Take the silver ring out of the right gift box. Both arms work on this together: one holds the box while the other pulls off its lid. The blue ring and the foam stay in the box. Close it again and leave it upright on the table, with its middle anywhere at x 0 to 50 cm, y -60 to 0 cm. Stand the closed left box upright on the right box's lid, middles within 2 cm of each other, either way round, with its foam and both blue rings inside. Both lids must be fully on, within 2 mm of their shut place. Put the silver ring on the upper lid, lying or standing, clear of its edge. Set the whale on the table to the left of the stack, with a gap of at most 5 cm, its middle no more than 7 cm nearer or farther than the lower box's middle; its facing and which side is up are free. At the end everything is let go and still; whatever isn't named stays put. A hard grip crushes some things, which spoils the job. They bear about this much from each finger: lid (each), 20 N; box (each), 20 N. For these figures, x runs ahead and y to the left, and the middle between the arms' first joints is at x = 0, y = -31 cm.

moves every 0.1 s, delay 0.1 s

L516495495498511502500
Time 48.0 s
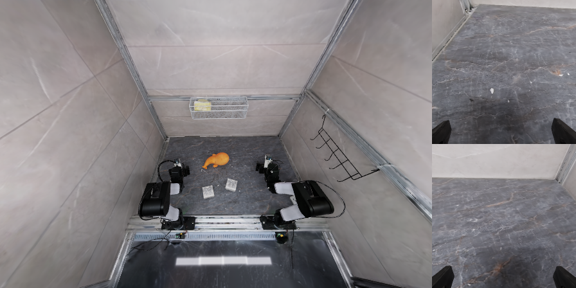C550 R589703377510539592599493492095 L431711365474547584596505527095

L532489490495521504500
L545485485493531506500
L552486481491536508500
L554494478488538509500
L556497478486539509500
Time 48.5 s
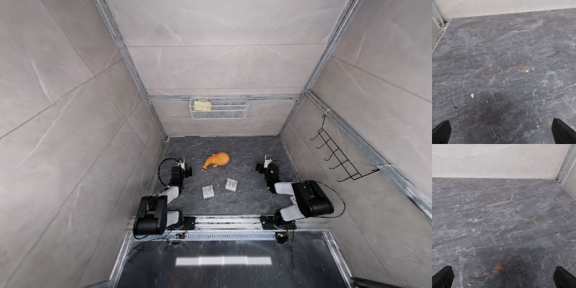C550 R589703377510539592599493492095 L442704362494548588599510501095

L556494478487539509500
L555492477488539509500
R491496495499490501500 L554493475488539508500
R483491491498480501500 L553495474488539508500
R475486487497472502500 L553497473489539508500
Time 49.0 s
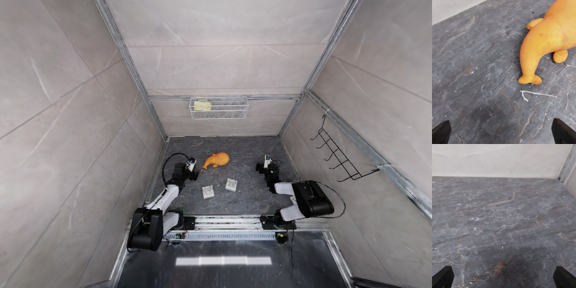C550 R588703376506540591600494496095 L461699356527559576588517456095

R472483485497467502500 L553499472489540508500
R467489483495464501500 L555504470488540508500
R464492482494462501500 L557505469488539508500
R462490481496462502495 L558507468489539508500
R462487480498462502495 L557509468490538507500
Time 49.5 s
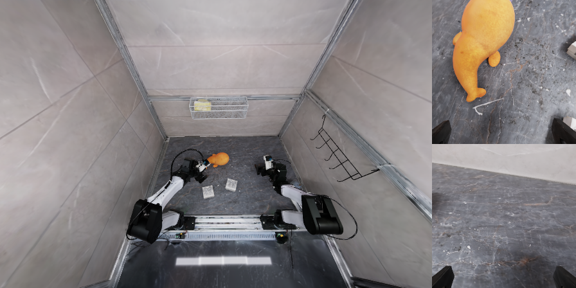C550 R580698370472544586595498532094 L481697349551571549556516419095

R461487476500462503500 L556512469490537507500
R461488473503461504500 L555514469490537507500
R461489471505462505500 L555513469490537506500
R462490469506462505500 L554513469490537506500
R466491472506465505500 L548512470491534505500
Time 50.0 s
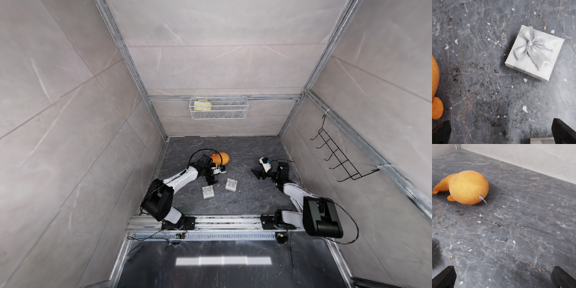C550 R568696360437542565573503569090 L503701341558580514511510401095

R470491474506468505500 L542511471491532505500
R477492479505475505500 L528508474492524504500
R482493483504480504500 L519505478492519503500
R488493489503487503500 L507503482493512502500
R493493494502492502500 L502501486494508501500
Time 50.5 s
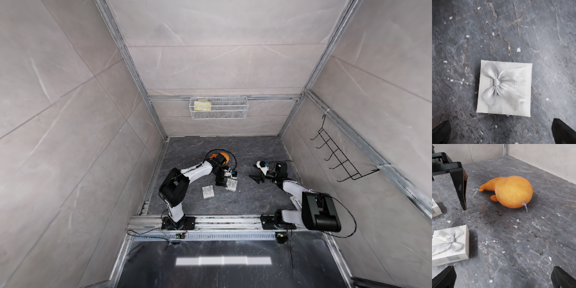C550 R560696352418536544548502588090 L518705337554584492480504402095

R496493497502495502500 L499501488495505500500
R497494498501496502500 L500500489495504500500
R497494499501497502500 L501500490495503500500
R497494500501497501500 L501500490495503500500
R498495500 L501499492496503499500
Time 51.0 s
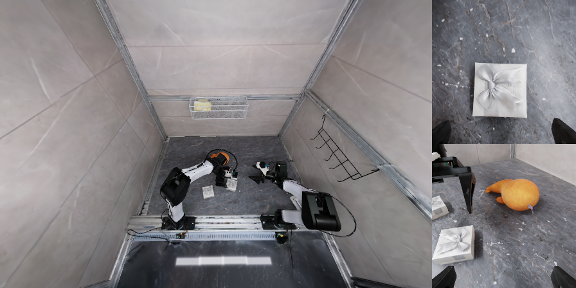C550 R559695350416535541544502590090 L518705336554584489476502403095

R499497500 L501500494497502499500
L500500497
hold
hold
hold
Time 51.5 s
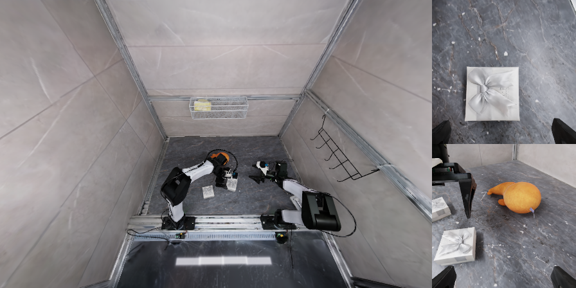C550 R559694350415534540543501590090 L518705334554583485474499403095

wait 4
L505513506501500500495
L510526510501501500495
L516535507
L520536502
L519524499
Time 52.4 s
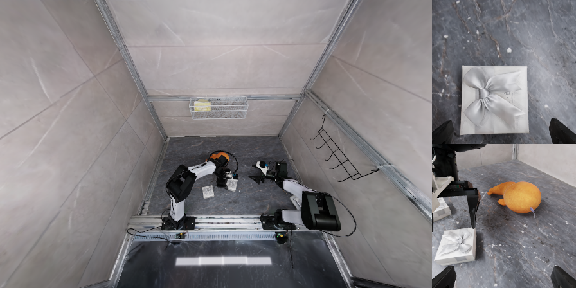C550 R559694350415534540543501590090 L520713335553583482473497404091

L514517498
L506513500501498500495
L501511500500497501495
L499510499500497502494
L498508498500498502495
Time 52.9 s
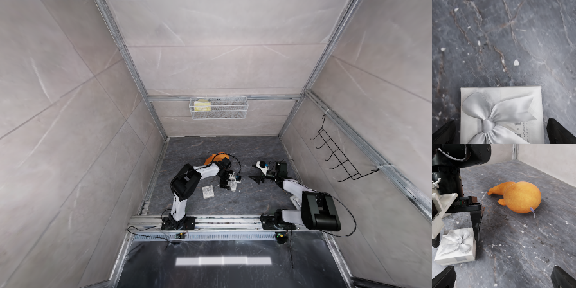C550 R559694350415534540543501590090 L526717336555582484472500404085

L497508497499498503500
L496508497499498503500
L496508497499498503500
L496507497
L497505499500499502495
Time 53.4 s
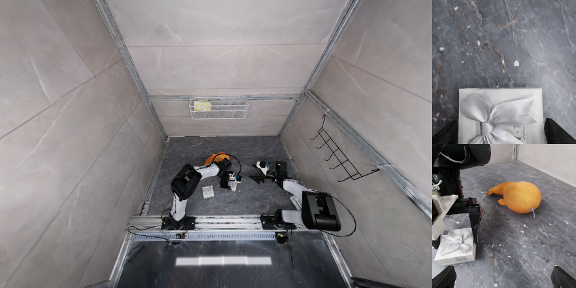C550 R559694350415534540543501590090 L526718335555582484473499404082

L498503501501499501495
L499502501501500501494
L499501500500500501494
L499500500500500500495
hold
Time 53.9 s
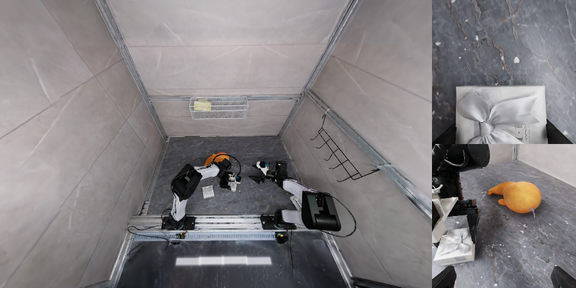C550 R559694350415534540543501590090 L525719335554583485474499404073

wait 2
L499488499500500500495
L499475499500500500507
R492502496500496502500 L499466500500499498500
R484504491500492504500 L499457502500498495500
R477506487501488505500 L499456505501495487500
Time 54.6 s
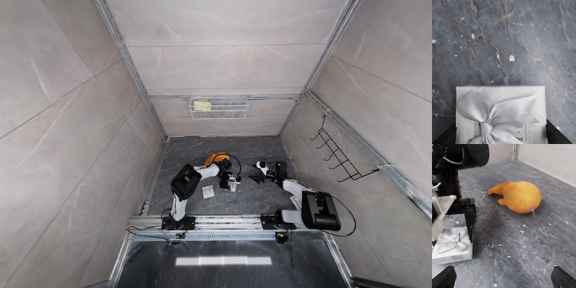C550 R558694350414534539542501591090 L524718334552584483474496404073

R473506483501486506500 L501459506500492480500
R473507480501486507500 L500465506498489475500
R473507479501486508500 L501468506497488472500
R474506479501486508500 L505466508499489470500
R474504480501486508500 L508462511500489468500
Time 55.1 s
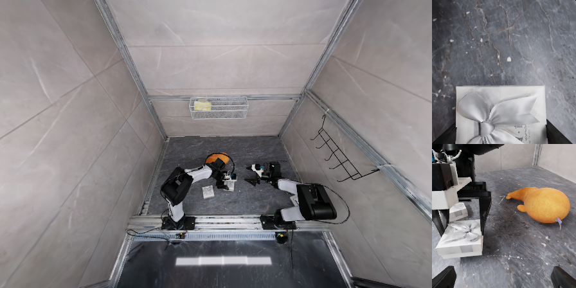C550 R549697345408528525527502596090 L520712332566574487486495401073

R474503480502486508500 L510459513502490469500
R474503479501485508500 L510459513503491470500
R475504479501485507500 L510461512504494475500
R476503479502485507500 L510462511505496478500
R484500484502490506500 L510465511505498483500
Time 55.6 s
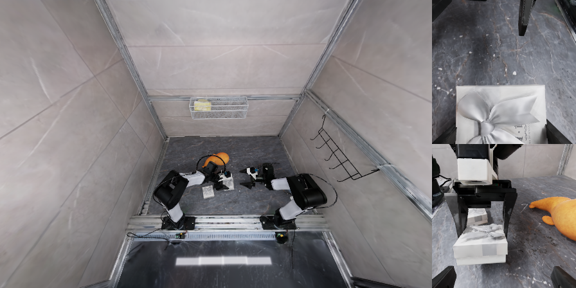C550 R539700340403521509510503599090 L519710333583556496500493400073

R492498489501494504500 L508469508506500487500
R498497492500497503500 L506472507506501490500
R499498492499497502500 L505475506505501491500
R499500492498498501500 L504476505505501492500
R499501492498498501500 L503480504504501493500
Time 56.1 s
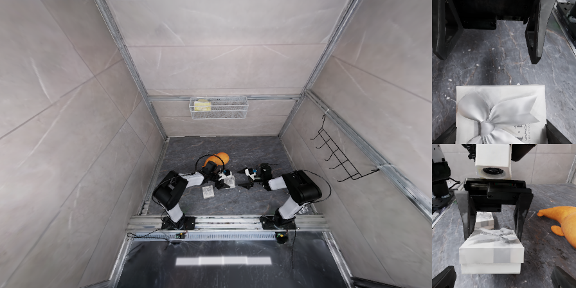C550 R536700338402517504504500600090 L521706334587549499501495400073

R499502492 L502488502503501496500
R499501494 L501496501
R500501497
hold
hold
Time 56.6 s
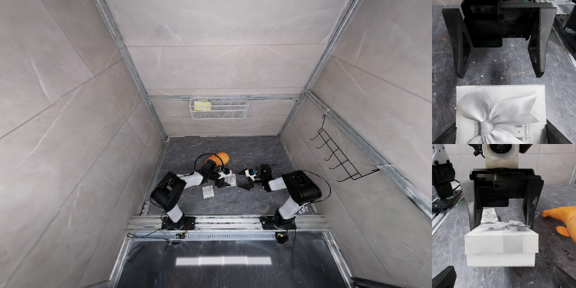C550 R536700336401516502502501600090 L522702335590545499500499400073

hold
R488505499500500499495
R479508499500500498495
R479508500
R482507506501503499500
R486506509502504500500
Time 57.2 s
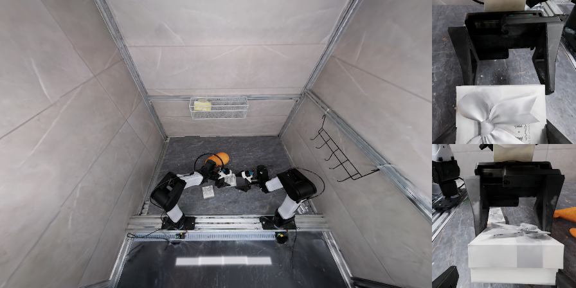C550 R531702333402517498498503600086 L522702335590545499500498400073

R485507509502504500500
R487503509503504500500
R489500510503504500500
R491499510503503500500
R491500510503503500500
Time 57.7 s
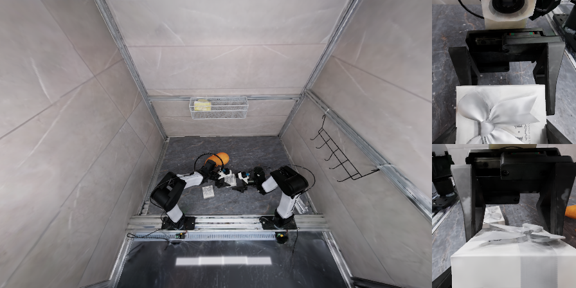C550 R526706333402518499500504600086 L522702335589545499500498400073

R490501510503503500500
R491501510503503500500
R493500510503503501495
R495498510503503501495
R496497509503503501494
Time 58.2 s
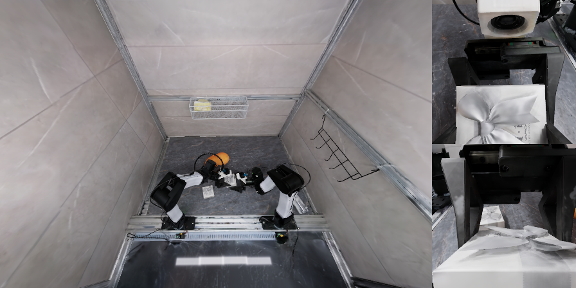C550 R524708333402519499500504600083 L522702335589545499500498400073

R497497508503503500495
R497497508503502500500
R497497506
R497497506
R498498505
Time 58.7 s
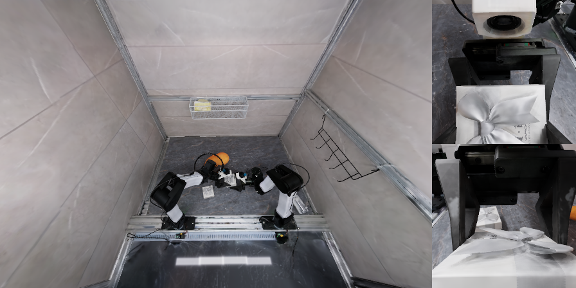C550 R523707334402518500501503600077 L522702335589545499500498400073

R499499505501502500495
R500499504501501500495
R500500502501501500494
R500500501501500500494
R501500500500500500494
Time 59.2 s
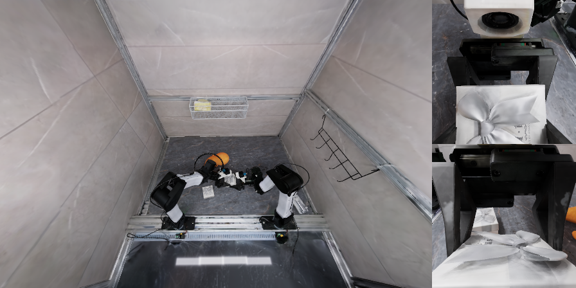C550 R523707336402518502502501600070 L522702335589545500500499400073

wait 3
R500500499500500500507
R500500499
hold
hold
L499496499
L498492499
L496489499
L494485499
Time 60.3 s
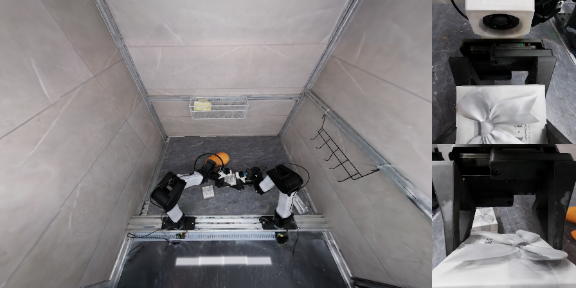C550 R523707336402518502502501600069 L522702335589545500501498400073

L493482499
L491480499
L491480499
L491480499
L490476498
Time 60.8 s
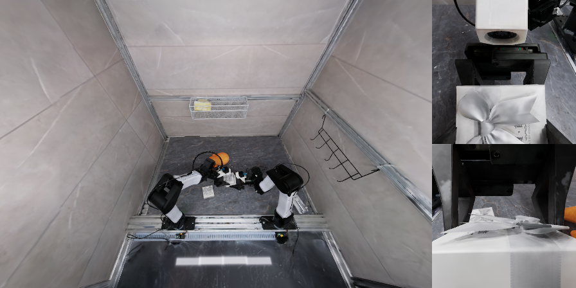C550 R523707336402519503503501600069 L519698336589546500501498400073

L488473498
L486474496
L483476495499502501500
L471489501498502509500
L460500506498503517500
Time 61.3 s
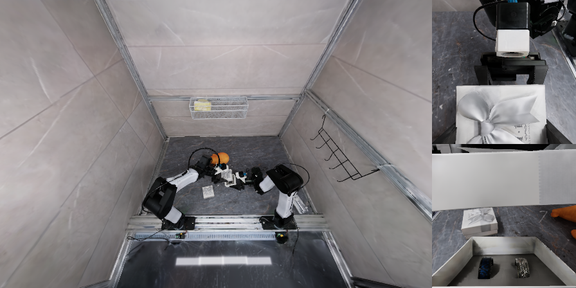C550 R523707336402519503503502600069 L515690338589546502502501400073

L450510509498503522500
L445522507496503527500
L443532503494503530500
L443533502493503531500
L450535499494503529500
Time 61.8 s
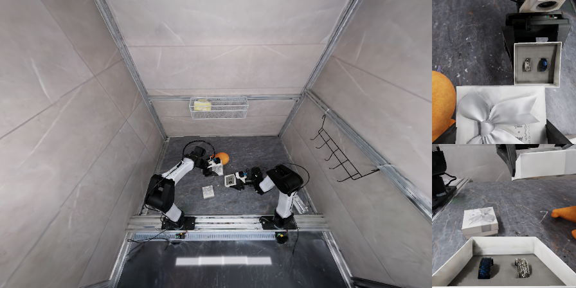C550 R523707335402519502503502600069 L498691349575566505503504400073

L456538498495503527500
L470550493495503520500
L480558493495502513500
L491567491495501508500
L498571492496501505500
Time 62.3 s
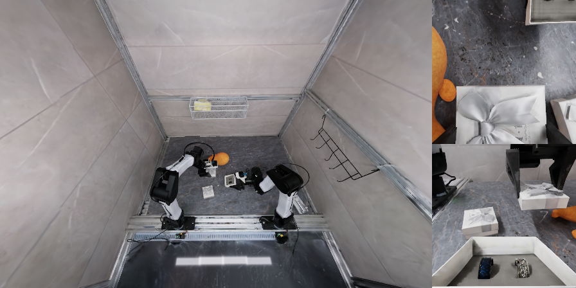C550 R523707335402519502502502600069 L487706351558581501500501400073

L500554495499501503500
L500536497
L501516498
L500508496
L499507491497500502500
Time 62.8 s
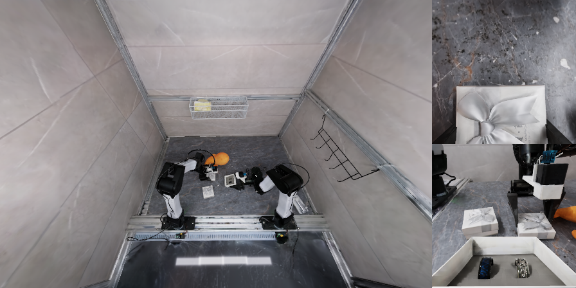C550 R523707335402519502502502600069 L486722352557582502500502400073

L498508487496500502500
L497508486495500503500
L497508485494500503500
L498506487495500502500
L498504490496500502500
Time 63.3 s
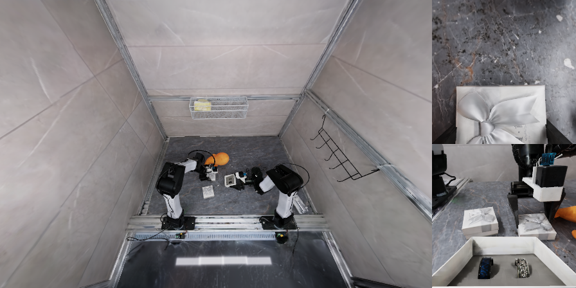C550 R523707335402519502502502600069 L486723352556583502500503400073

L498503492496500501500
L498503493497500501500
L498503493497500501500
L498503494
L498503494
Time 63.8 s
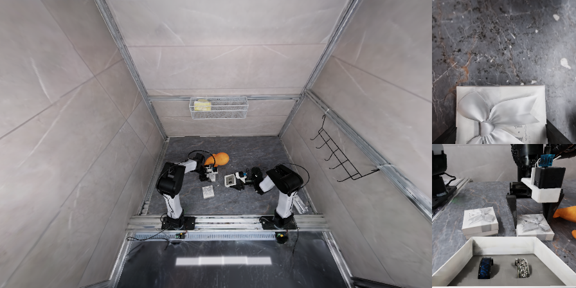C550 R523707335402519502502502600069 L486723351556583502500502400073

L499503494
L499502494498500501520
L499502495498500501520
L500500500500500500511
L500499504
L500499504
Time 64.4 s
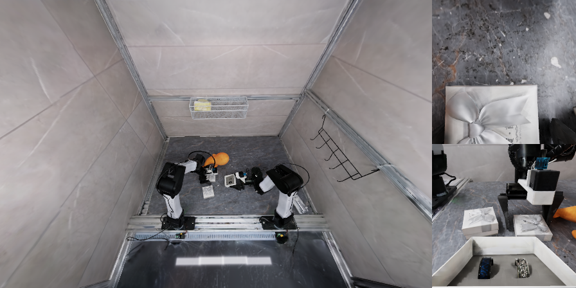C550 R523707335402519502502502600069 L486724349555583499500499400092

L499499504
L496481504
L492463504
L490445502501500495500
L491431504504500488500
L493428501505500480500
L497430495503501474500
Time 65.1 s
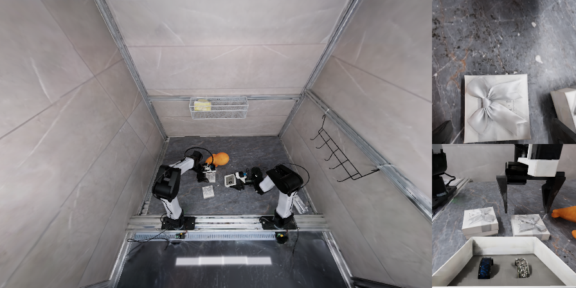C550 R523707335402519502502502600069 L482712348556583498501497400092

L509437492502502471492
L519440492503502470492
L538450491505502472475
L551458491506501474479
L564469490505501477469
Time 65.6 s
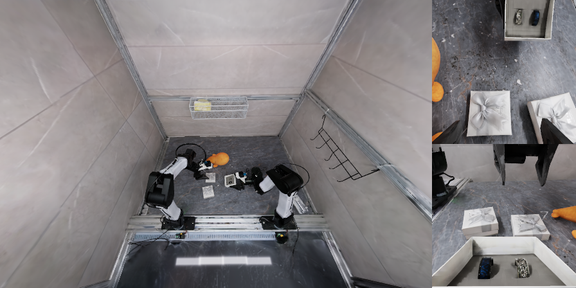C550 R523707335402519502502502600069 L485697344575566498502495400069

L572475493505500477479
L568476500506498479469
L562474505507496479479
L549470512508496481489
L537470514508497483500
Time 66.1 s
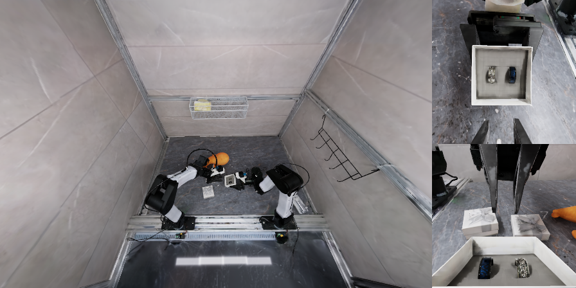C550 R523707335402519502502502600069 L509699335584554495499491400023

L523472515508498486500
L514477512507499490500
L509482508506500492500
L507484506505501493500
L507485505505501494500
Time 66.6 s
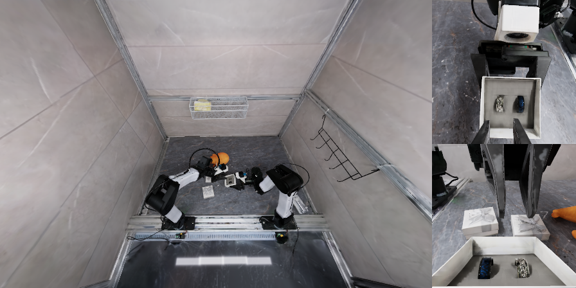C550 R523707335402519502502501600069 L515695338588547500503494400023

L506486505505501494500
L506487504505502494500
L504489502504502495500
L503492501503502497500
L501495500
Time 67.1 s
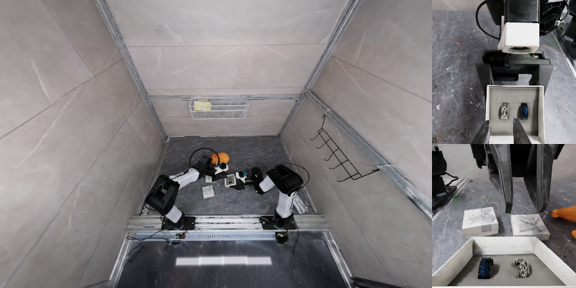C550 R523707335402519502502501600069 L516693339590543501502498400023

L500496500
L500497501
L500497501
L500497501
L500497501
L500497501
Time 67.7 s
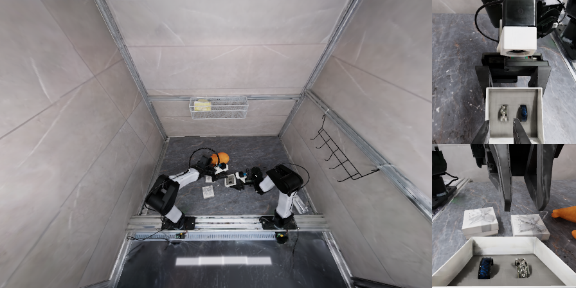C550 R523707335402519502502501600069 L516693339591543500501498400023

L500498501
L500498501
hold
hold
L504507499
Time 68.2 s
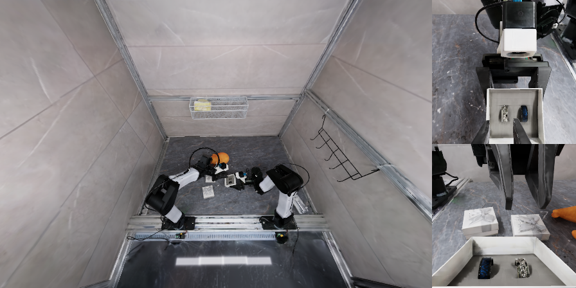C550 R523707335402519502502501600069 L517692339591542500501498400023

L509515498
L513522498500501500500
L513531499
L510535500497499502500
L508532500497498502500
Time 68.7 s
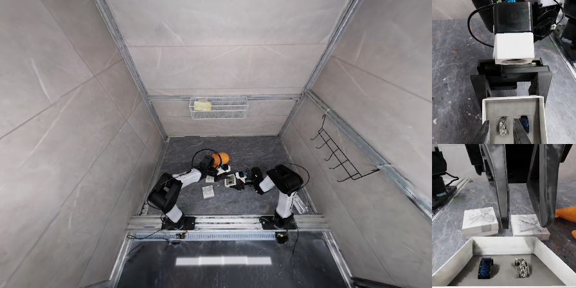C550 R523707335402519502502501600069 L521695338591541498498501400023

L507526501498497502500
L506523502499497502500
L503521502498496503500
L500519502498496503500
L498518501497497503500
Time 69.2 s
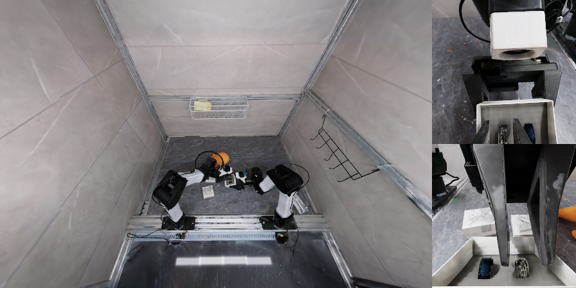C550 R523707335402519502502501600069 L524699339592540498497502400023

L498518500497497503500
L498518499497497503500
L497518499496497503500
L498516499497498503494
L498510501498498502494
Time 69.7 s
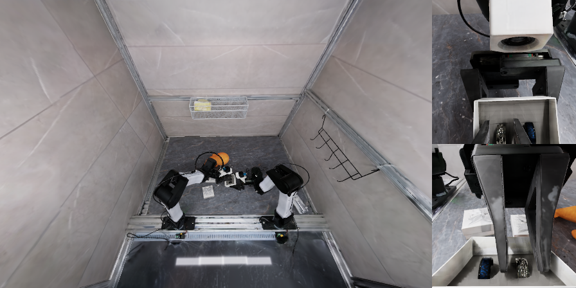C550 R523707336402519502503501600069 L524701338591541499499500400021

L499504501499499502489
L499503501500499501490
L499503501500499501494
L499503500
L499503500
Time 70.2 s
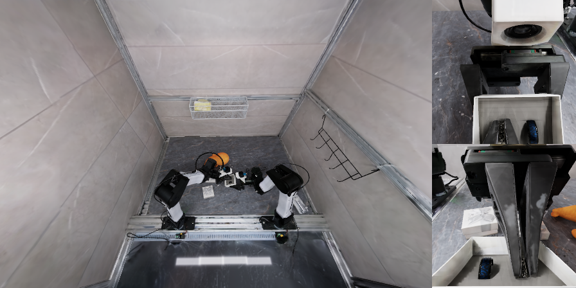C550 R523707336402519502503502600069 L524702339591541499500499400008

L499503500
L499499500
L498494500
L499494499
L499494499
L499494499
L499494499
L499494499
L499494500
L499495501
R501499502 L500496501
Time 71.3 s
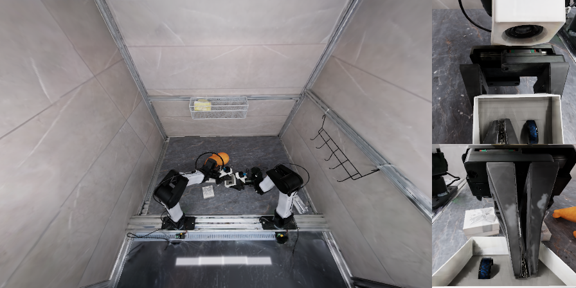C550 R523707335402518501502502600069 L523702338591542499500499400008

R501500502 L500497501
R501501502 L500497501
L500497501
L501497500
L501497500
L501498500
L501498500
L501498500
L501498500
L501498500
L501498500
L501498500
L501498500
L501498500
L501498500
hold
L500498501
L500497501
L500495501
L500494500
L499494500
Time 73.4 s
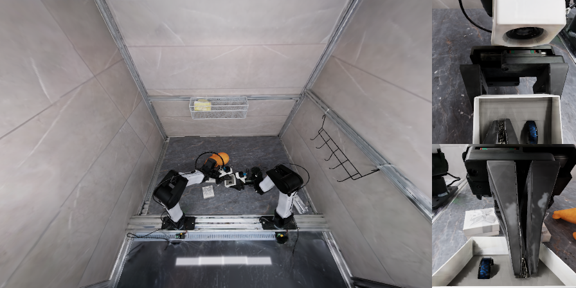C550 R522707335402518501501501600069 L523701338590543500500499400008

L498493500
L497492501
L497491501
L496491500
L496491500
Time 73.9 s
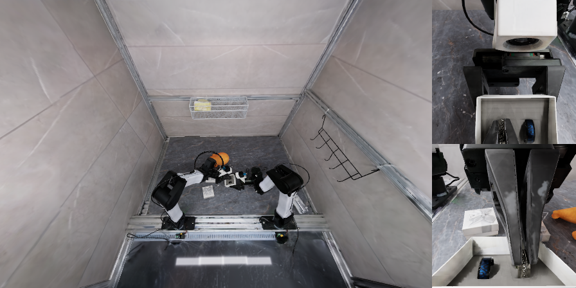C550 R522707335402518502502501600069 L523699338590543500501499400008

L495492499
L495492500
L494490499
L493487499
L491484499
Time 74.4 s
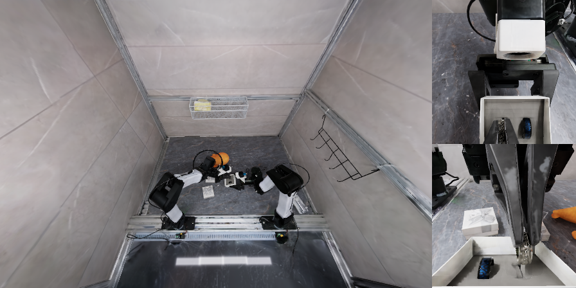C550 R522707335402519502502501600069 L521696338591542501501499400008

L490484499
L490484498
L481493490490502503500
L471501483483503506500
L462509476476503509500
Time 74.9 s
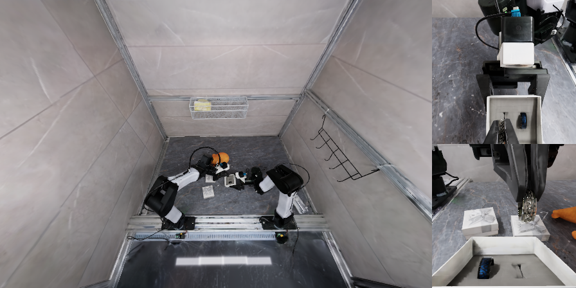C550 R522707335402519502502501600069 L517689339590543500502498400008

L459514471473503510500
L461518467471504509500
L464518466470504509500
L466520467469504508500
L467523468468504509500
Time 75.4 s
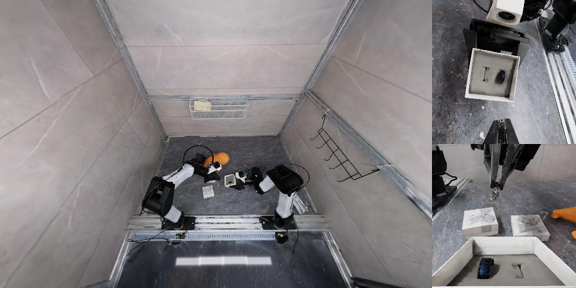C550 R522707335402519502502501600069 L502692333585551488504471404008

L467525467467503508500
L467523466467503508500
L470519468470503507500
L472516470472503507500
L478511474478503506500
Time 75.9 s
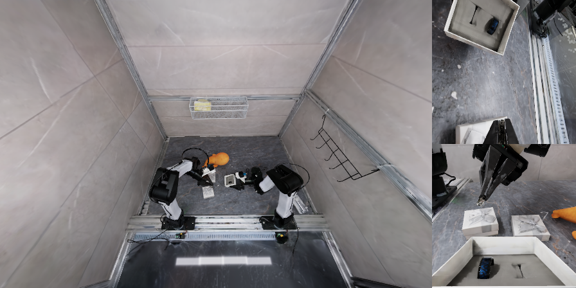C550 R522707335402519502502501600069 L491700326580552471507443418008

L482508478482503505500
L489504482486503503500
L492503485489502503500
L494502487490502502500
L495501488491501502500
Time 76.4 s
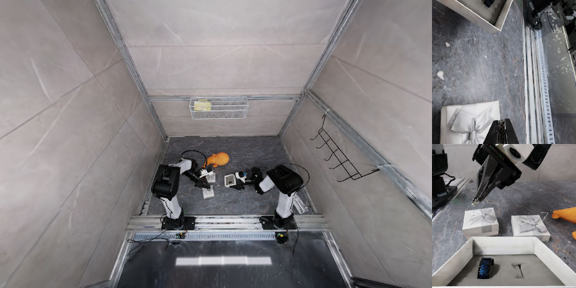C550 R522707335402518502502501600069 L487702322578551464508434425008

L495501489491501502500
L496501489491501502500
L496501490492501502500
L497500492494501501500
L498499495496500501500
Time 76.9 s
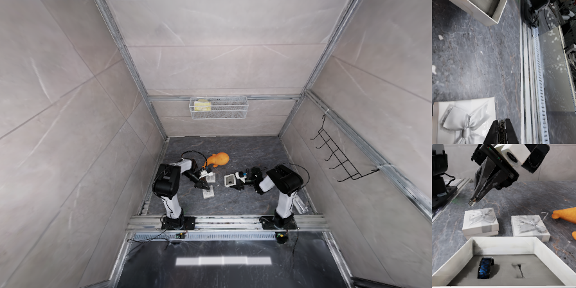C550 R522707335402518502502501600069 L486703321577550460508431428008

L499499498
hold
hold
hold
hold
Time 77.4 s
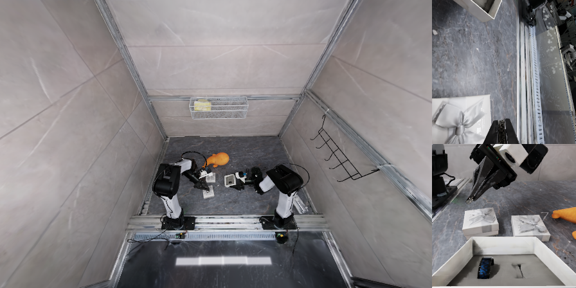C550 R522707335402518502502501600069 L486702319577549459508429430008

L499513501
L498526501
L498529501
L499527500
L500516501504501499500
L500509501504501499500
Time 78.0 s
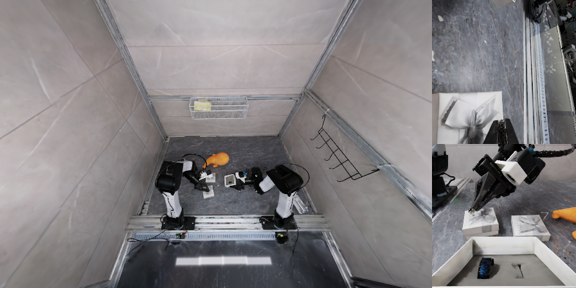C550 R522707335402518502502501600069 L485709320577548458509427433008

L500506500503501499500
L500505499
L500504499
L500504499
L500503498
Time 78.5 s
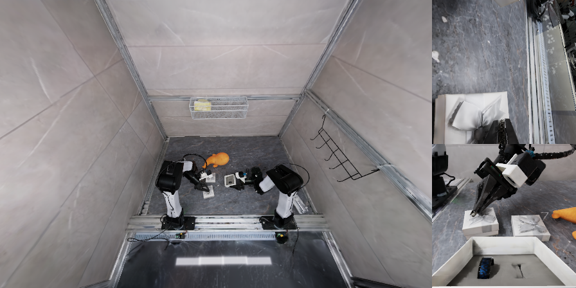C550 R522707335402518502502501600069 L485710320577549458508428431008

L500503498
L500503499
L500503499
L499503500
L499502500
L499502500501501501508
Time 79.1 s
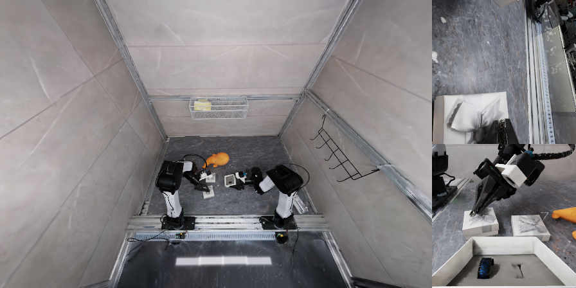C550 R522707335402518502502501600069 L485710320578548459508428431008

L499502500501501501508
L500502500501500501505
L501498500
L501498500
L501498500
L497494502
L493490505
L489483507
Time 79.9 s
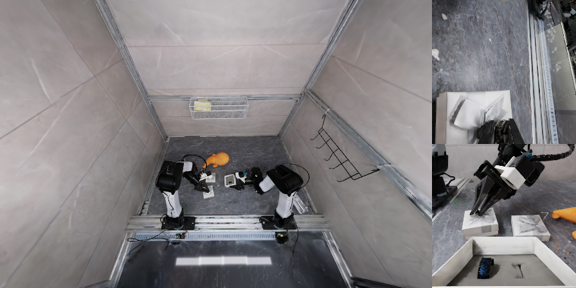C550 R522707335402518502502501600069 L485712320577549459508429430015

L485476510
L483467513501501500500
L482461514
L487469515507503502515
L493480514513505503515
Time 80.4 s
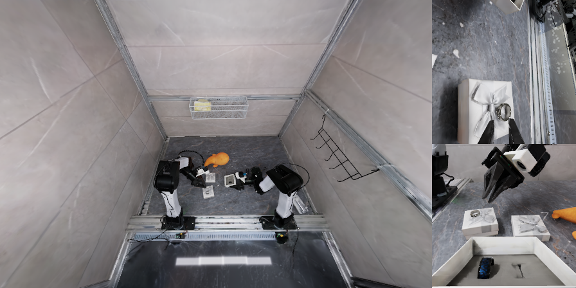C550 R522707335402518502502501600069 L479705326576552461510432428018

L498490515518506505521
L500496522522507506514
L502500528526507506520
L502502531527507506513
L502502533527506506519
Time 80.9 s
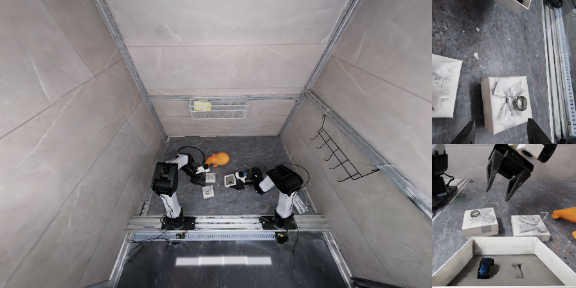C550 R522707335402518502502501600069 L477705332569565468508449414052

L502501535528505506513
L503501536528505506520
L504500536529505506514
L503500533526505506520
L503501529524504505513
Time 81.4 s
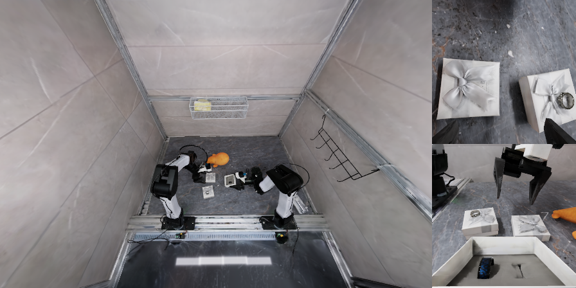C550 R522707335402518502502501600069 L478709342561578485504478403084

L502499524519503504506
L502497519516503502500
L503493515512502501500
L503491510509502500500
L503490507507501499500
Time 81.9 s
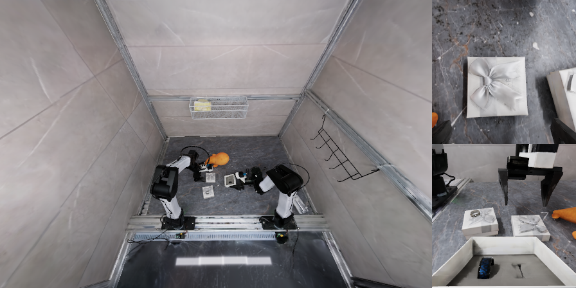C550 R522707335402518502502501600069 L477712348555583496502494400093

L503490505505501498500
L503490504505501498500
L503490504504501498500
L503491503504501498500
L503494502
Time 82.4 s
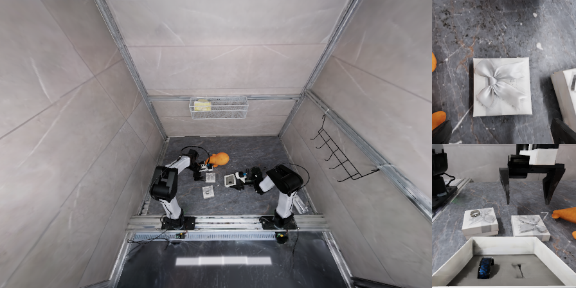C550 R522707335402518502502501600069 L477711349555583499501498400093

L503497501
L503499500
L502499500
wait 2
L508510499499499499495
L515521498499498499495
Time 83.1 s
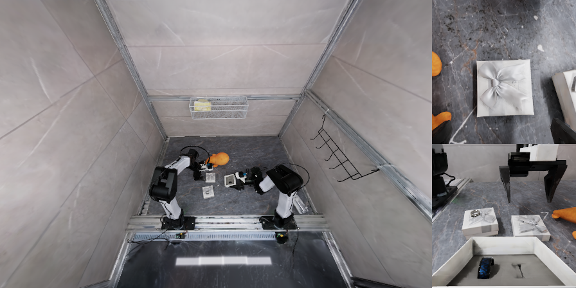C550 R522707335402518502502501600069 L478710350556583500500500400093

L521531496
L522536497498496500500
L516531502498495500500
L510524505499495500500
L504516507500495501495
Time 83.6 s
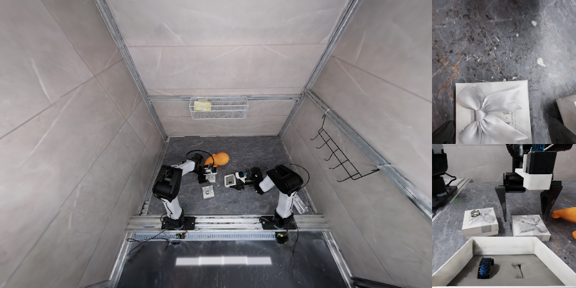C550 R522707335402518502502501600069 L485719347557582500500500400089

L502513505499496501495
L500512502498497502494
L498512500497498502500
L497511499497498502500
L497511498497498502500
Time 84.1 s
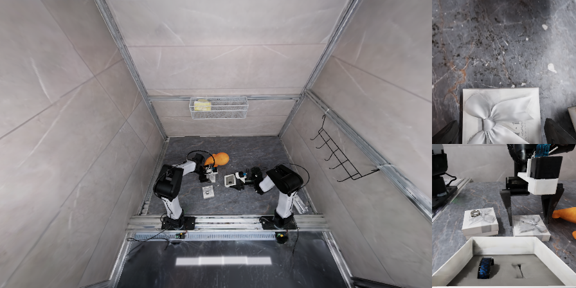C550 R522707335402518502502501600069 L487720349558582503501502400081

L497511498497498502500
L497510498497498502500
L498506499498499502495
L498503500499499502495
L498501501500499501494
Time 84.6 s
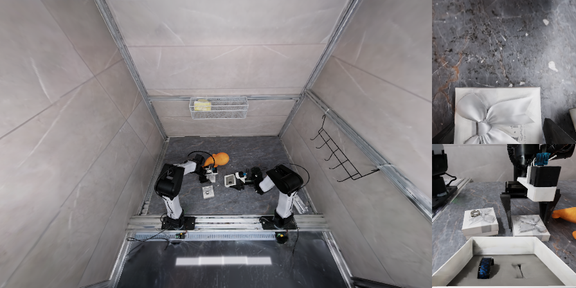C550 R522707335402518502502501600069 L487722348557582501503499400078

L499501501500500501494
L499500501500500501495
hold
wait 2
L499486500500500501495
L499471500500500501507
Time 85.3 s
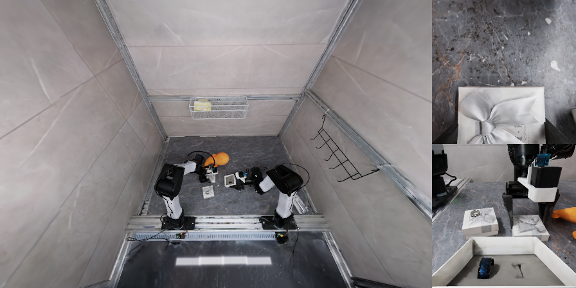C550 R522707335402518502502501600069 L486722349556583501503499400073

L502460499501500497500
L506451498504500492500
L510451494505501484500
L514454491505501477500
L517458488505501473500
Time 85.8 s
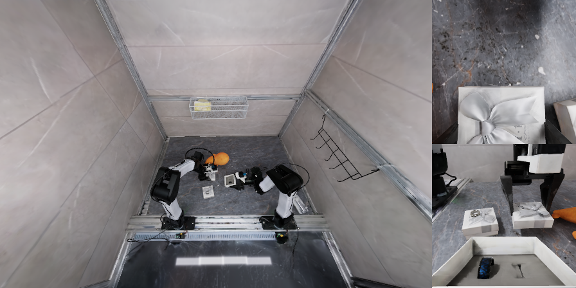C550 R522707335402518502502501600069 L487712348559581503503502400073

L517460486506501471500
L520458489508501469500
L523456492509502468500
L527457491510502467500
L529458488510502467500
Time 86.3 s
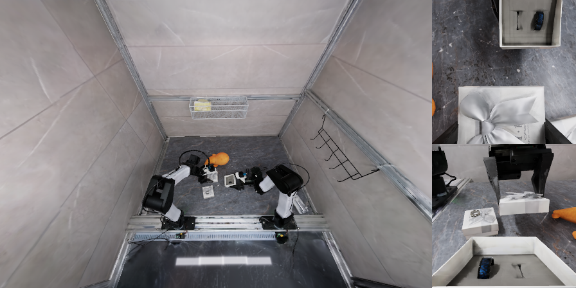C550 R522707335402518502502501600069 L492704342579561507505504400073

L540461479511502467500
L552462474512502467500
L554467476512503470500
L548468486512501472500
L534472501512499478500
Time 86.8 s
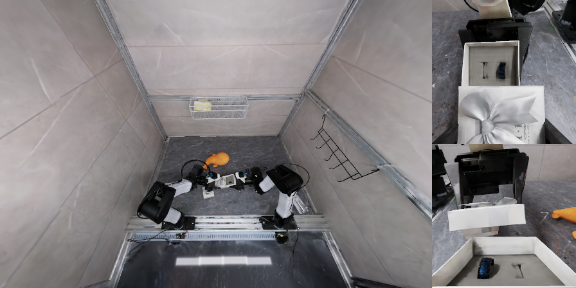C550 R522707335402518502502501600069 L507702330593536508506506400073

L523480508511498485500
L513479511511497489500
L507480508510498492500
L504483504508499494500
L502487502506500495500
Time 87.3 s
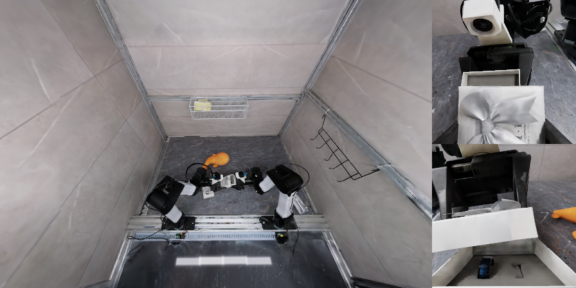C550 R522707335402518502502501600069 L514701331596524511509511401073

L501489501505500496500
L501491500505500496500
L501492500504500497500
L501494500503501498500
L501495501
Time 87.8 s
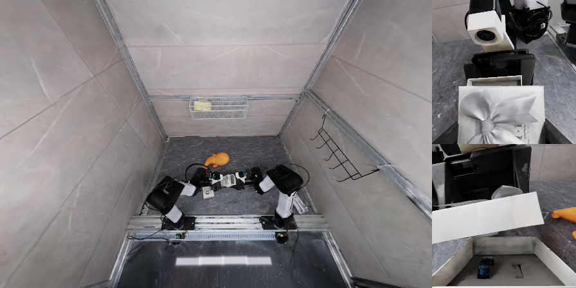C550 R522707335402518502502501600069 L514699331597521512510515402073

L501497500
L501497500
L500497500
L500497500
L500498500
L500498500
L500498500
L501498500
L501498500
hold
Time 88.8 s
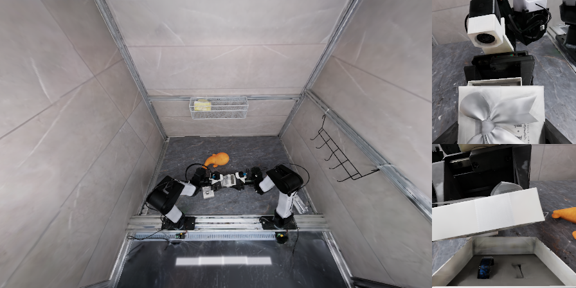C550 R522707335402518502502501600069 L515698331597520512509515402073

hold
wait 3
L502500501500499500500
L505501501500499499500
L506502501
L507504503
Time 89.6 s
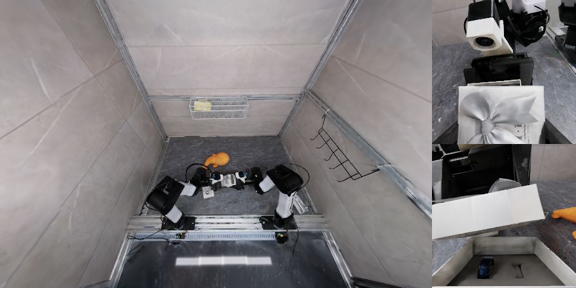C550 R522707335402518502502501600069 L515698331597519511508516402073

L506505506
L506504508499497500500
L506501510499497500500
L506501511499497501500
L506501511498496501500
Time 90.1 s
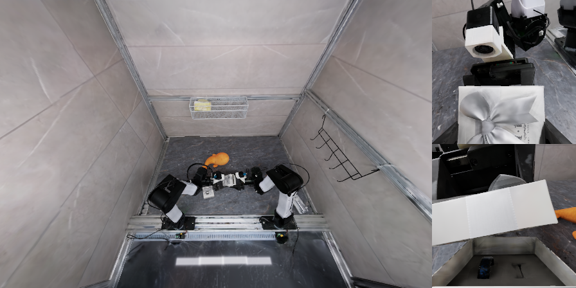C550 R522707335402518502502501600069 L518697332598518510507517402073

L506501511498496501500
L505501511496498501500
L504501510494500501500
L504501509492502500500
R499500498 L503500507491504500500
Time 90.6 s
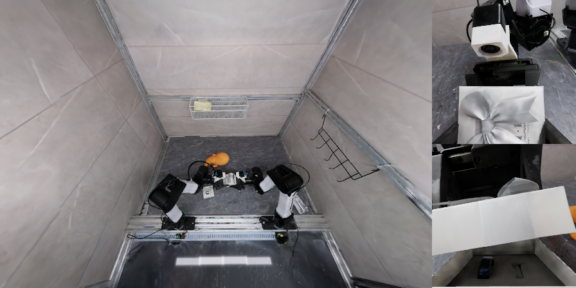C550 R523707336402518503503501600069 L519697334597520510507513401073

R499500498 L504500506491505500500
R499500498 L504501505491505501500
R499500498 L504501503493504503500
R499500498 L505501501495503506500
R499500498 L505502500497502508500
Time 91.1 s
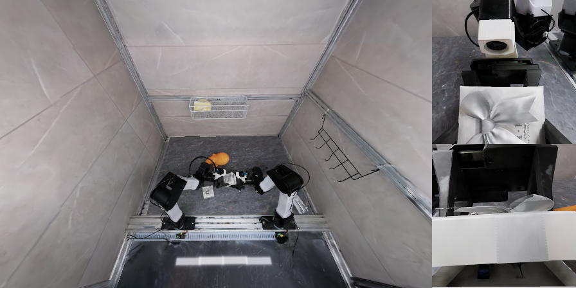C550 R523707336402519503504502600069 L519697335597524502502502400073

R499499498 L504502500498501510500
R499498498 L504502499500500511500
R499499498 L505504498501500512500
R499499498 L505508498501500510500
R499499499 L504510499501500508500
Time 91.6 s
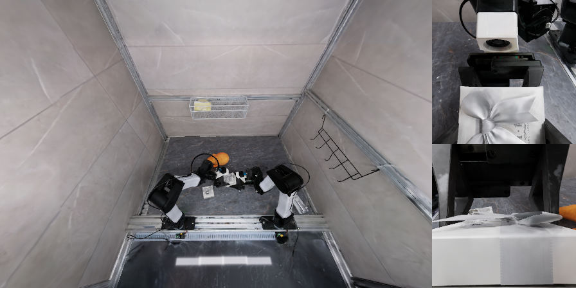C550 R523707336402519503503502600069 L520698335594535500501498400073

R499498500 L504510499501500506500
R499497500 L504511499501500505500
R499497500 L504513499501499505500
R499496500 L505515499501499505500
R499496500 L505518499501500505500
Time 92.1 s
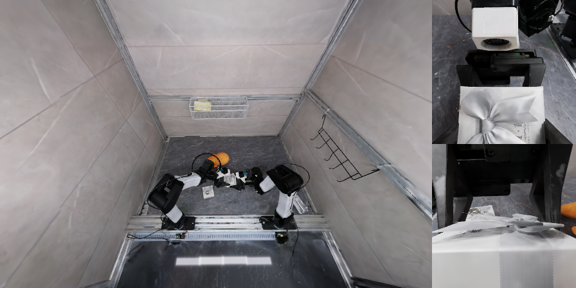C550 R523708336402520503504503600069 L520699335592540500501499400073

R499496500502499502500 L505517499500500504500
R498495500502498502500 L505517499500500504500
R498495500502498502500 L504516499499500504500
R498493500503498502500 L504515499500500504500
R498493500503498502500 L504514499500500504500
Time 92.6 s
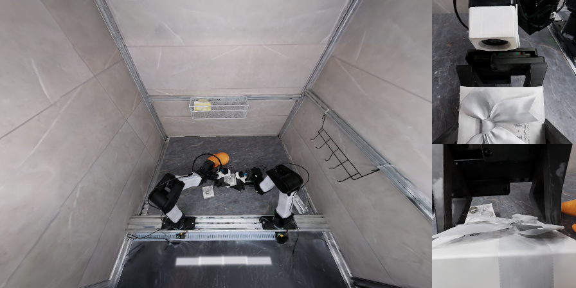C550 R523709336402520503504504600069 L521700335591541501501500400073

R498493500503498502500 L504514499499500503500
R498493500503498502500 L504514499499500503500
R498493500503498502500 L504514499499500503500
R498493500503498502500 L504514499499500503500
R498492500503498502500 L502513500501499503500
R498493500503498502500 L500511502503498503500
R498493500503498502500 L500511504503497503500
R498493500503498502500 L500511505504497503500
R498493500503498502500 L500511505503498503500
R498493500503498502500 L500511505502498503500
R498493500503498502500 L500512505500499503500
R498493500503498502500 L500513504498500503500
R498493500503498502500 L501513503498500503500
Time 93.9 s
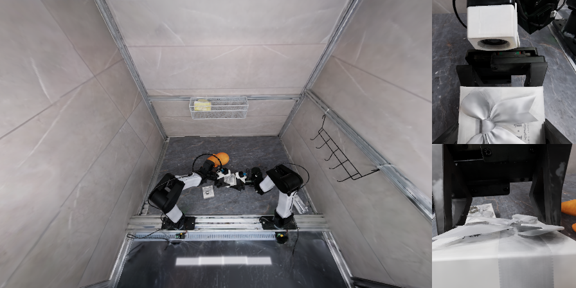C550 R523709336402520503504504600069 L521700335591541501500501400073

R498493500503498502500 L502514501498500503500
R498493500503498502500 L503516500499499503500
R498493500503498502500 L503518499499499503500
R498493500503498502500 L503518499499499503500
R498493500503498502500 L503517499499499503500
R498493499503498502500 L503517499499499503500
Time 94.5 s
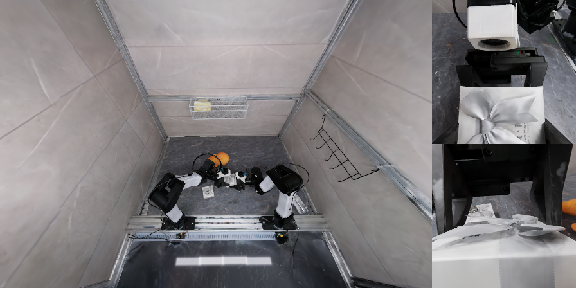C550 R523709336402521503504504600069 L521700335591541500500501400073

R498493499503498502500 L503517499499499503500
R498493500503498502500 L503517499499499503500
R498493499503498502500 L503517499499499503500
R498492499503498503500 L503517499499499503500
R498493499503498503500 L503517499499499503500
R498492499503498503500 L501506499502498503500
R498493499503498503500 L499495500505497502500
R498493499503498502500 L500496502505496502500
R499495499502498502500 L500499504505497502500
R500500498 L501505505503497502500
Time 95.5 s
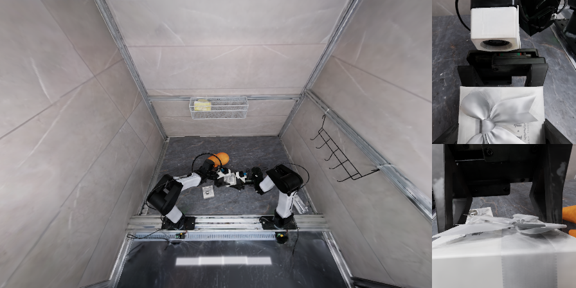C550 R523707336402518503504501600069 L520698335591541503501504400073

R500501498 L501506506503498502500
R500501498 L501506506503498502500
R500501498 L501506506502498502500
R500501498 L501506506502498502500
R500501498 L501506506502498502500
R501502499 L502506506502498501500
R502504501497501498500 L502505507503498501500
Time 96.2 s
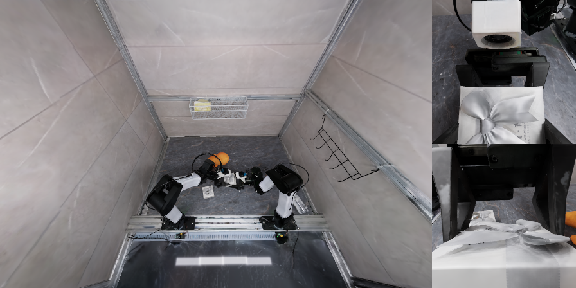C550 R522706336401517502501499600069 L520698335591542503501504400073

R502505501497501498500 L501505507503497501500
R502505501497501498500 L501504507503498501500
R502504501498502499500 L500501507503498500500
R502503501 L500500507503498500500
R502502501 L500500506503498500500
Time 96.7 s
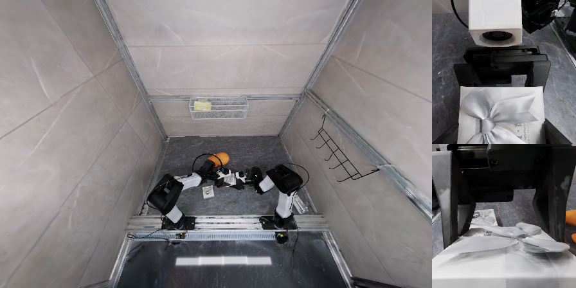C550 R522706336402517501501500600069 L521699335591542503501504400073

R502502500 L501499504503498500500
R501502499 L500499503
R501502498 L500500502
R500502497
R500502497
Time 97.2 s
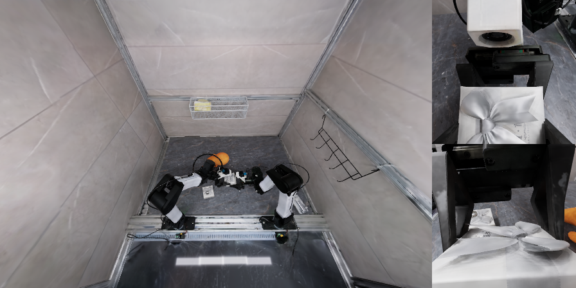C550 R523707336402518503503500600069 L521699336590543505502506400073

R500501497
R500501497 L500502499499501499500
R500501497 L501505498497502497500
R500501497 L501506498496502497500
R499500497 L501508498496502498500
R498498497 L501509497497501498500
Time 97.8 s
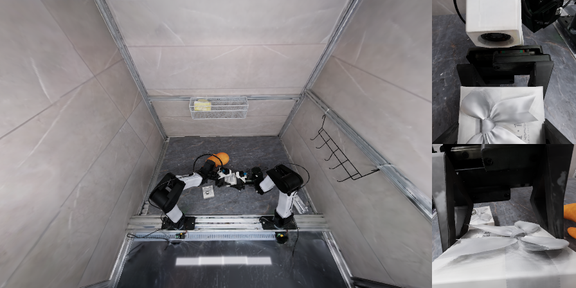C550 R523708337402519504505502600069 L522700336591542504502505400073

R497497496502497501500 L501509497
R496496496502497501500 L500508497
R496494496503496502500 L500506497
R495492496504496502500 L500505497
R495492496504496503500 L499505497
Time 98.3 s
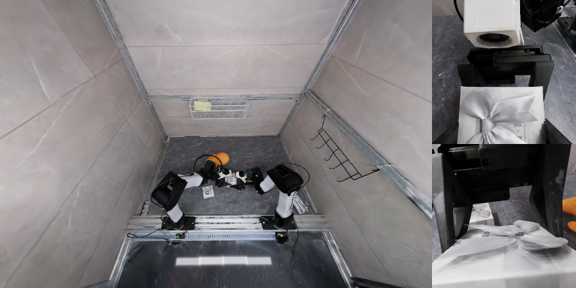C550 R524709337402521505506505600069 L522701337592540503501505400073

R495492496504496503500 L499504497
R495492496504496503500 L499504497
R495492496504496503500 L499504497
R495492496504496503500 L499504497
R495492496504496503500 L497505495496501501500
R495492496504496503500 L495506492494502502500
R495492496504496503500 L493506492493502503500
R495492496504496503500 L494508491493502503500
R495492496504496503500 L495510491492502503500
R495492496504496503500 L496512492493502503500
R496492497504496503500 L497514492493502503500
R496492497504496502500 L497514492494502503500
R495492497504496503500 L497514492494502503500
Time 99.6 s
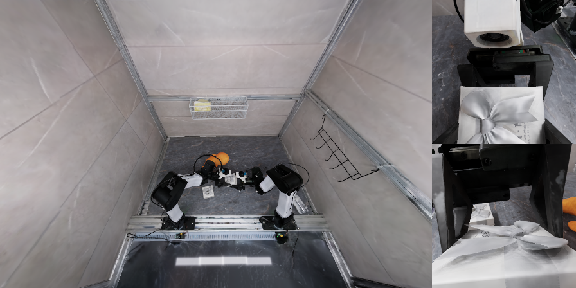C550 R524709337402521505506505600069 L522702337592540503501504400073

R495491497504496503500 L497513492494501503500
R495491497504496503500 L497513492494501503500
R495490497504496503500 L497512492494501503500
R495490497505496503500 L496512492494501503500
R495490497504496503500 L496512492494501503500
R495490497504496503500 L496512492494501503500
R495490497504496503500 L497514491492502503500
R495490497504496503500 L497516490490503504500
R495490497504496503500 L497517489489503504500
R495490497505496503500 L497519489487504505500
R495489497505496503500 L496520488486504505500
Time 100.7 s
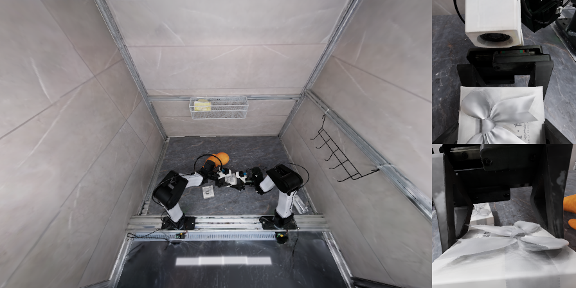C550 R524710337402522505507506600069 L522702337592539501500502400073

R495489497505496503500 L496521488485504506500
R495488496506496504500 L496521487486503507500
R495488497506496504500 L496522486486503507500
R496489497505496503500 L495520487487502507500
R496489497505496503500 L494518488488501507500
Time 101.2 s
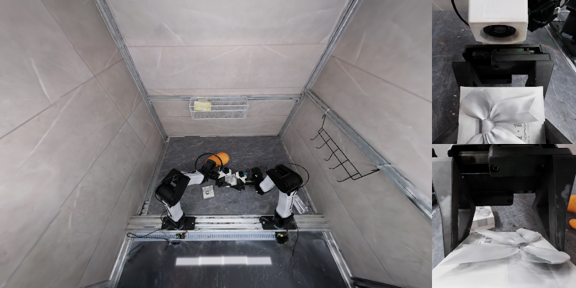C550 R524710336402522505506506600069 L523704336592539495497495400073

R496489498505496503500 L494518488489501507500
R496488498506496503500 L494518488489501506500
R496488498506496503500 L494517488490501506500
R496488498506496504500 L494517488490501506500
R496488498506496504500 L494517488490501506500
R496488498506496504500 L494517488490501506500
R498494499503498502500 L497508494495500503500
R500500500500500500500 L500500500500500500500
R500500500500500500521
R500500500500500500521
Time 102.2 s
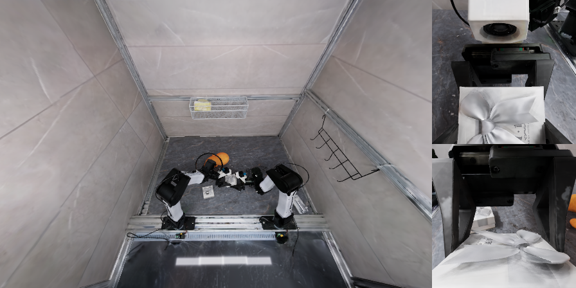C550 R524710336402521505506506600073 L523704337592539495497495400073

R500501500500500500512 L499501497
R501502502 L499502494496502500500
R501503502 L499502493496502500500
R501503502 L499502494496502501500
R506500502 L499502494496502501500
R511497501 L499502494496501501500
R527488501 L499502495496501500500
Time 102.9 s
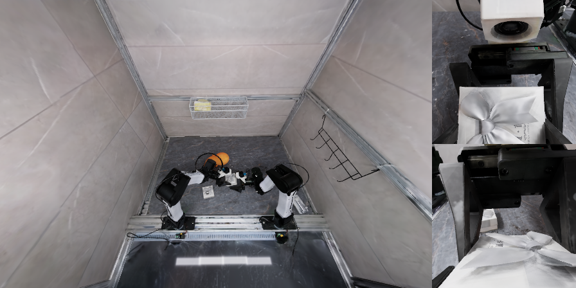C550 R524709335402521503504507600089 L523704338592539497498498400073

R543480502 L499502496497500501500
R553477505501506498500 L499507499498498509500
R553481507500510496500 L499514498498497517500
R549491511498516493500 L498519495498496523500
R547500514495521491500 L496523491498496527500
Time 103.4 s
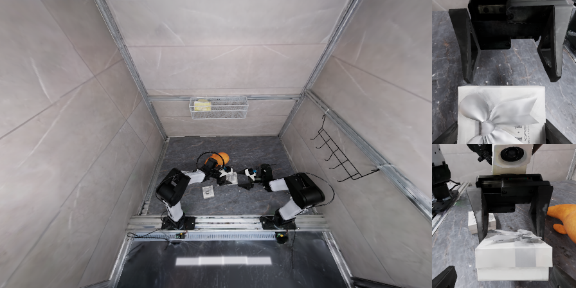C550 R538697337402518507507501600089 L524704338589545497498498400073

R547510519490527489500 L497517495501496526500
R549514522488530488500 L497512499503497525500
R551516524487533488500 L496512500503497525500
R552517526487535487500 L495514499502497525500
R550518524487533488500 L494522497501497521500
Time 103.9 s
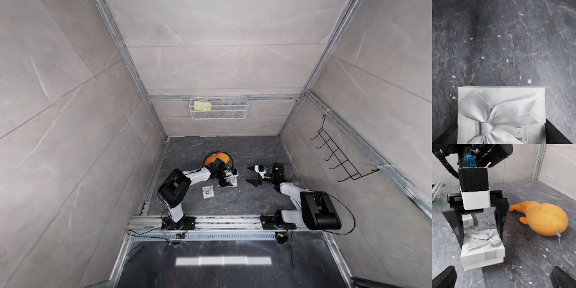C550 R552690343407522530530497595089 L525708337571570501502499400073

R547518522487532489500 L494528496500498515500
R540520519487527491500 L494528497499498509500
R534519517488523492500 L497524499500499504500
R528519513489519494500 L499518499
R524517511490516495500 L501514498
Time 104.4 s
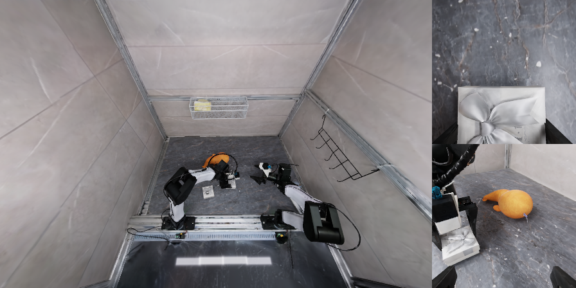C550 R561690349417529548549497587089 L524717337558582502505499400073

R521515510492514495500 L502509498
R519515509492513495500 L501507497
R519514509492513496500 L500507496
R519513509492512496500 L500507495
R516512508494510496500 L500507495
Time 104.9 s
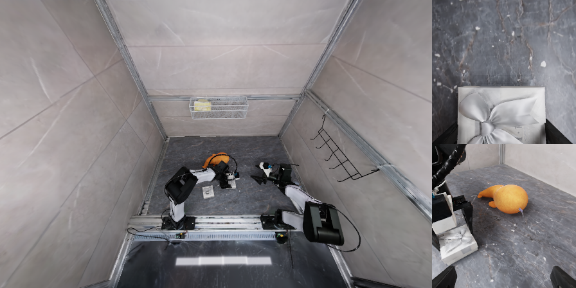C550 R563691349420532551554500584089 L524719338559581503505501400073

R511509506496508496500 L500507495
R506505505498505497500 L499507496
R504502504499503498500 L499506496
R502500503 L499506495
R501499502 L499506496
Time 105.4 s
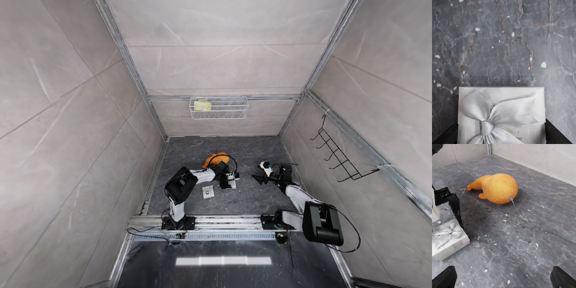C550 R566694351426538555560502580089 L524719338559580504505501400073

L498506496
L498506496
L498506496
L498506496498500501520
L498506496498500501520
L499503496498500501511
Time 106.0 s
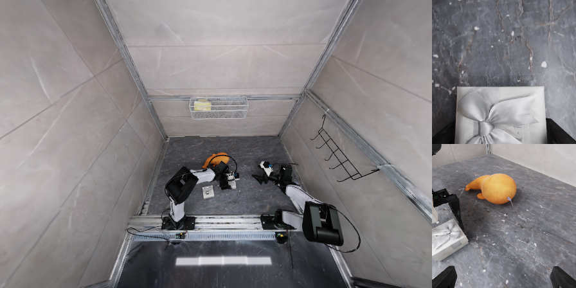C550 R567694351426538556561501579089 L524720337559581503504500400086

L501496499
L502494500
L502494501
R499498500 L499478501
R499498500 L496463501
L488449501
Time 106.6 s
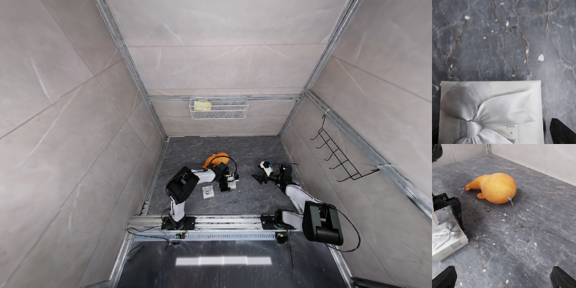C550 R567694352426538556561502579089 L523721336557582501504498400092

L481442502
L463459493501497502500
L448478485498494507500
L438496475497493510500
L431505472496492513500
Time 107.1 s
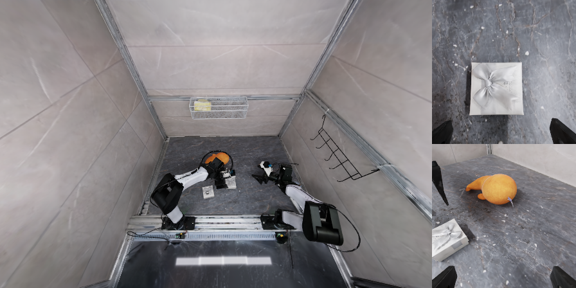C550 R566694351426538555560502580089 L513705333557582505508501400092

L430507474497491513500
L431505476499491513500
L437505478499492512500
L442505478499494512500
L455505483498496510500
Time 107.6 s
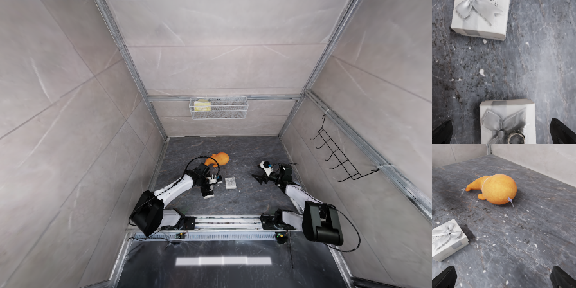C550 R566694352426538555560502580089 L489705323545589509521499402092

L466505486498498508500
L479504490498499506500
L486504493499500504500
L491502496
L493502497
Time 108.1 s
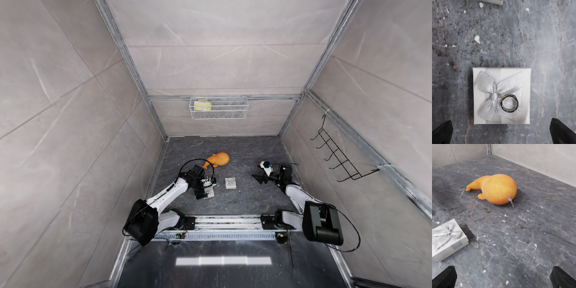C550 R566694352426538555560502580089 L481706319539592509524499403092

L494501498
L494501498
L495501499
L497501499
hold
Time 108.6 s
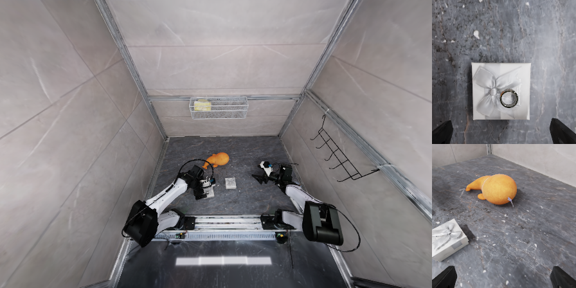C550 R566694352426538555560502580089 L479706319538592509524500403092

hold
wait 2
L505511502
L510522503
L515532504
L519535507501500499500
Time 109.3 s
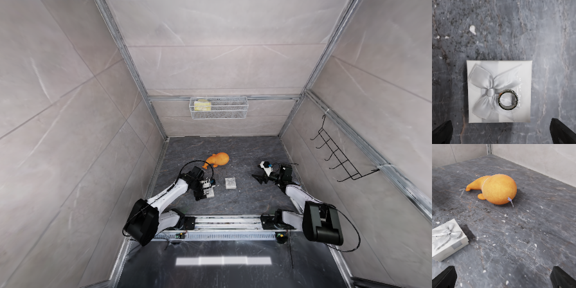C550 R566694352426538555560502580089 L479710318537593508524499403092

L518525510502500498495
L515515512503499497495
L512506512504499497494
L509504507503499498500
L507503504501499499495
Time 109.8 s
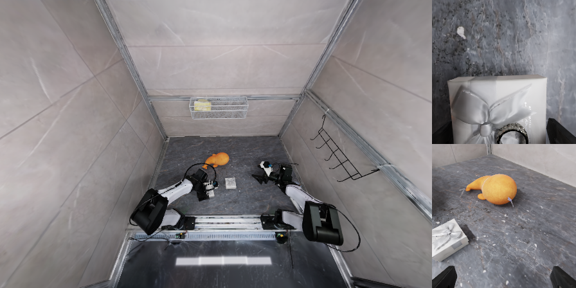C550 R566694352426538555560502580089 L483719319537593508523499403085

L505503502
L504503501
L504502501
L504502501
L504502501
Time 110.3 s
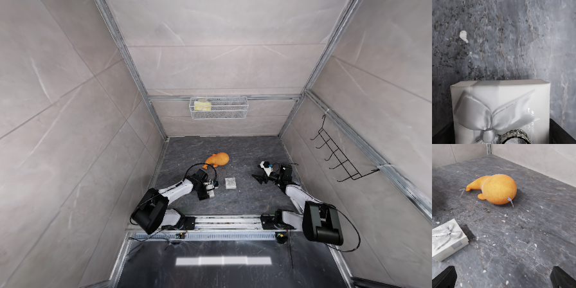C550 R566694352426538555560502580089 L484719320537592509523500403081

L503501501500499499495
L502499501501500499495
L501499501501500499494
L500499500500500500494
L500499500500500500495
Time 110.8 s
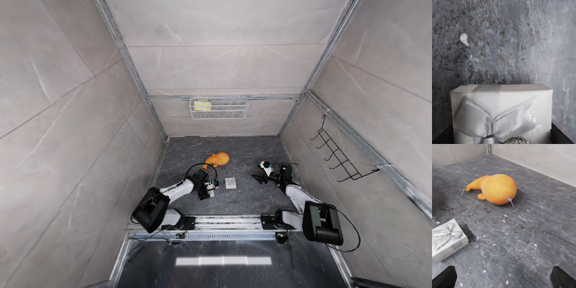C550 R566694352426538555560502580089 L484720320538592509524500403074

hold
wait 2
L500494500500500500495
L500488500500500500507
L500474500
L501461502
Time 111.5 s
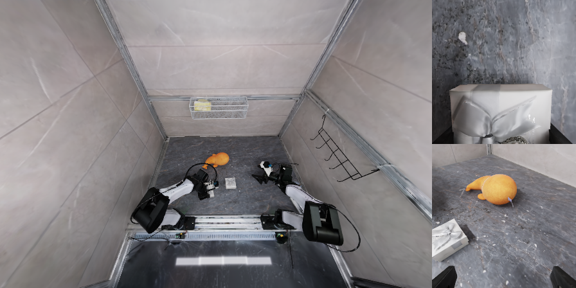C550 R566694352426538555560501580089 L484719319537593508524499403073

L505456504
L506458502
L513472502499502501500
L521482506499503502500
L531491511500504502500
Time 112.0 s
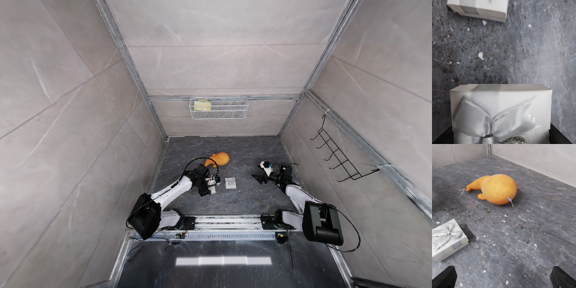C550 R566694352426538555560501580089 L488705322539592510522501402073

L536497516501503501500
L539497519503503500500
L542495523505502499500
L545494525506503498500
L546494526506503498500
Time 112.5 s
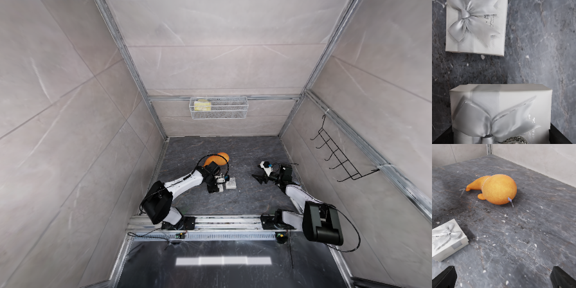C550 R566694352426538555560501580089 L501705326536593506515501401073

L545495525505503498500
L545495525505503498500
L543496524505503499500
L542498522505503499500
L530505517504502499500
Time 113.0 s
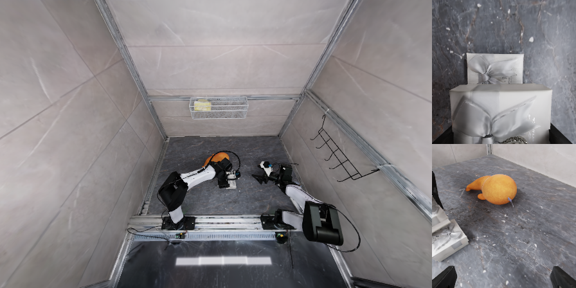C550 R566694352426538555560501580089 L518705334537593508509505401073

L518512511503501499500
L507513508
L505513507
L504510505
L503508504
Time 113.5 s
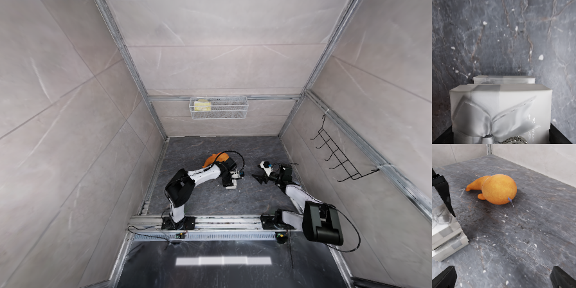C550 R566694352426538555560501580089 L524708337537592510507508401073

L502505504
L502504503
L501504503
L501504502
L500503501
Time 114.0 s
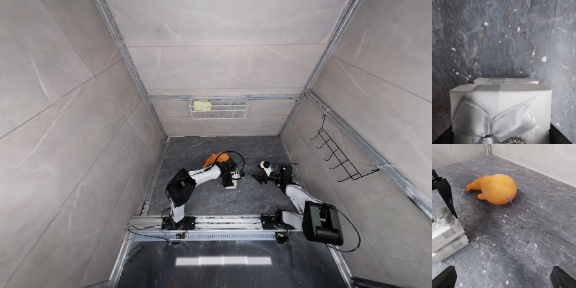C550 R566694352426538555560501580089 L524709338538592510507508401073

hold
hold
hold
hold
L500500500500500500520
L500500500500500500520
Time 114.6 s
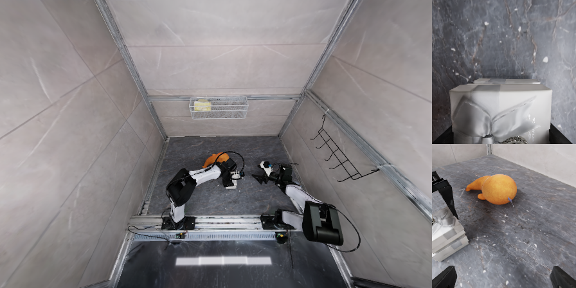C550 R566694352426538555560501580089 L524710338538592511507508401077

L500500500500500500511
hold
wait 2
L496486500
L494472500
L487454501
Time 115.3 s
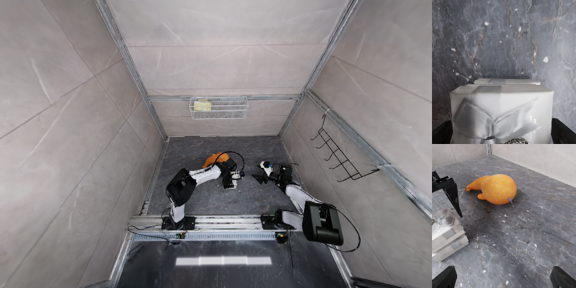C550 R566694352426538555560501580089 L524710338537592510507508401092

L484436504
L468440517502500496500
L454454526501501496500
L441476532499502496500
L439486533499504496500
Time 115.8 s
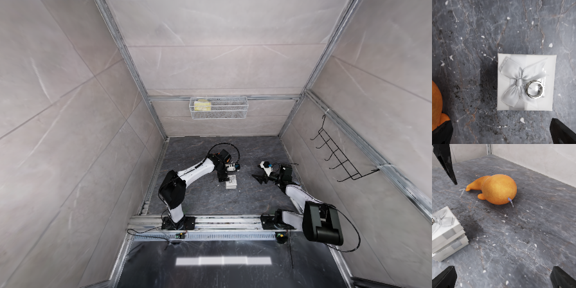C550 R566694352426538555560501580089 L513695345538592513511509401092

L442487533500506494500
L444486533501508492500
L446485534501508491500
L448485537502509491500
L455490532501509492500
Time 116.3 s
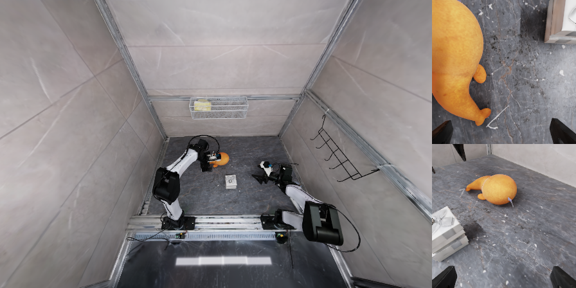C550 R566694352426538555560501580089 L485693362541590514515509402092

L461493526500509492500
L474493515499508493500
L484492509499508493500
L496491501499507494500
L502491497499505495500
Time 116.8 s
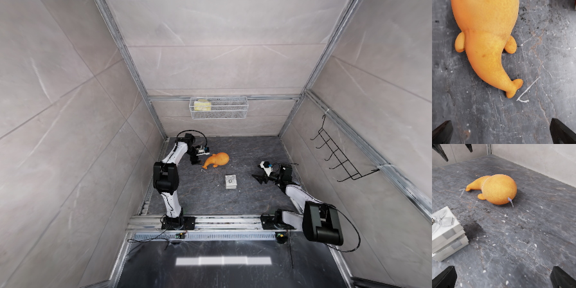C550 R566694352426538555560501580089 L469693374545588514512510401092

L504492496499504495500
L504492497499502496500
L504492497499502496500
L504492498499502496500
L503493498499501496500
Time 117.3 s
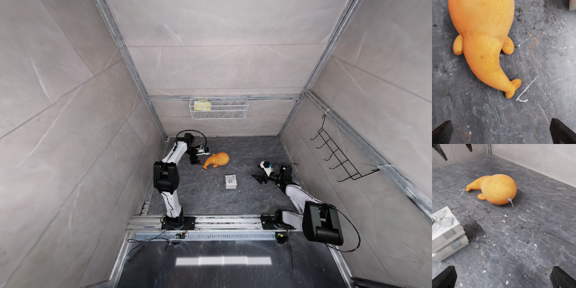C550 R566694352426538555560501580089 L469693373546588513508510401092

L502496499499501497500
hold
hold
hold
hold
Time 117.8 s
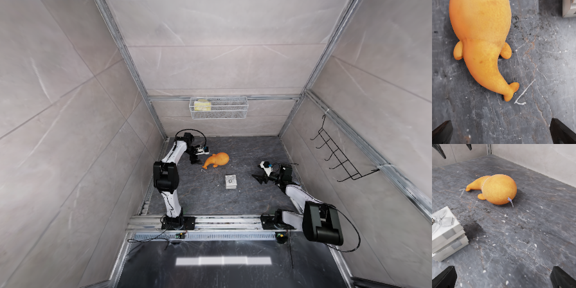C550 R566694352426538555560501580089 L469691373549586511508508401092

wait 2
L507513510500498500500
L514526519500496500500
L521537526500494500500
L525540529501493500500
L527538525502494501500
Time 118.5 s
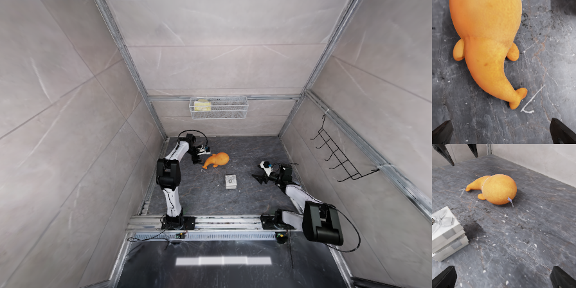C550 R566694352426538555560501580089 L472699377550586511510506401092

L524537521503495501500
L521538516503496502500
L519540512502497502500
L514533509502497503500
L510524507502497503500
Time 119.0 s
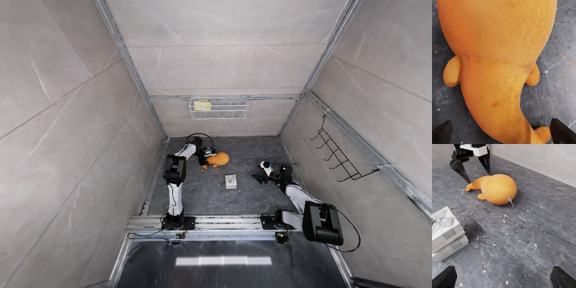C550 R566694352426538555560501580089 L482713383551585512513506401092

L506516505502497503500
L504514504502498503500
L503513501501498503500
L502513499500498503500
L501511498500498503493
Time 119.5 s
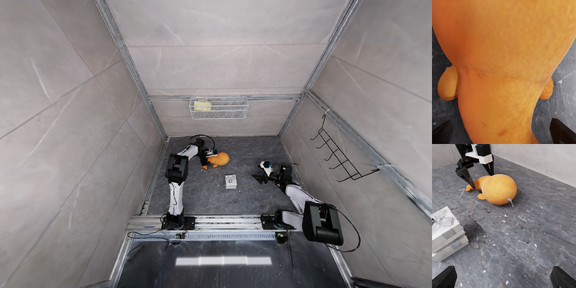C550 R566694352426538555560501580089 L484717385551585514514508401092

L500509499500499503493
L500509498500499503486
L500509498500499503486
L500508498499499503486
L500506498499499503486
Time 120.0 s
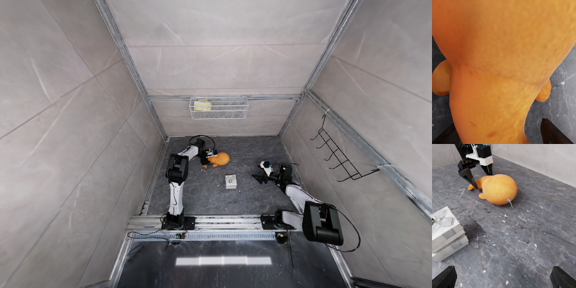C550 R566694352426538555560501580089 L484718385550585515515508401073

L499505498499500502486
L499505497499500502486
L499505497499500501486
L499504497499500501493
L498505496498500501486
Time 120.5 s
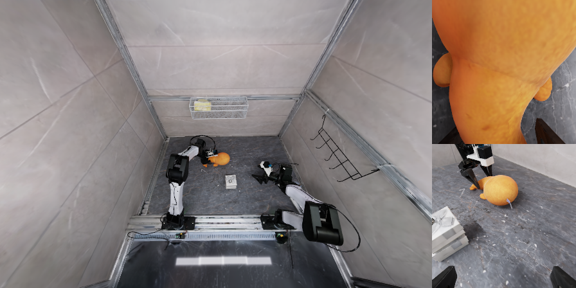C550 R566694352426538555560501580089 L485718386549585516515510402064

L498504496498500501493
L498504496498500501486
L498504496498500501493
L498504496498500501493
L492492494498500501493
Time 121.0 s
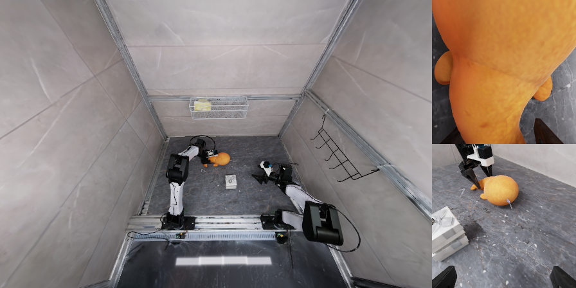C550 R566694352426538555560501580089 L485718386549585517515510402062

L485480492
L479470488
L475461484
L464457471499500501486
L458454461501500500486
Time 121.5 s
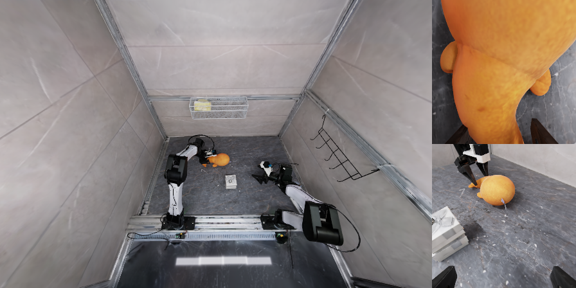C550 R566694352426538555560501580089 L481715383548587514515508401053

L460460447502501499486
L468466444503502498486
L482477441504503497486
L491484441505503497487
L500500500500500500492
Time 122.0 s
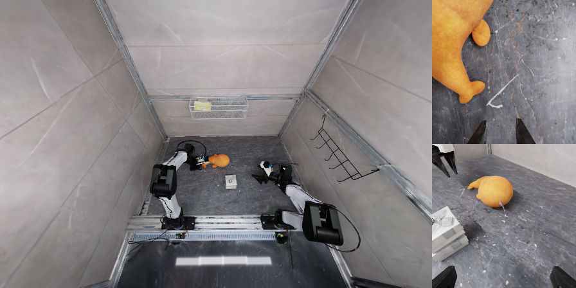C550 R566694352426538555560501580089 L468708359546588510516503401026

L500500500500500500500
L501499512
L499493492
L500484500504500498500
L501481503505500497500
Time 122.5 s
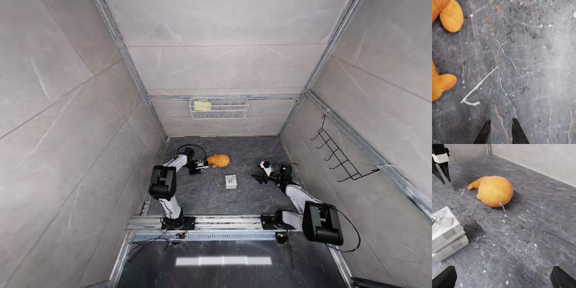C550 R566694352426538555560501580089 L467713355544590506516499401020

L502482503505500497500
L502483503504500497500
L501485502504500497500
L501490501
L502495501
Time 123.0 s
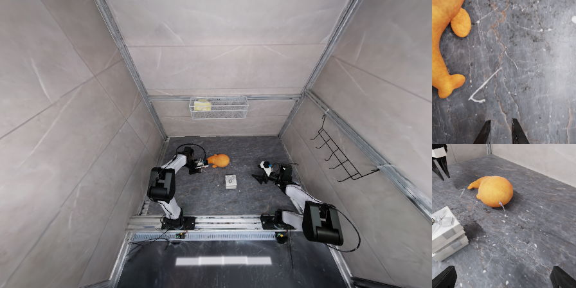C550 R566694352426538555560501580089 L467709355544589510516503401020

L503498500
L502498501
hold
hold
hold
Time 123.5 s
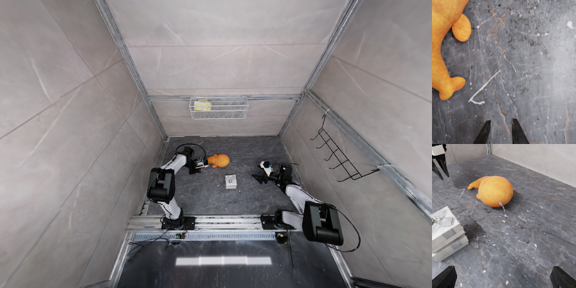C550 R566694352426538555560501580089 L468708355546588510516503401020

L500500502
L499500502
L500481511502500500539
L502462520503500499539
L504456533505500498540
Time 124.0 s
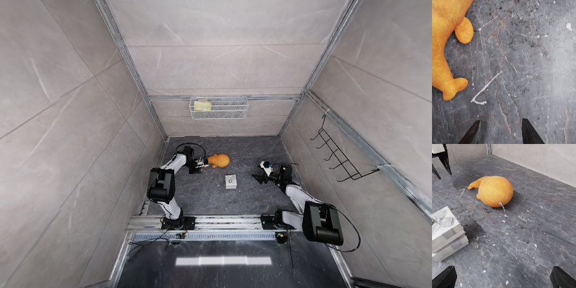C550 R566694352426538555560501580089 L468705357546588511515505401049

L506464536503500497522
L507484533499500498526
L507496532497500498515
L506501524496500499507
L505502517497500499500
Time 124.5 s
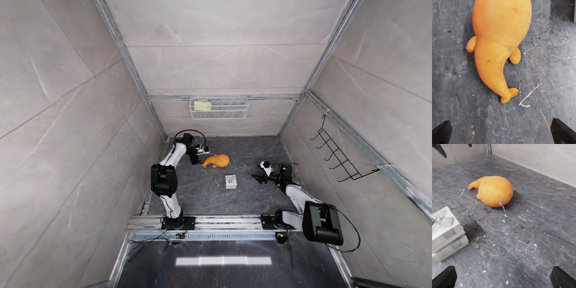C550 R566694352426538555560501580089 L470690375549585520515514402094

L504504507497500499500
L503507501496500500500
L502509499496500500500
L502510500497500500500
L502510500
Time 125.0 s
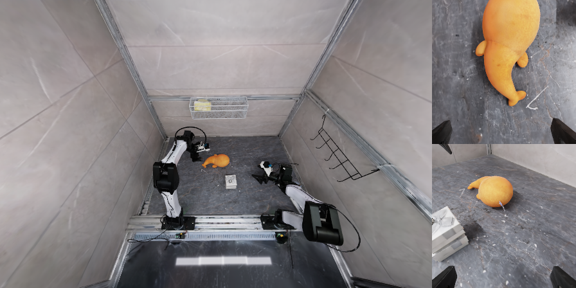C550 R566694352426538555560501580089 L471688378550584520515514402094

L502510500
L502509500
L501506500
L500503500
L500502499
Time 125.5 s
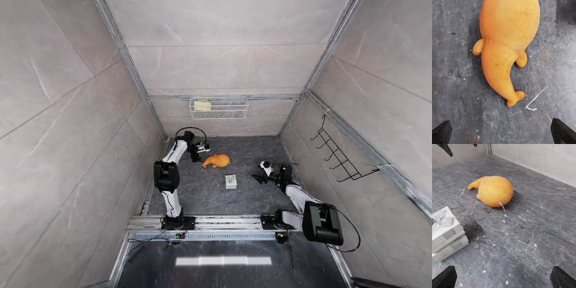C550 R566694352426538555560501580089 L471690378550585518515512402094

hold
L500502499
L500502499
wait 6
L508515507497506502500
L517530515494512504500
L525542521492517505500
L527545518492520506500
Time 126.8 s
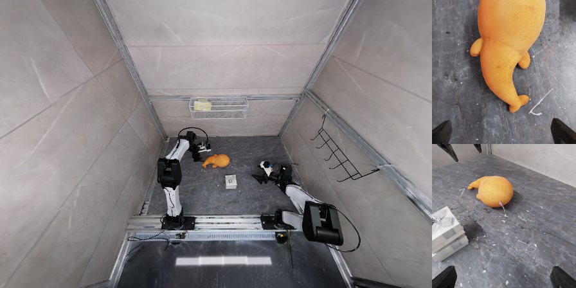C550 R566694352426538555560501580089 L474697382550586511510507401094

L524539509495517505500
L520534504497513505500
L516531498499509504500
L516531500501506503500
L511525501502503503500
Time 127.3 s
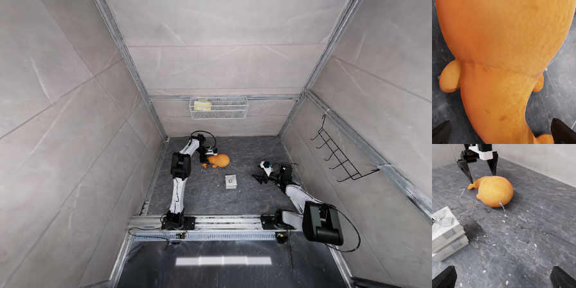C550 R566694352426538555560501580089 L484714386548588496494498400094

L507520501502502503500
L504515503502501503500
L502512503502501503500
L500510502502500503500
L499508500501500503500
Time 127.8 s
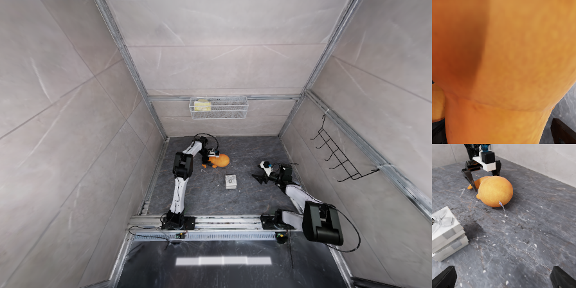C550 R566694352426538555560501580089 L487720386548587496491500400094

L499505499500500503500
L498502501501501503500
L498502500501501503492
L498502500501501503492
L499502500500501503484
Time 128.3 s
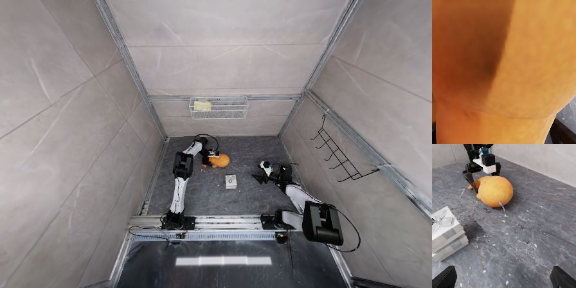C550 R566694352426538555560501580089 L487722386548588496492500400089

L499501500500500502484
L499501500500500502484
L499501500500500501484
L499500500500500501492
L499500500500500501492
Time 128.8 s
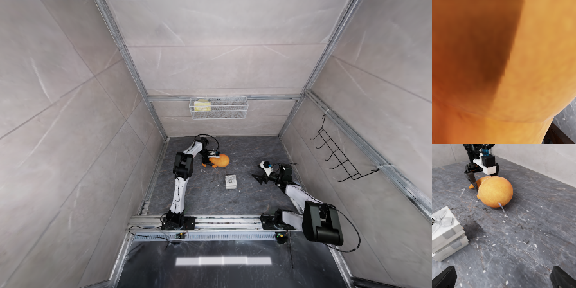C550 R566694352426538555560501580089 L487722386547588496491500400076

L499500500500500501492
hold
hold
hold
hold
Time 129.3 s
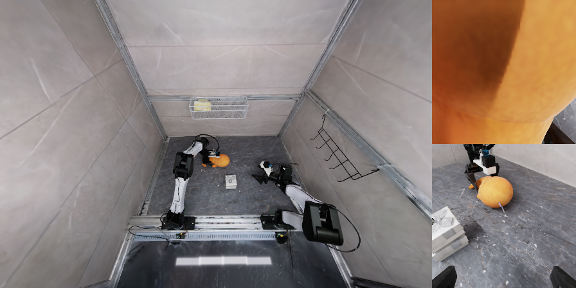C550 R566694352426538555560501580089 L487722386546589496491501400076

L498494500
L497488500
L493480496
L490473493
L482472479
L473471468
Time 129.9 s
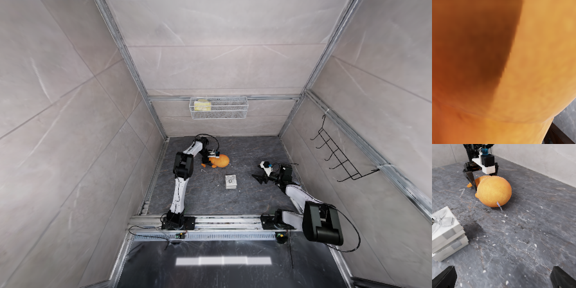C550 R566694352426538555560501580089 L486721384544590494491498400076

L467471459503500497490
L469472462507501496490
L476478464508501495490
L482483464508502495490
L488487463508502496490
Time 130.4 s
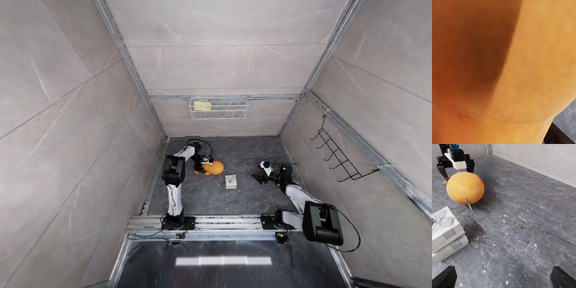C550 R566694352426538555560501580089 L473717364543590490492493401076

L491489461508502496490
L495492465508501496490
L497494471508501495490
L501501487508500495490
L505507498507500496490
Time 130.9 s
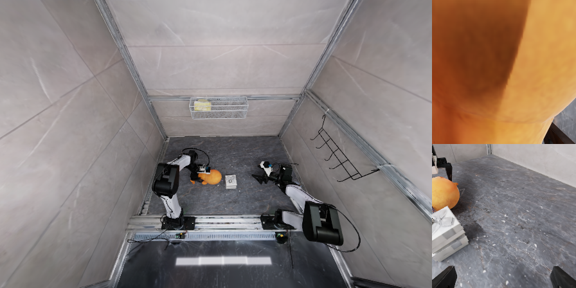C550 R566694352426538555560501580089 L470717346543590490491494401076

L506508506507500496490
L506508506506500496490
L504505504504500496490
L504503501503500496490
L504500501502499496490
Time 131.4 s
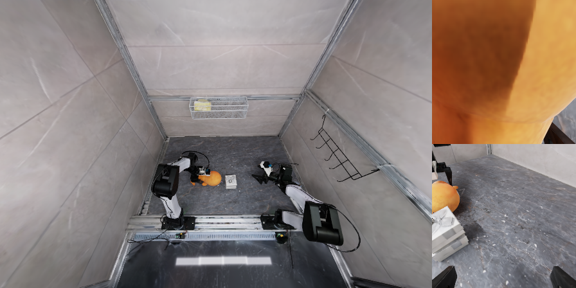C550 R566694352426538555560501580089 L470721347543590495491498400076

L503500500502499497490
L503499500501500497490
L503499499501500497490
L503499499501500497490
L503499499
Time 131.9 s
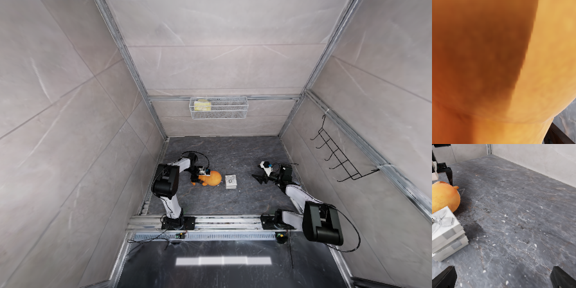C550 R566694352426538555560501580089 L470721347544590496491500400076

L502498499
L501497499
L501497499
L500497499
L500497499
L500497499
L501498499
L500498500
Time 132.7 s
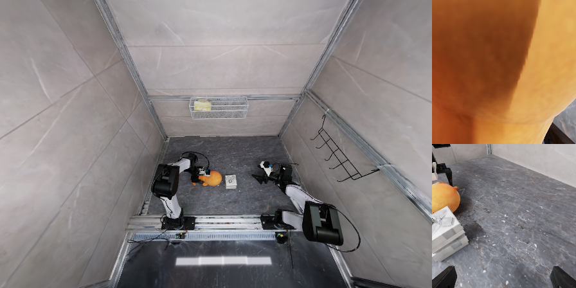C550 R566694352426538555560501580089 L471722347545589496491500400076

hold
hold
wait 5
L501499501
L501499501
L501499501501500500519
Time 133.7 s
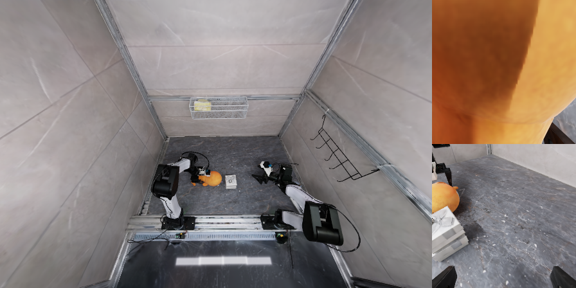C550 R566694352426538555560501580089 L471721346545589495491500400076

L501499502501500500519
L500499502500500500513
L500501501
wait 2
L494488502
L487475502
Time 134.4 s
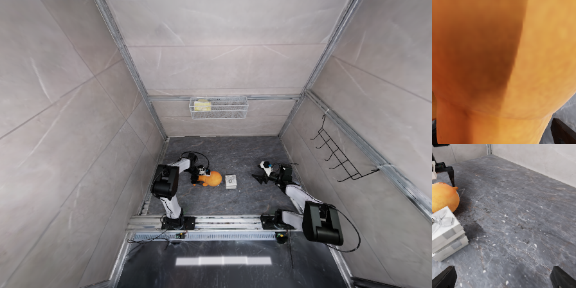C550 R566694352426538555560501580089 L471721347546589496490500400094

L480456502
L475443499
L476441495
L479447490496501500500
L484463485494501500500
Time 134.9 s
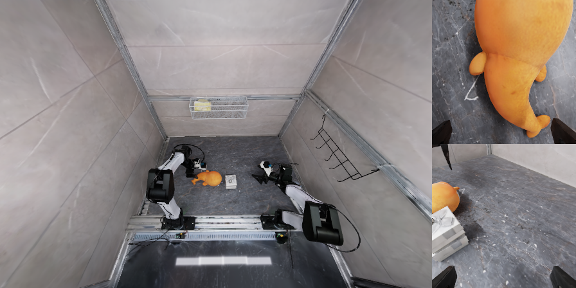C550 R566694352426538555560501580089 L464702352546589501492506401094

L488475484493501500500
L493488485494501500500
L496494489496501500500
L498498492
L498498496
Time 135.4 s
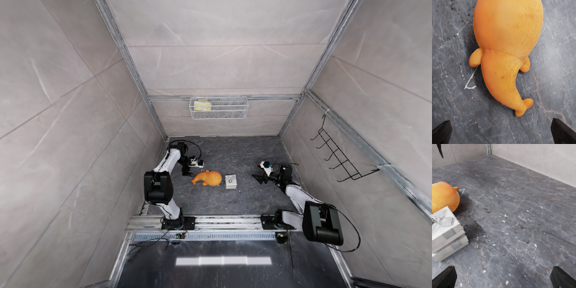C550 R566694352426538555560501580089 L460694349546589497490501400094

L498498497
L498498498
L498498498
L499499499
hold
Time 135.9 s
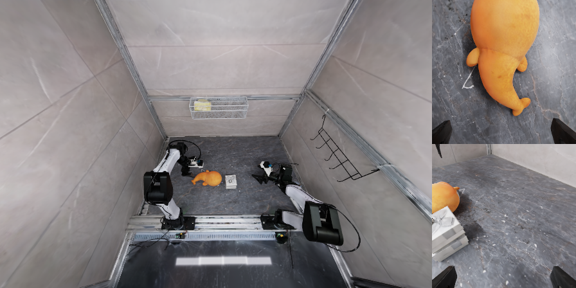C550 R566694352426538555560501580089 L460693348546589496490500400094

hold
hold
hold
hold
hold
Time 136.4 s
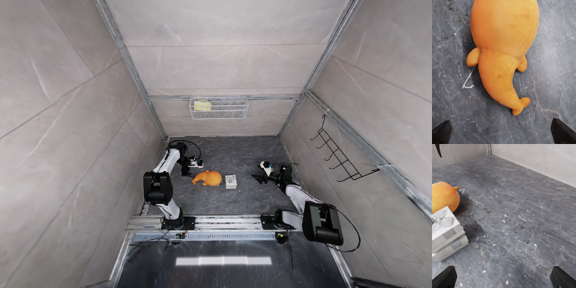C550 R566694352426538555560501580089 L460693348546589496490501400094

hold
hold
hold
hold
hold
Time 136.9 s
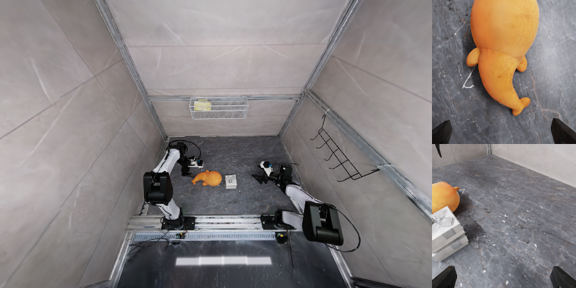C550 R566694352426538555560501580089 L460693348546589496490501400094

hold
hold
hold
hold
hold
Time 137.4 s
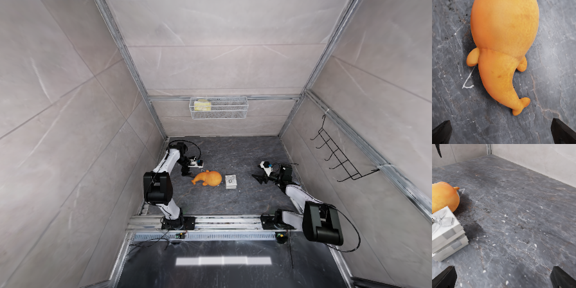C550 R566694352426538555560501580089 L460693348546589496490501400094

done
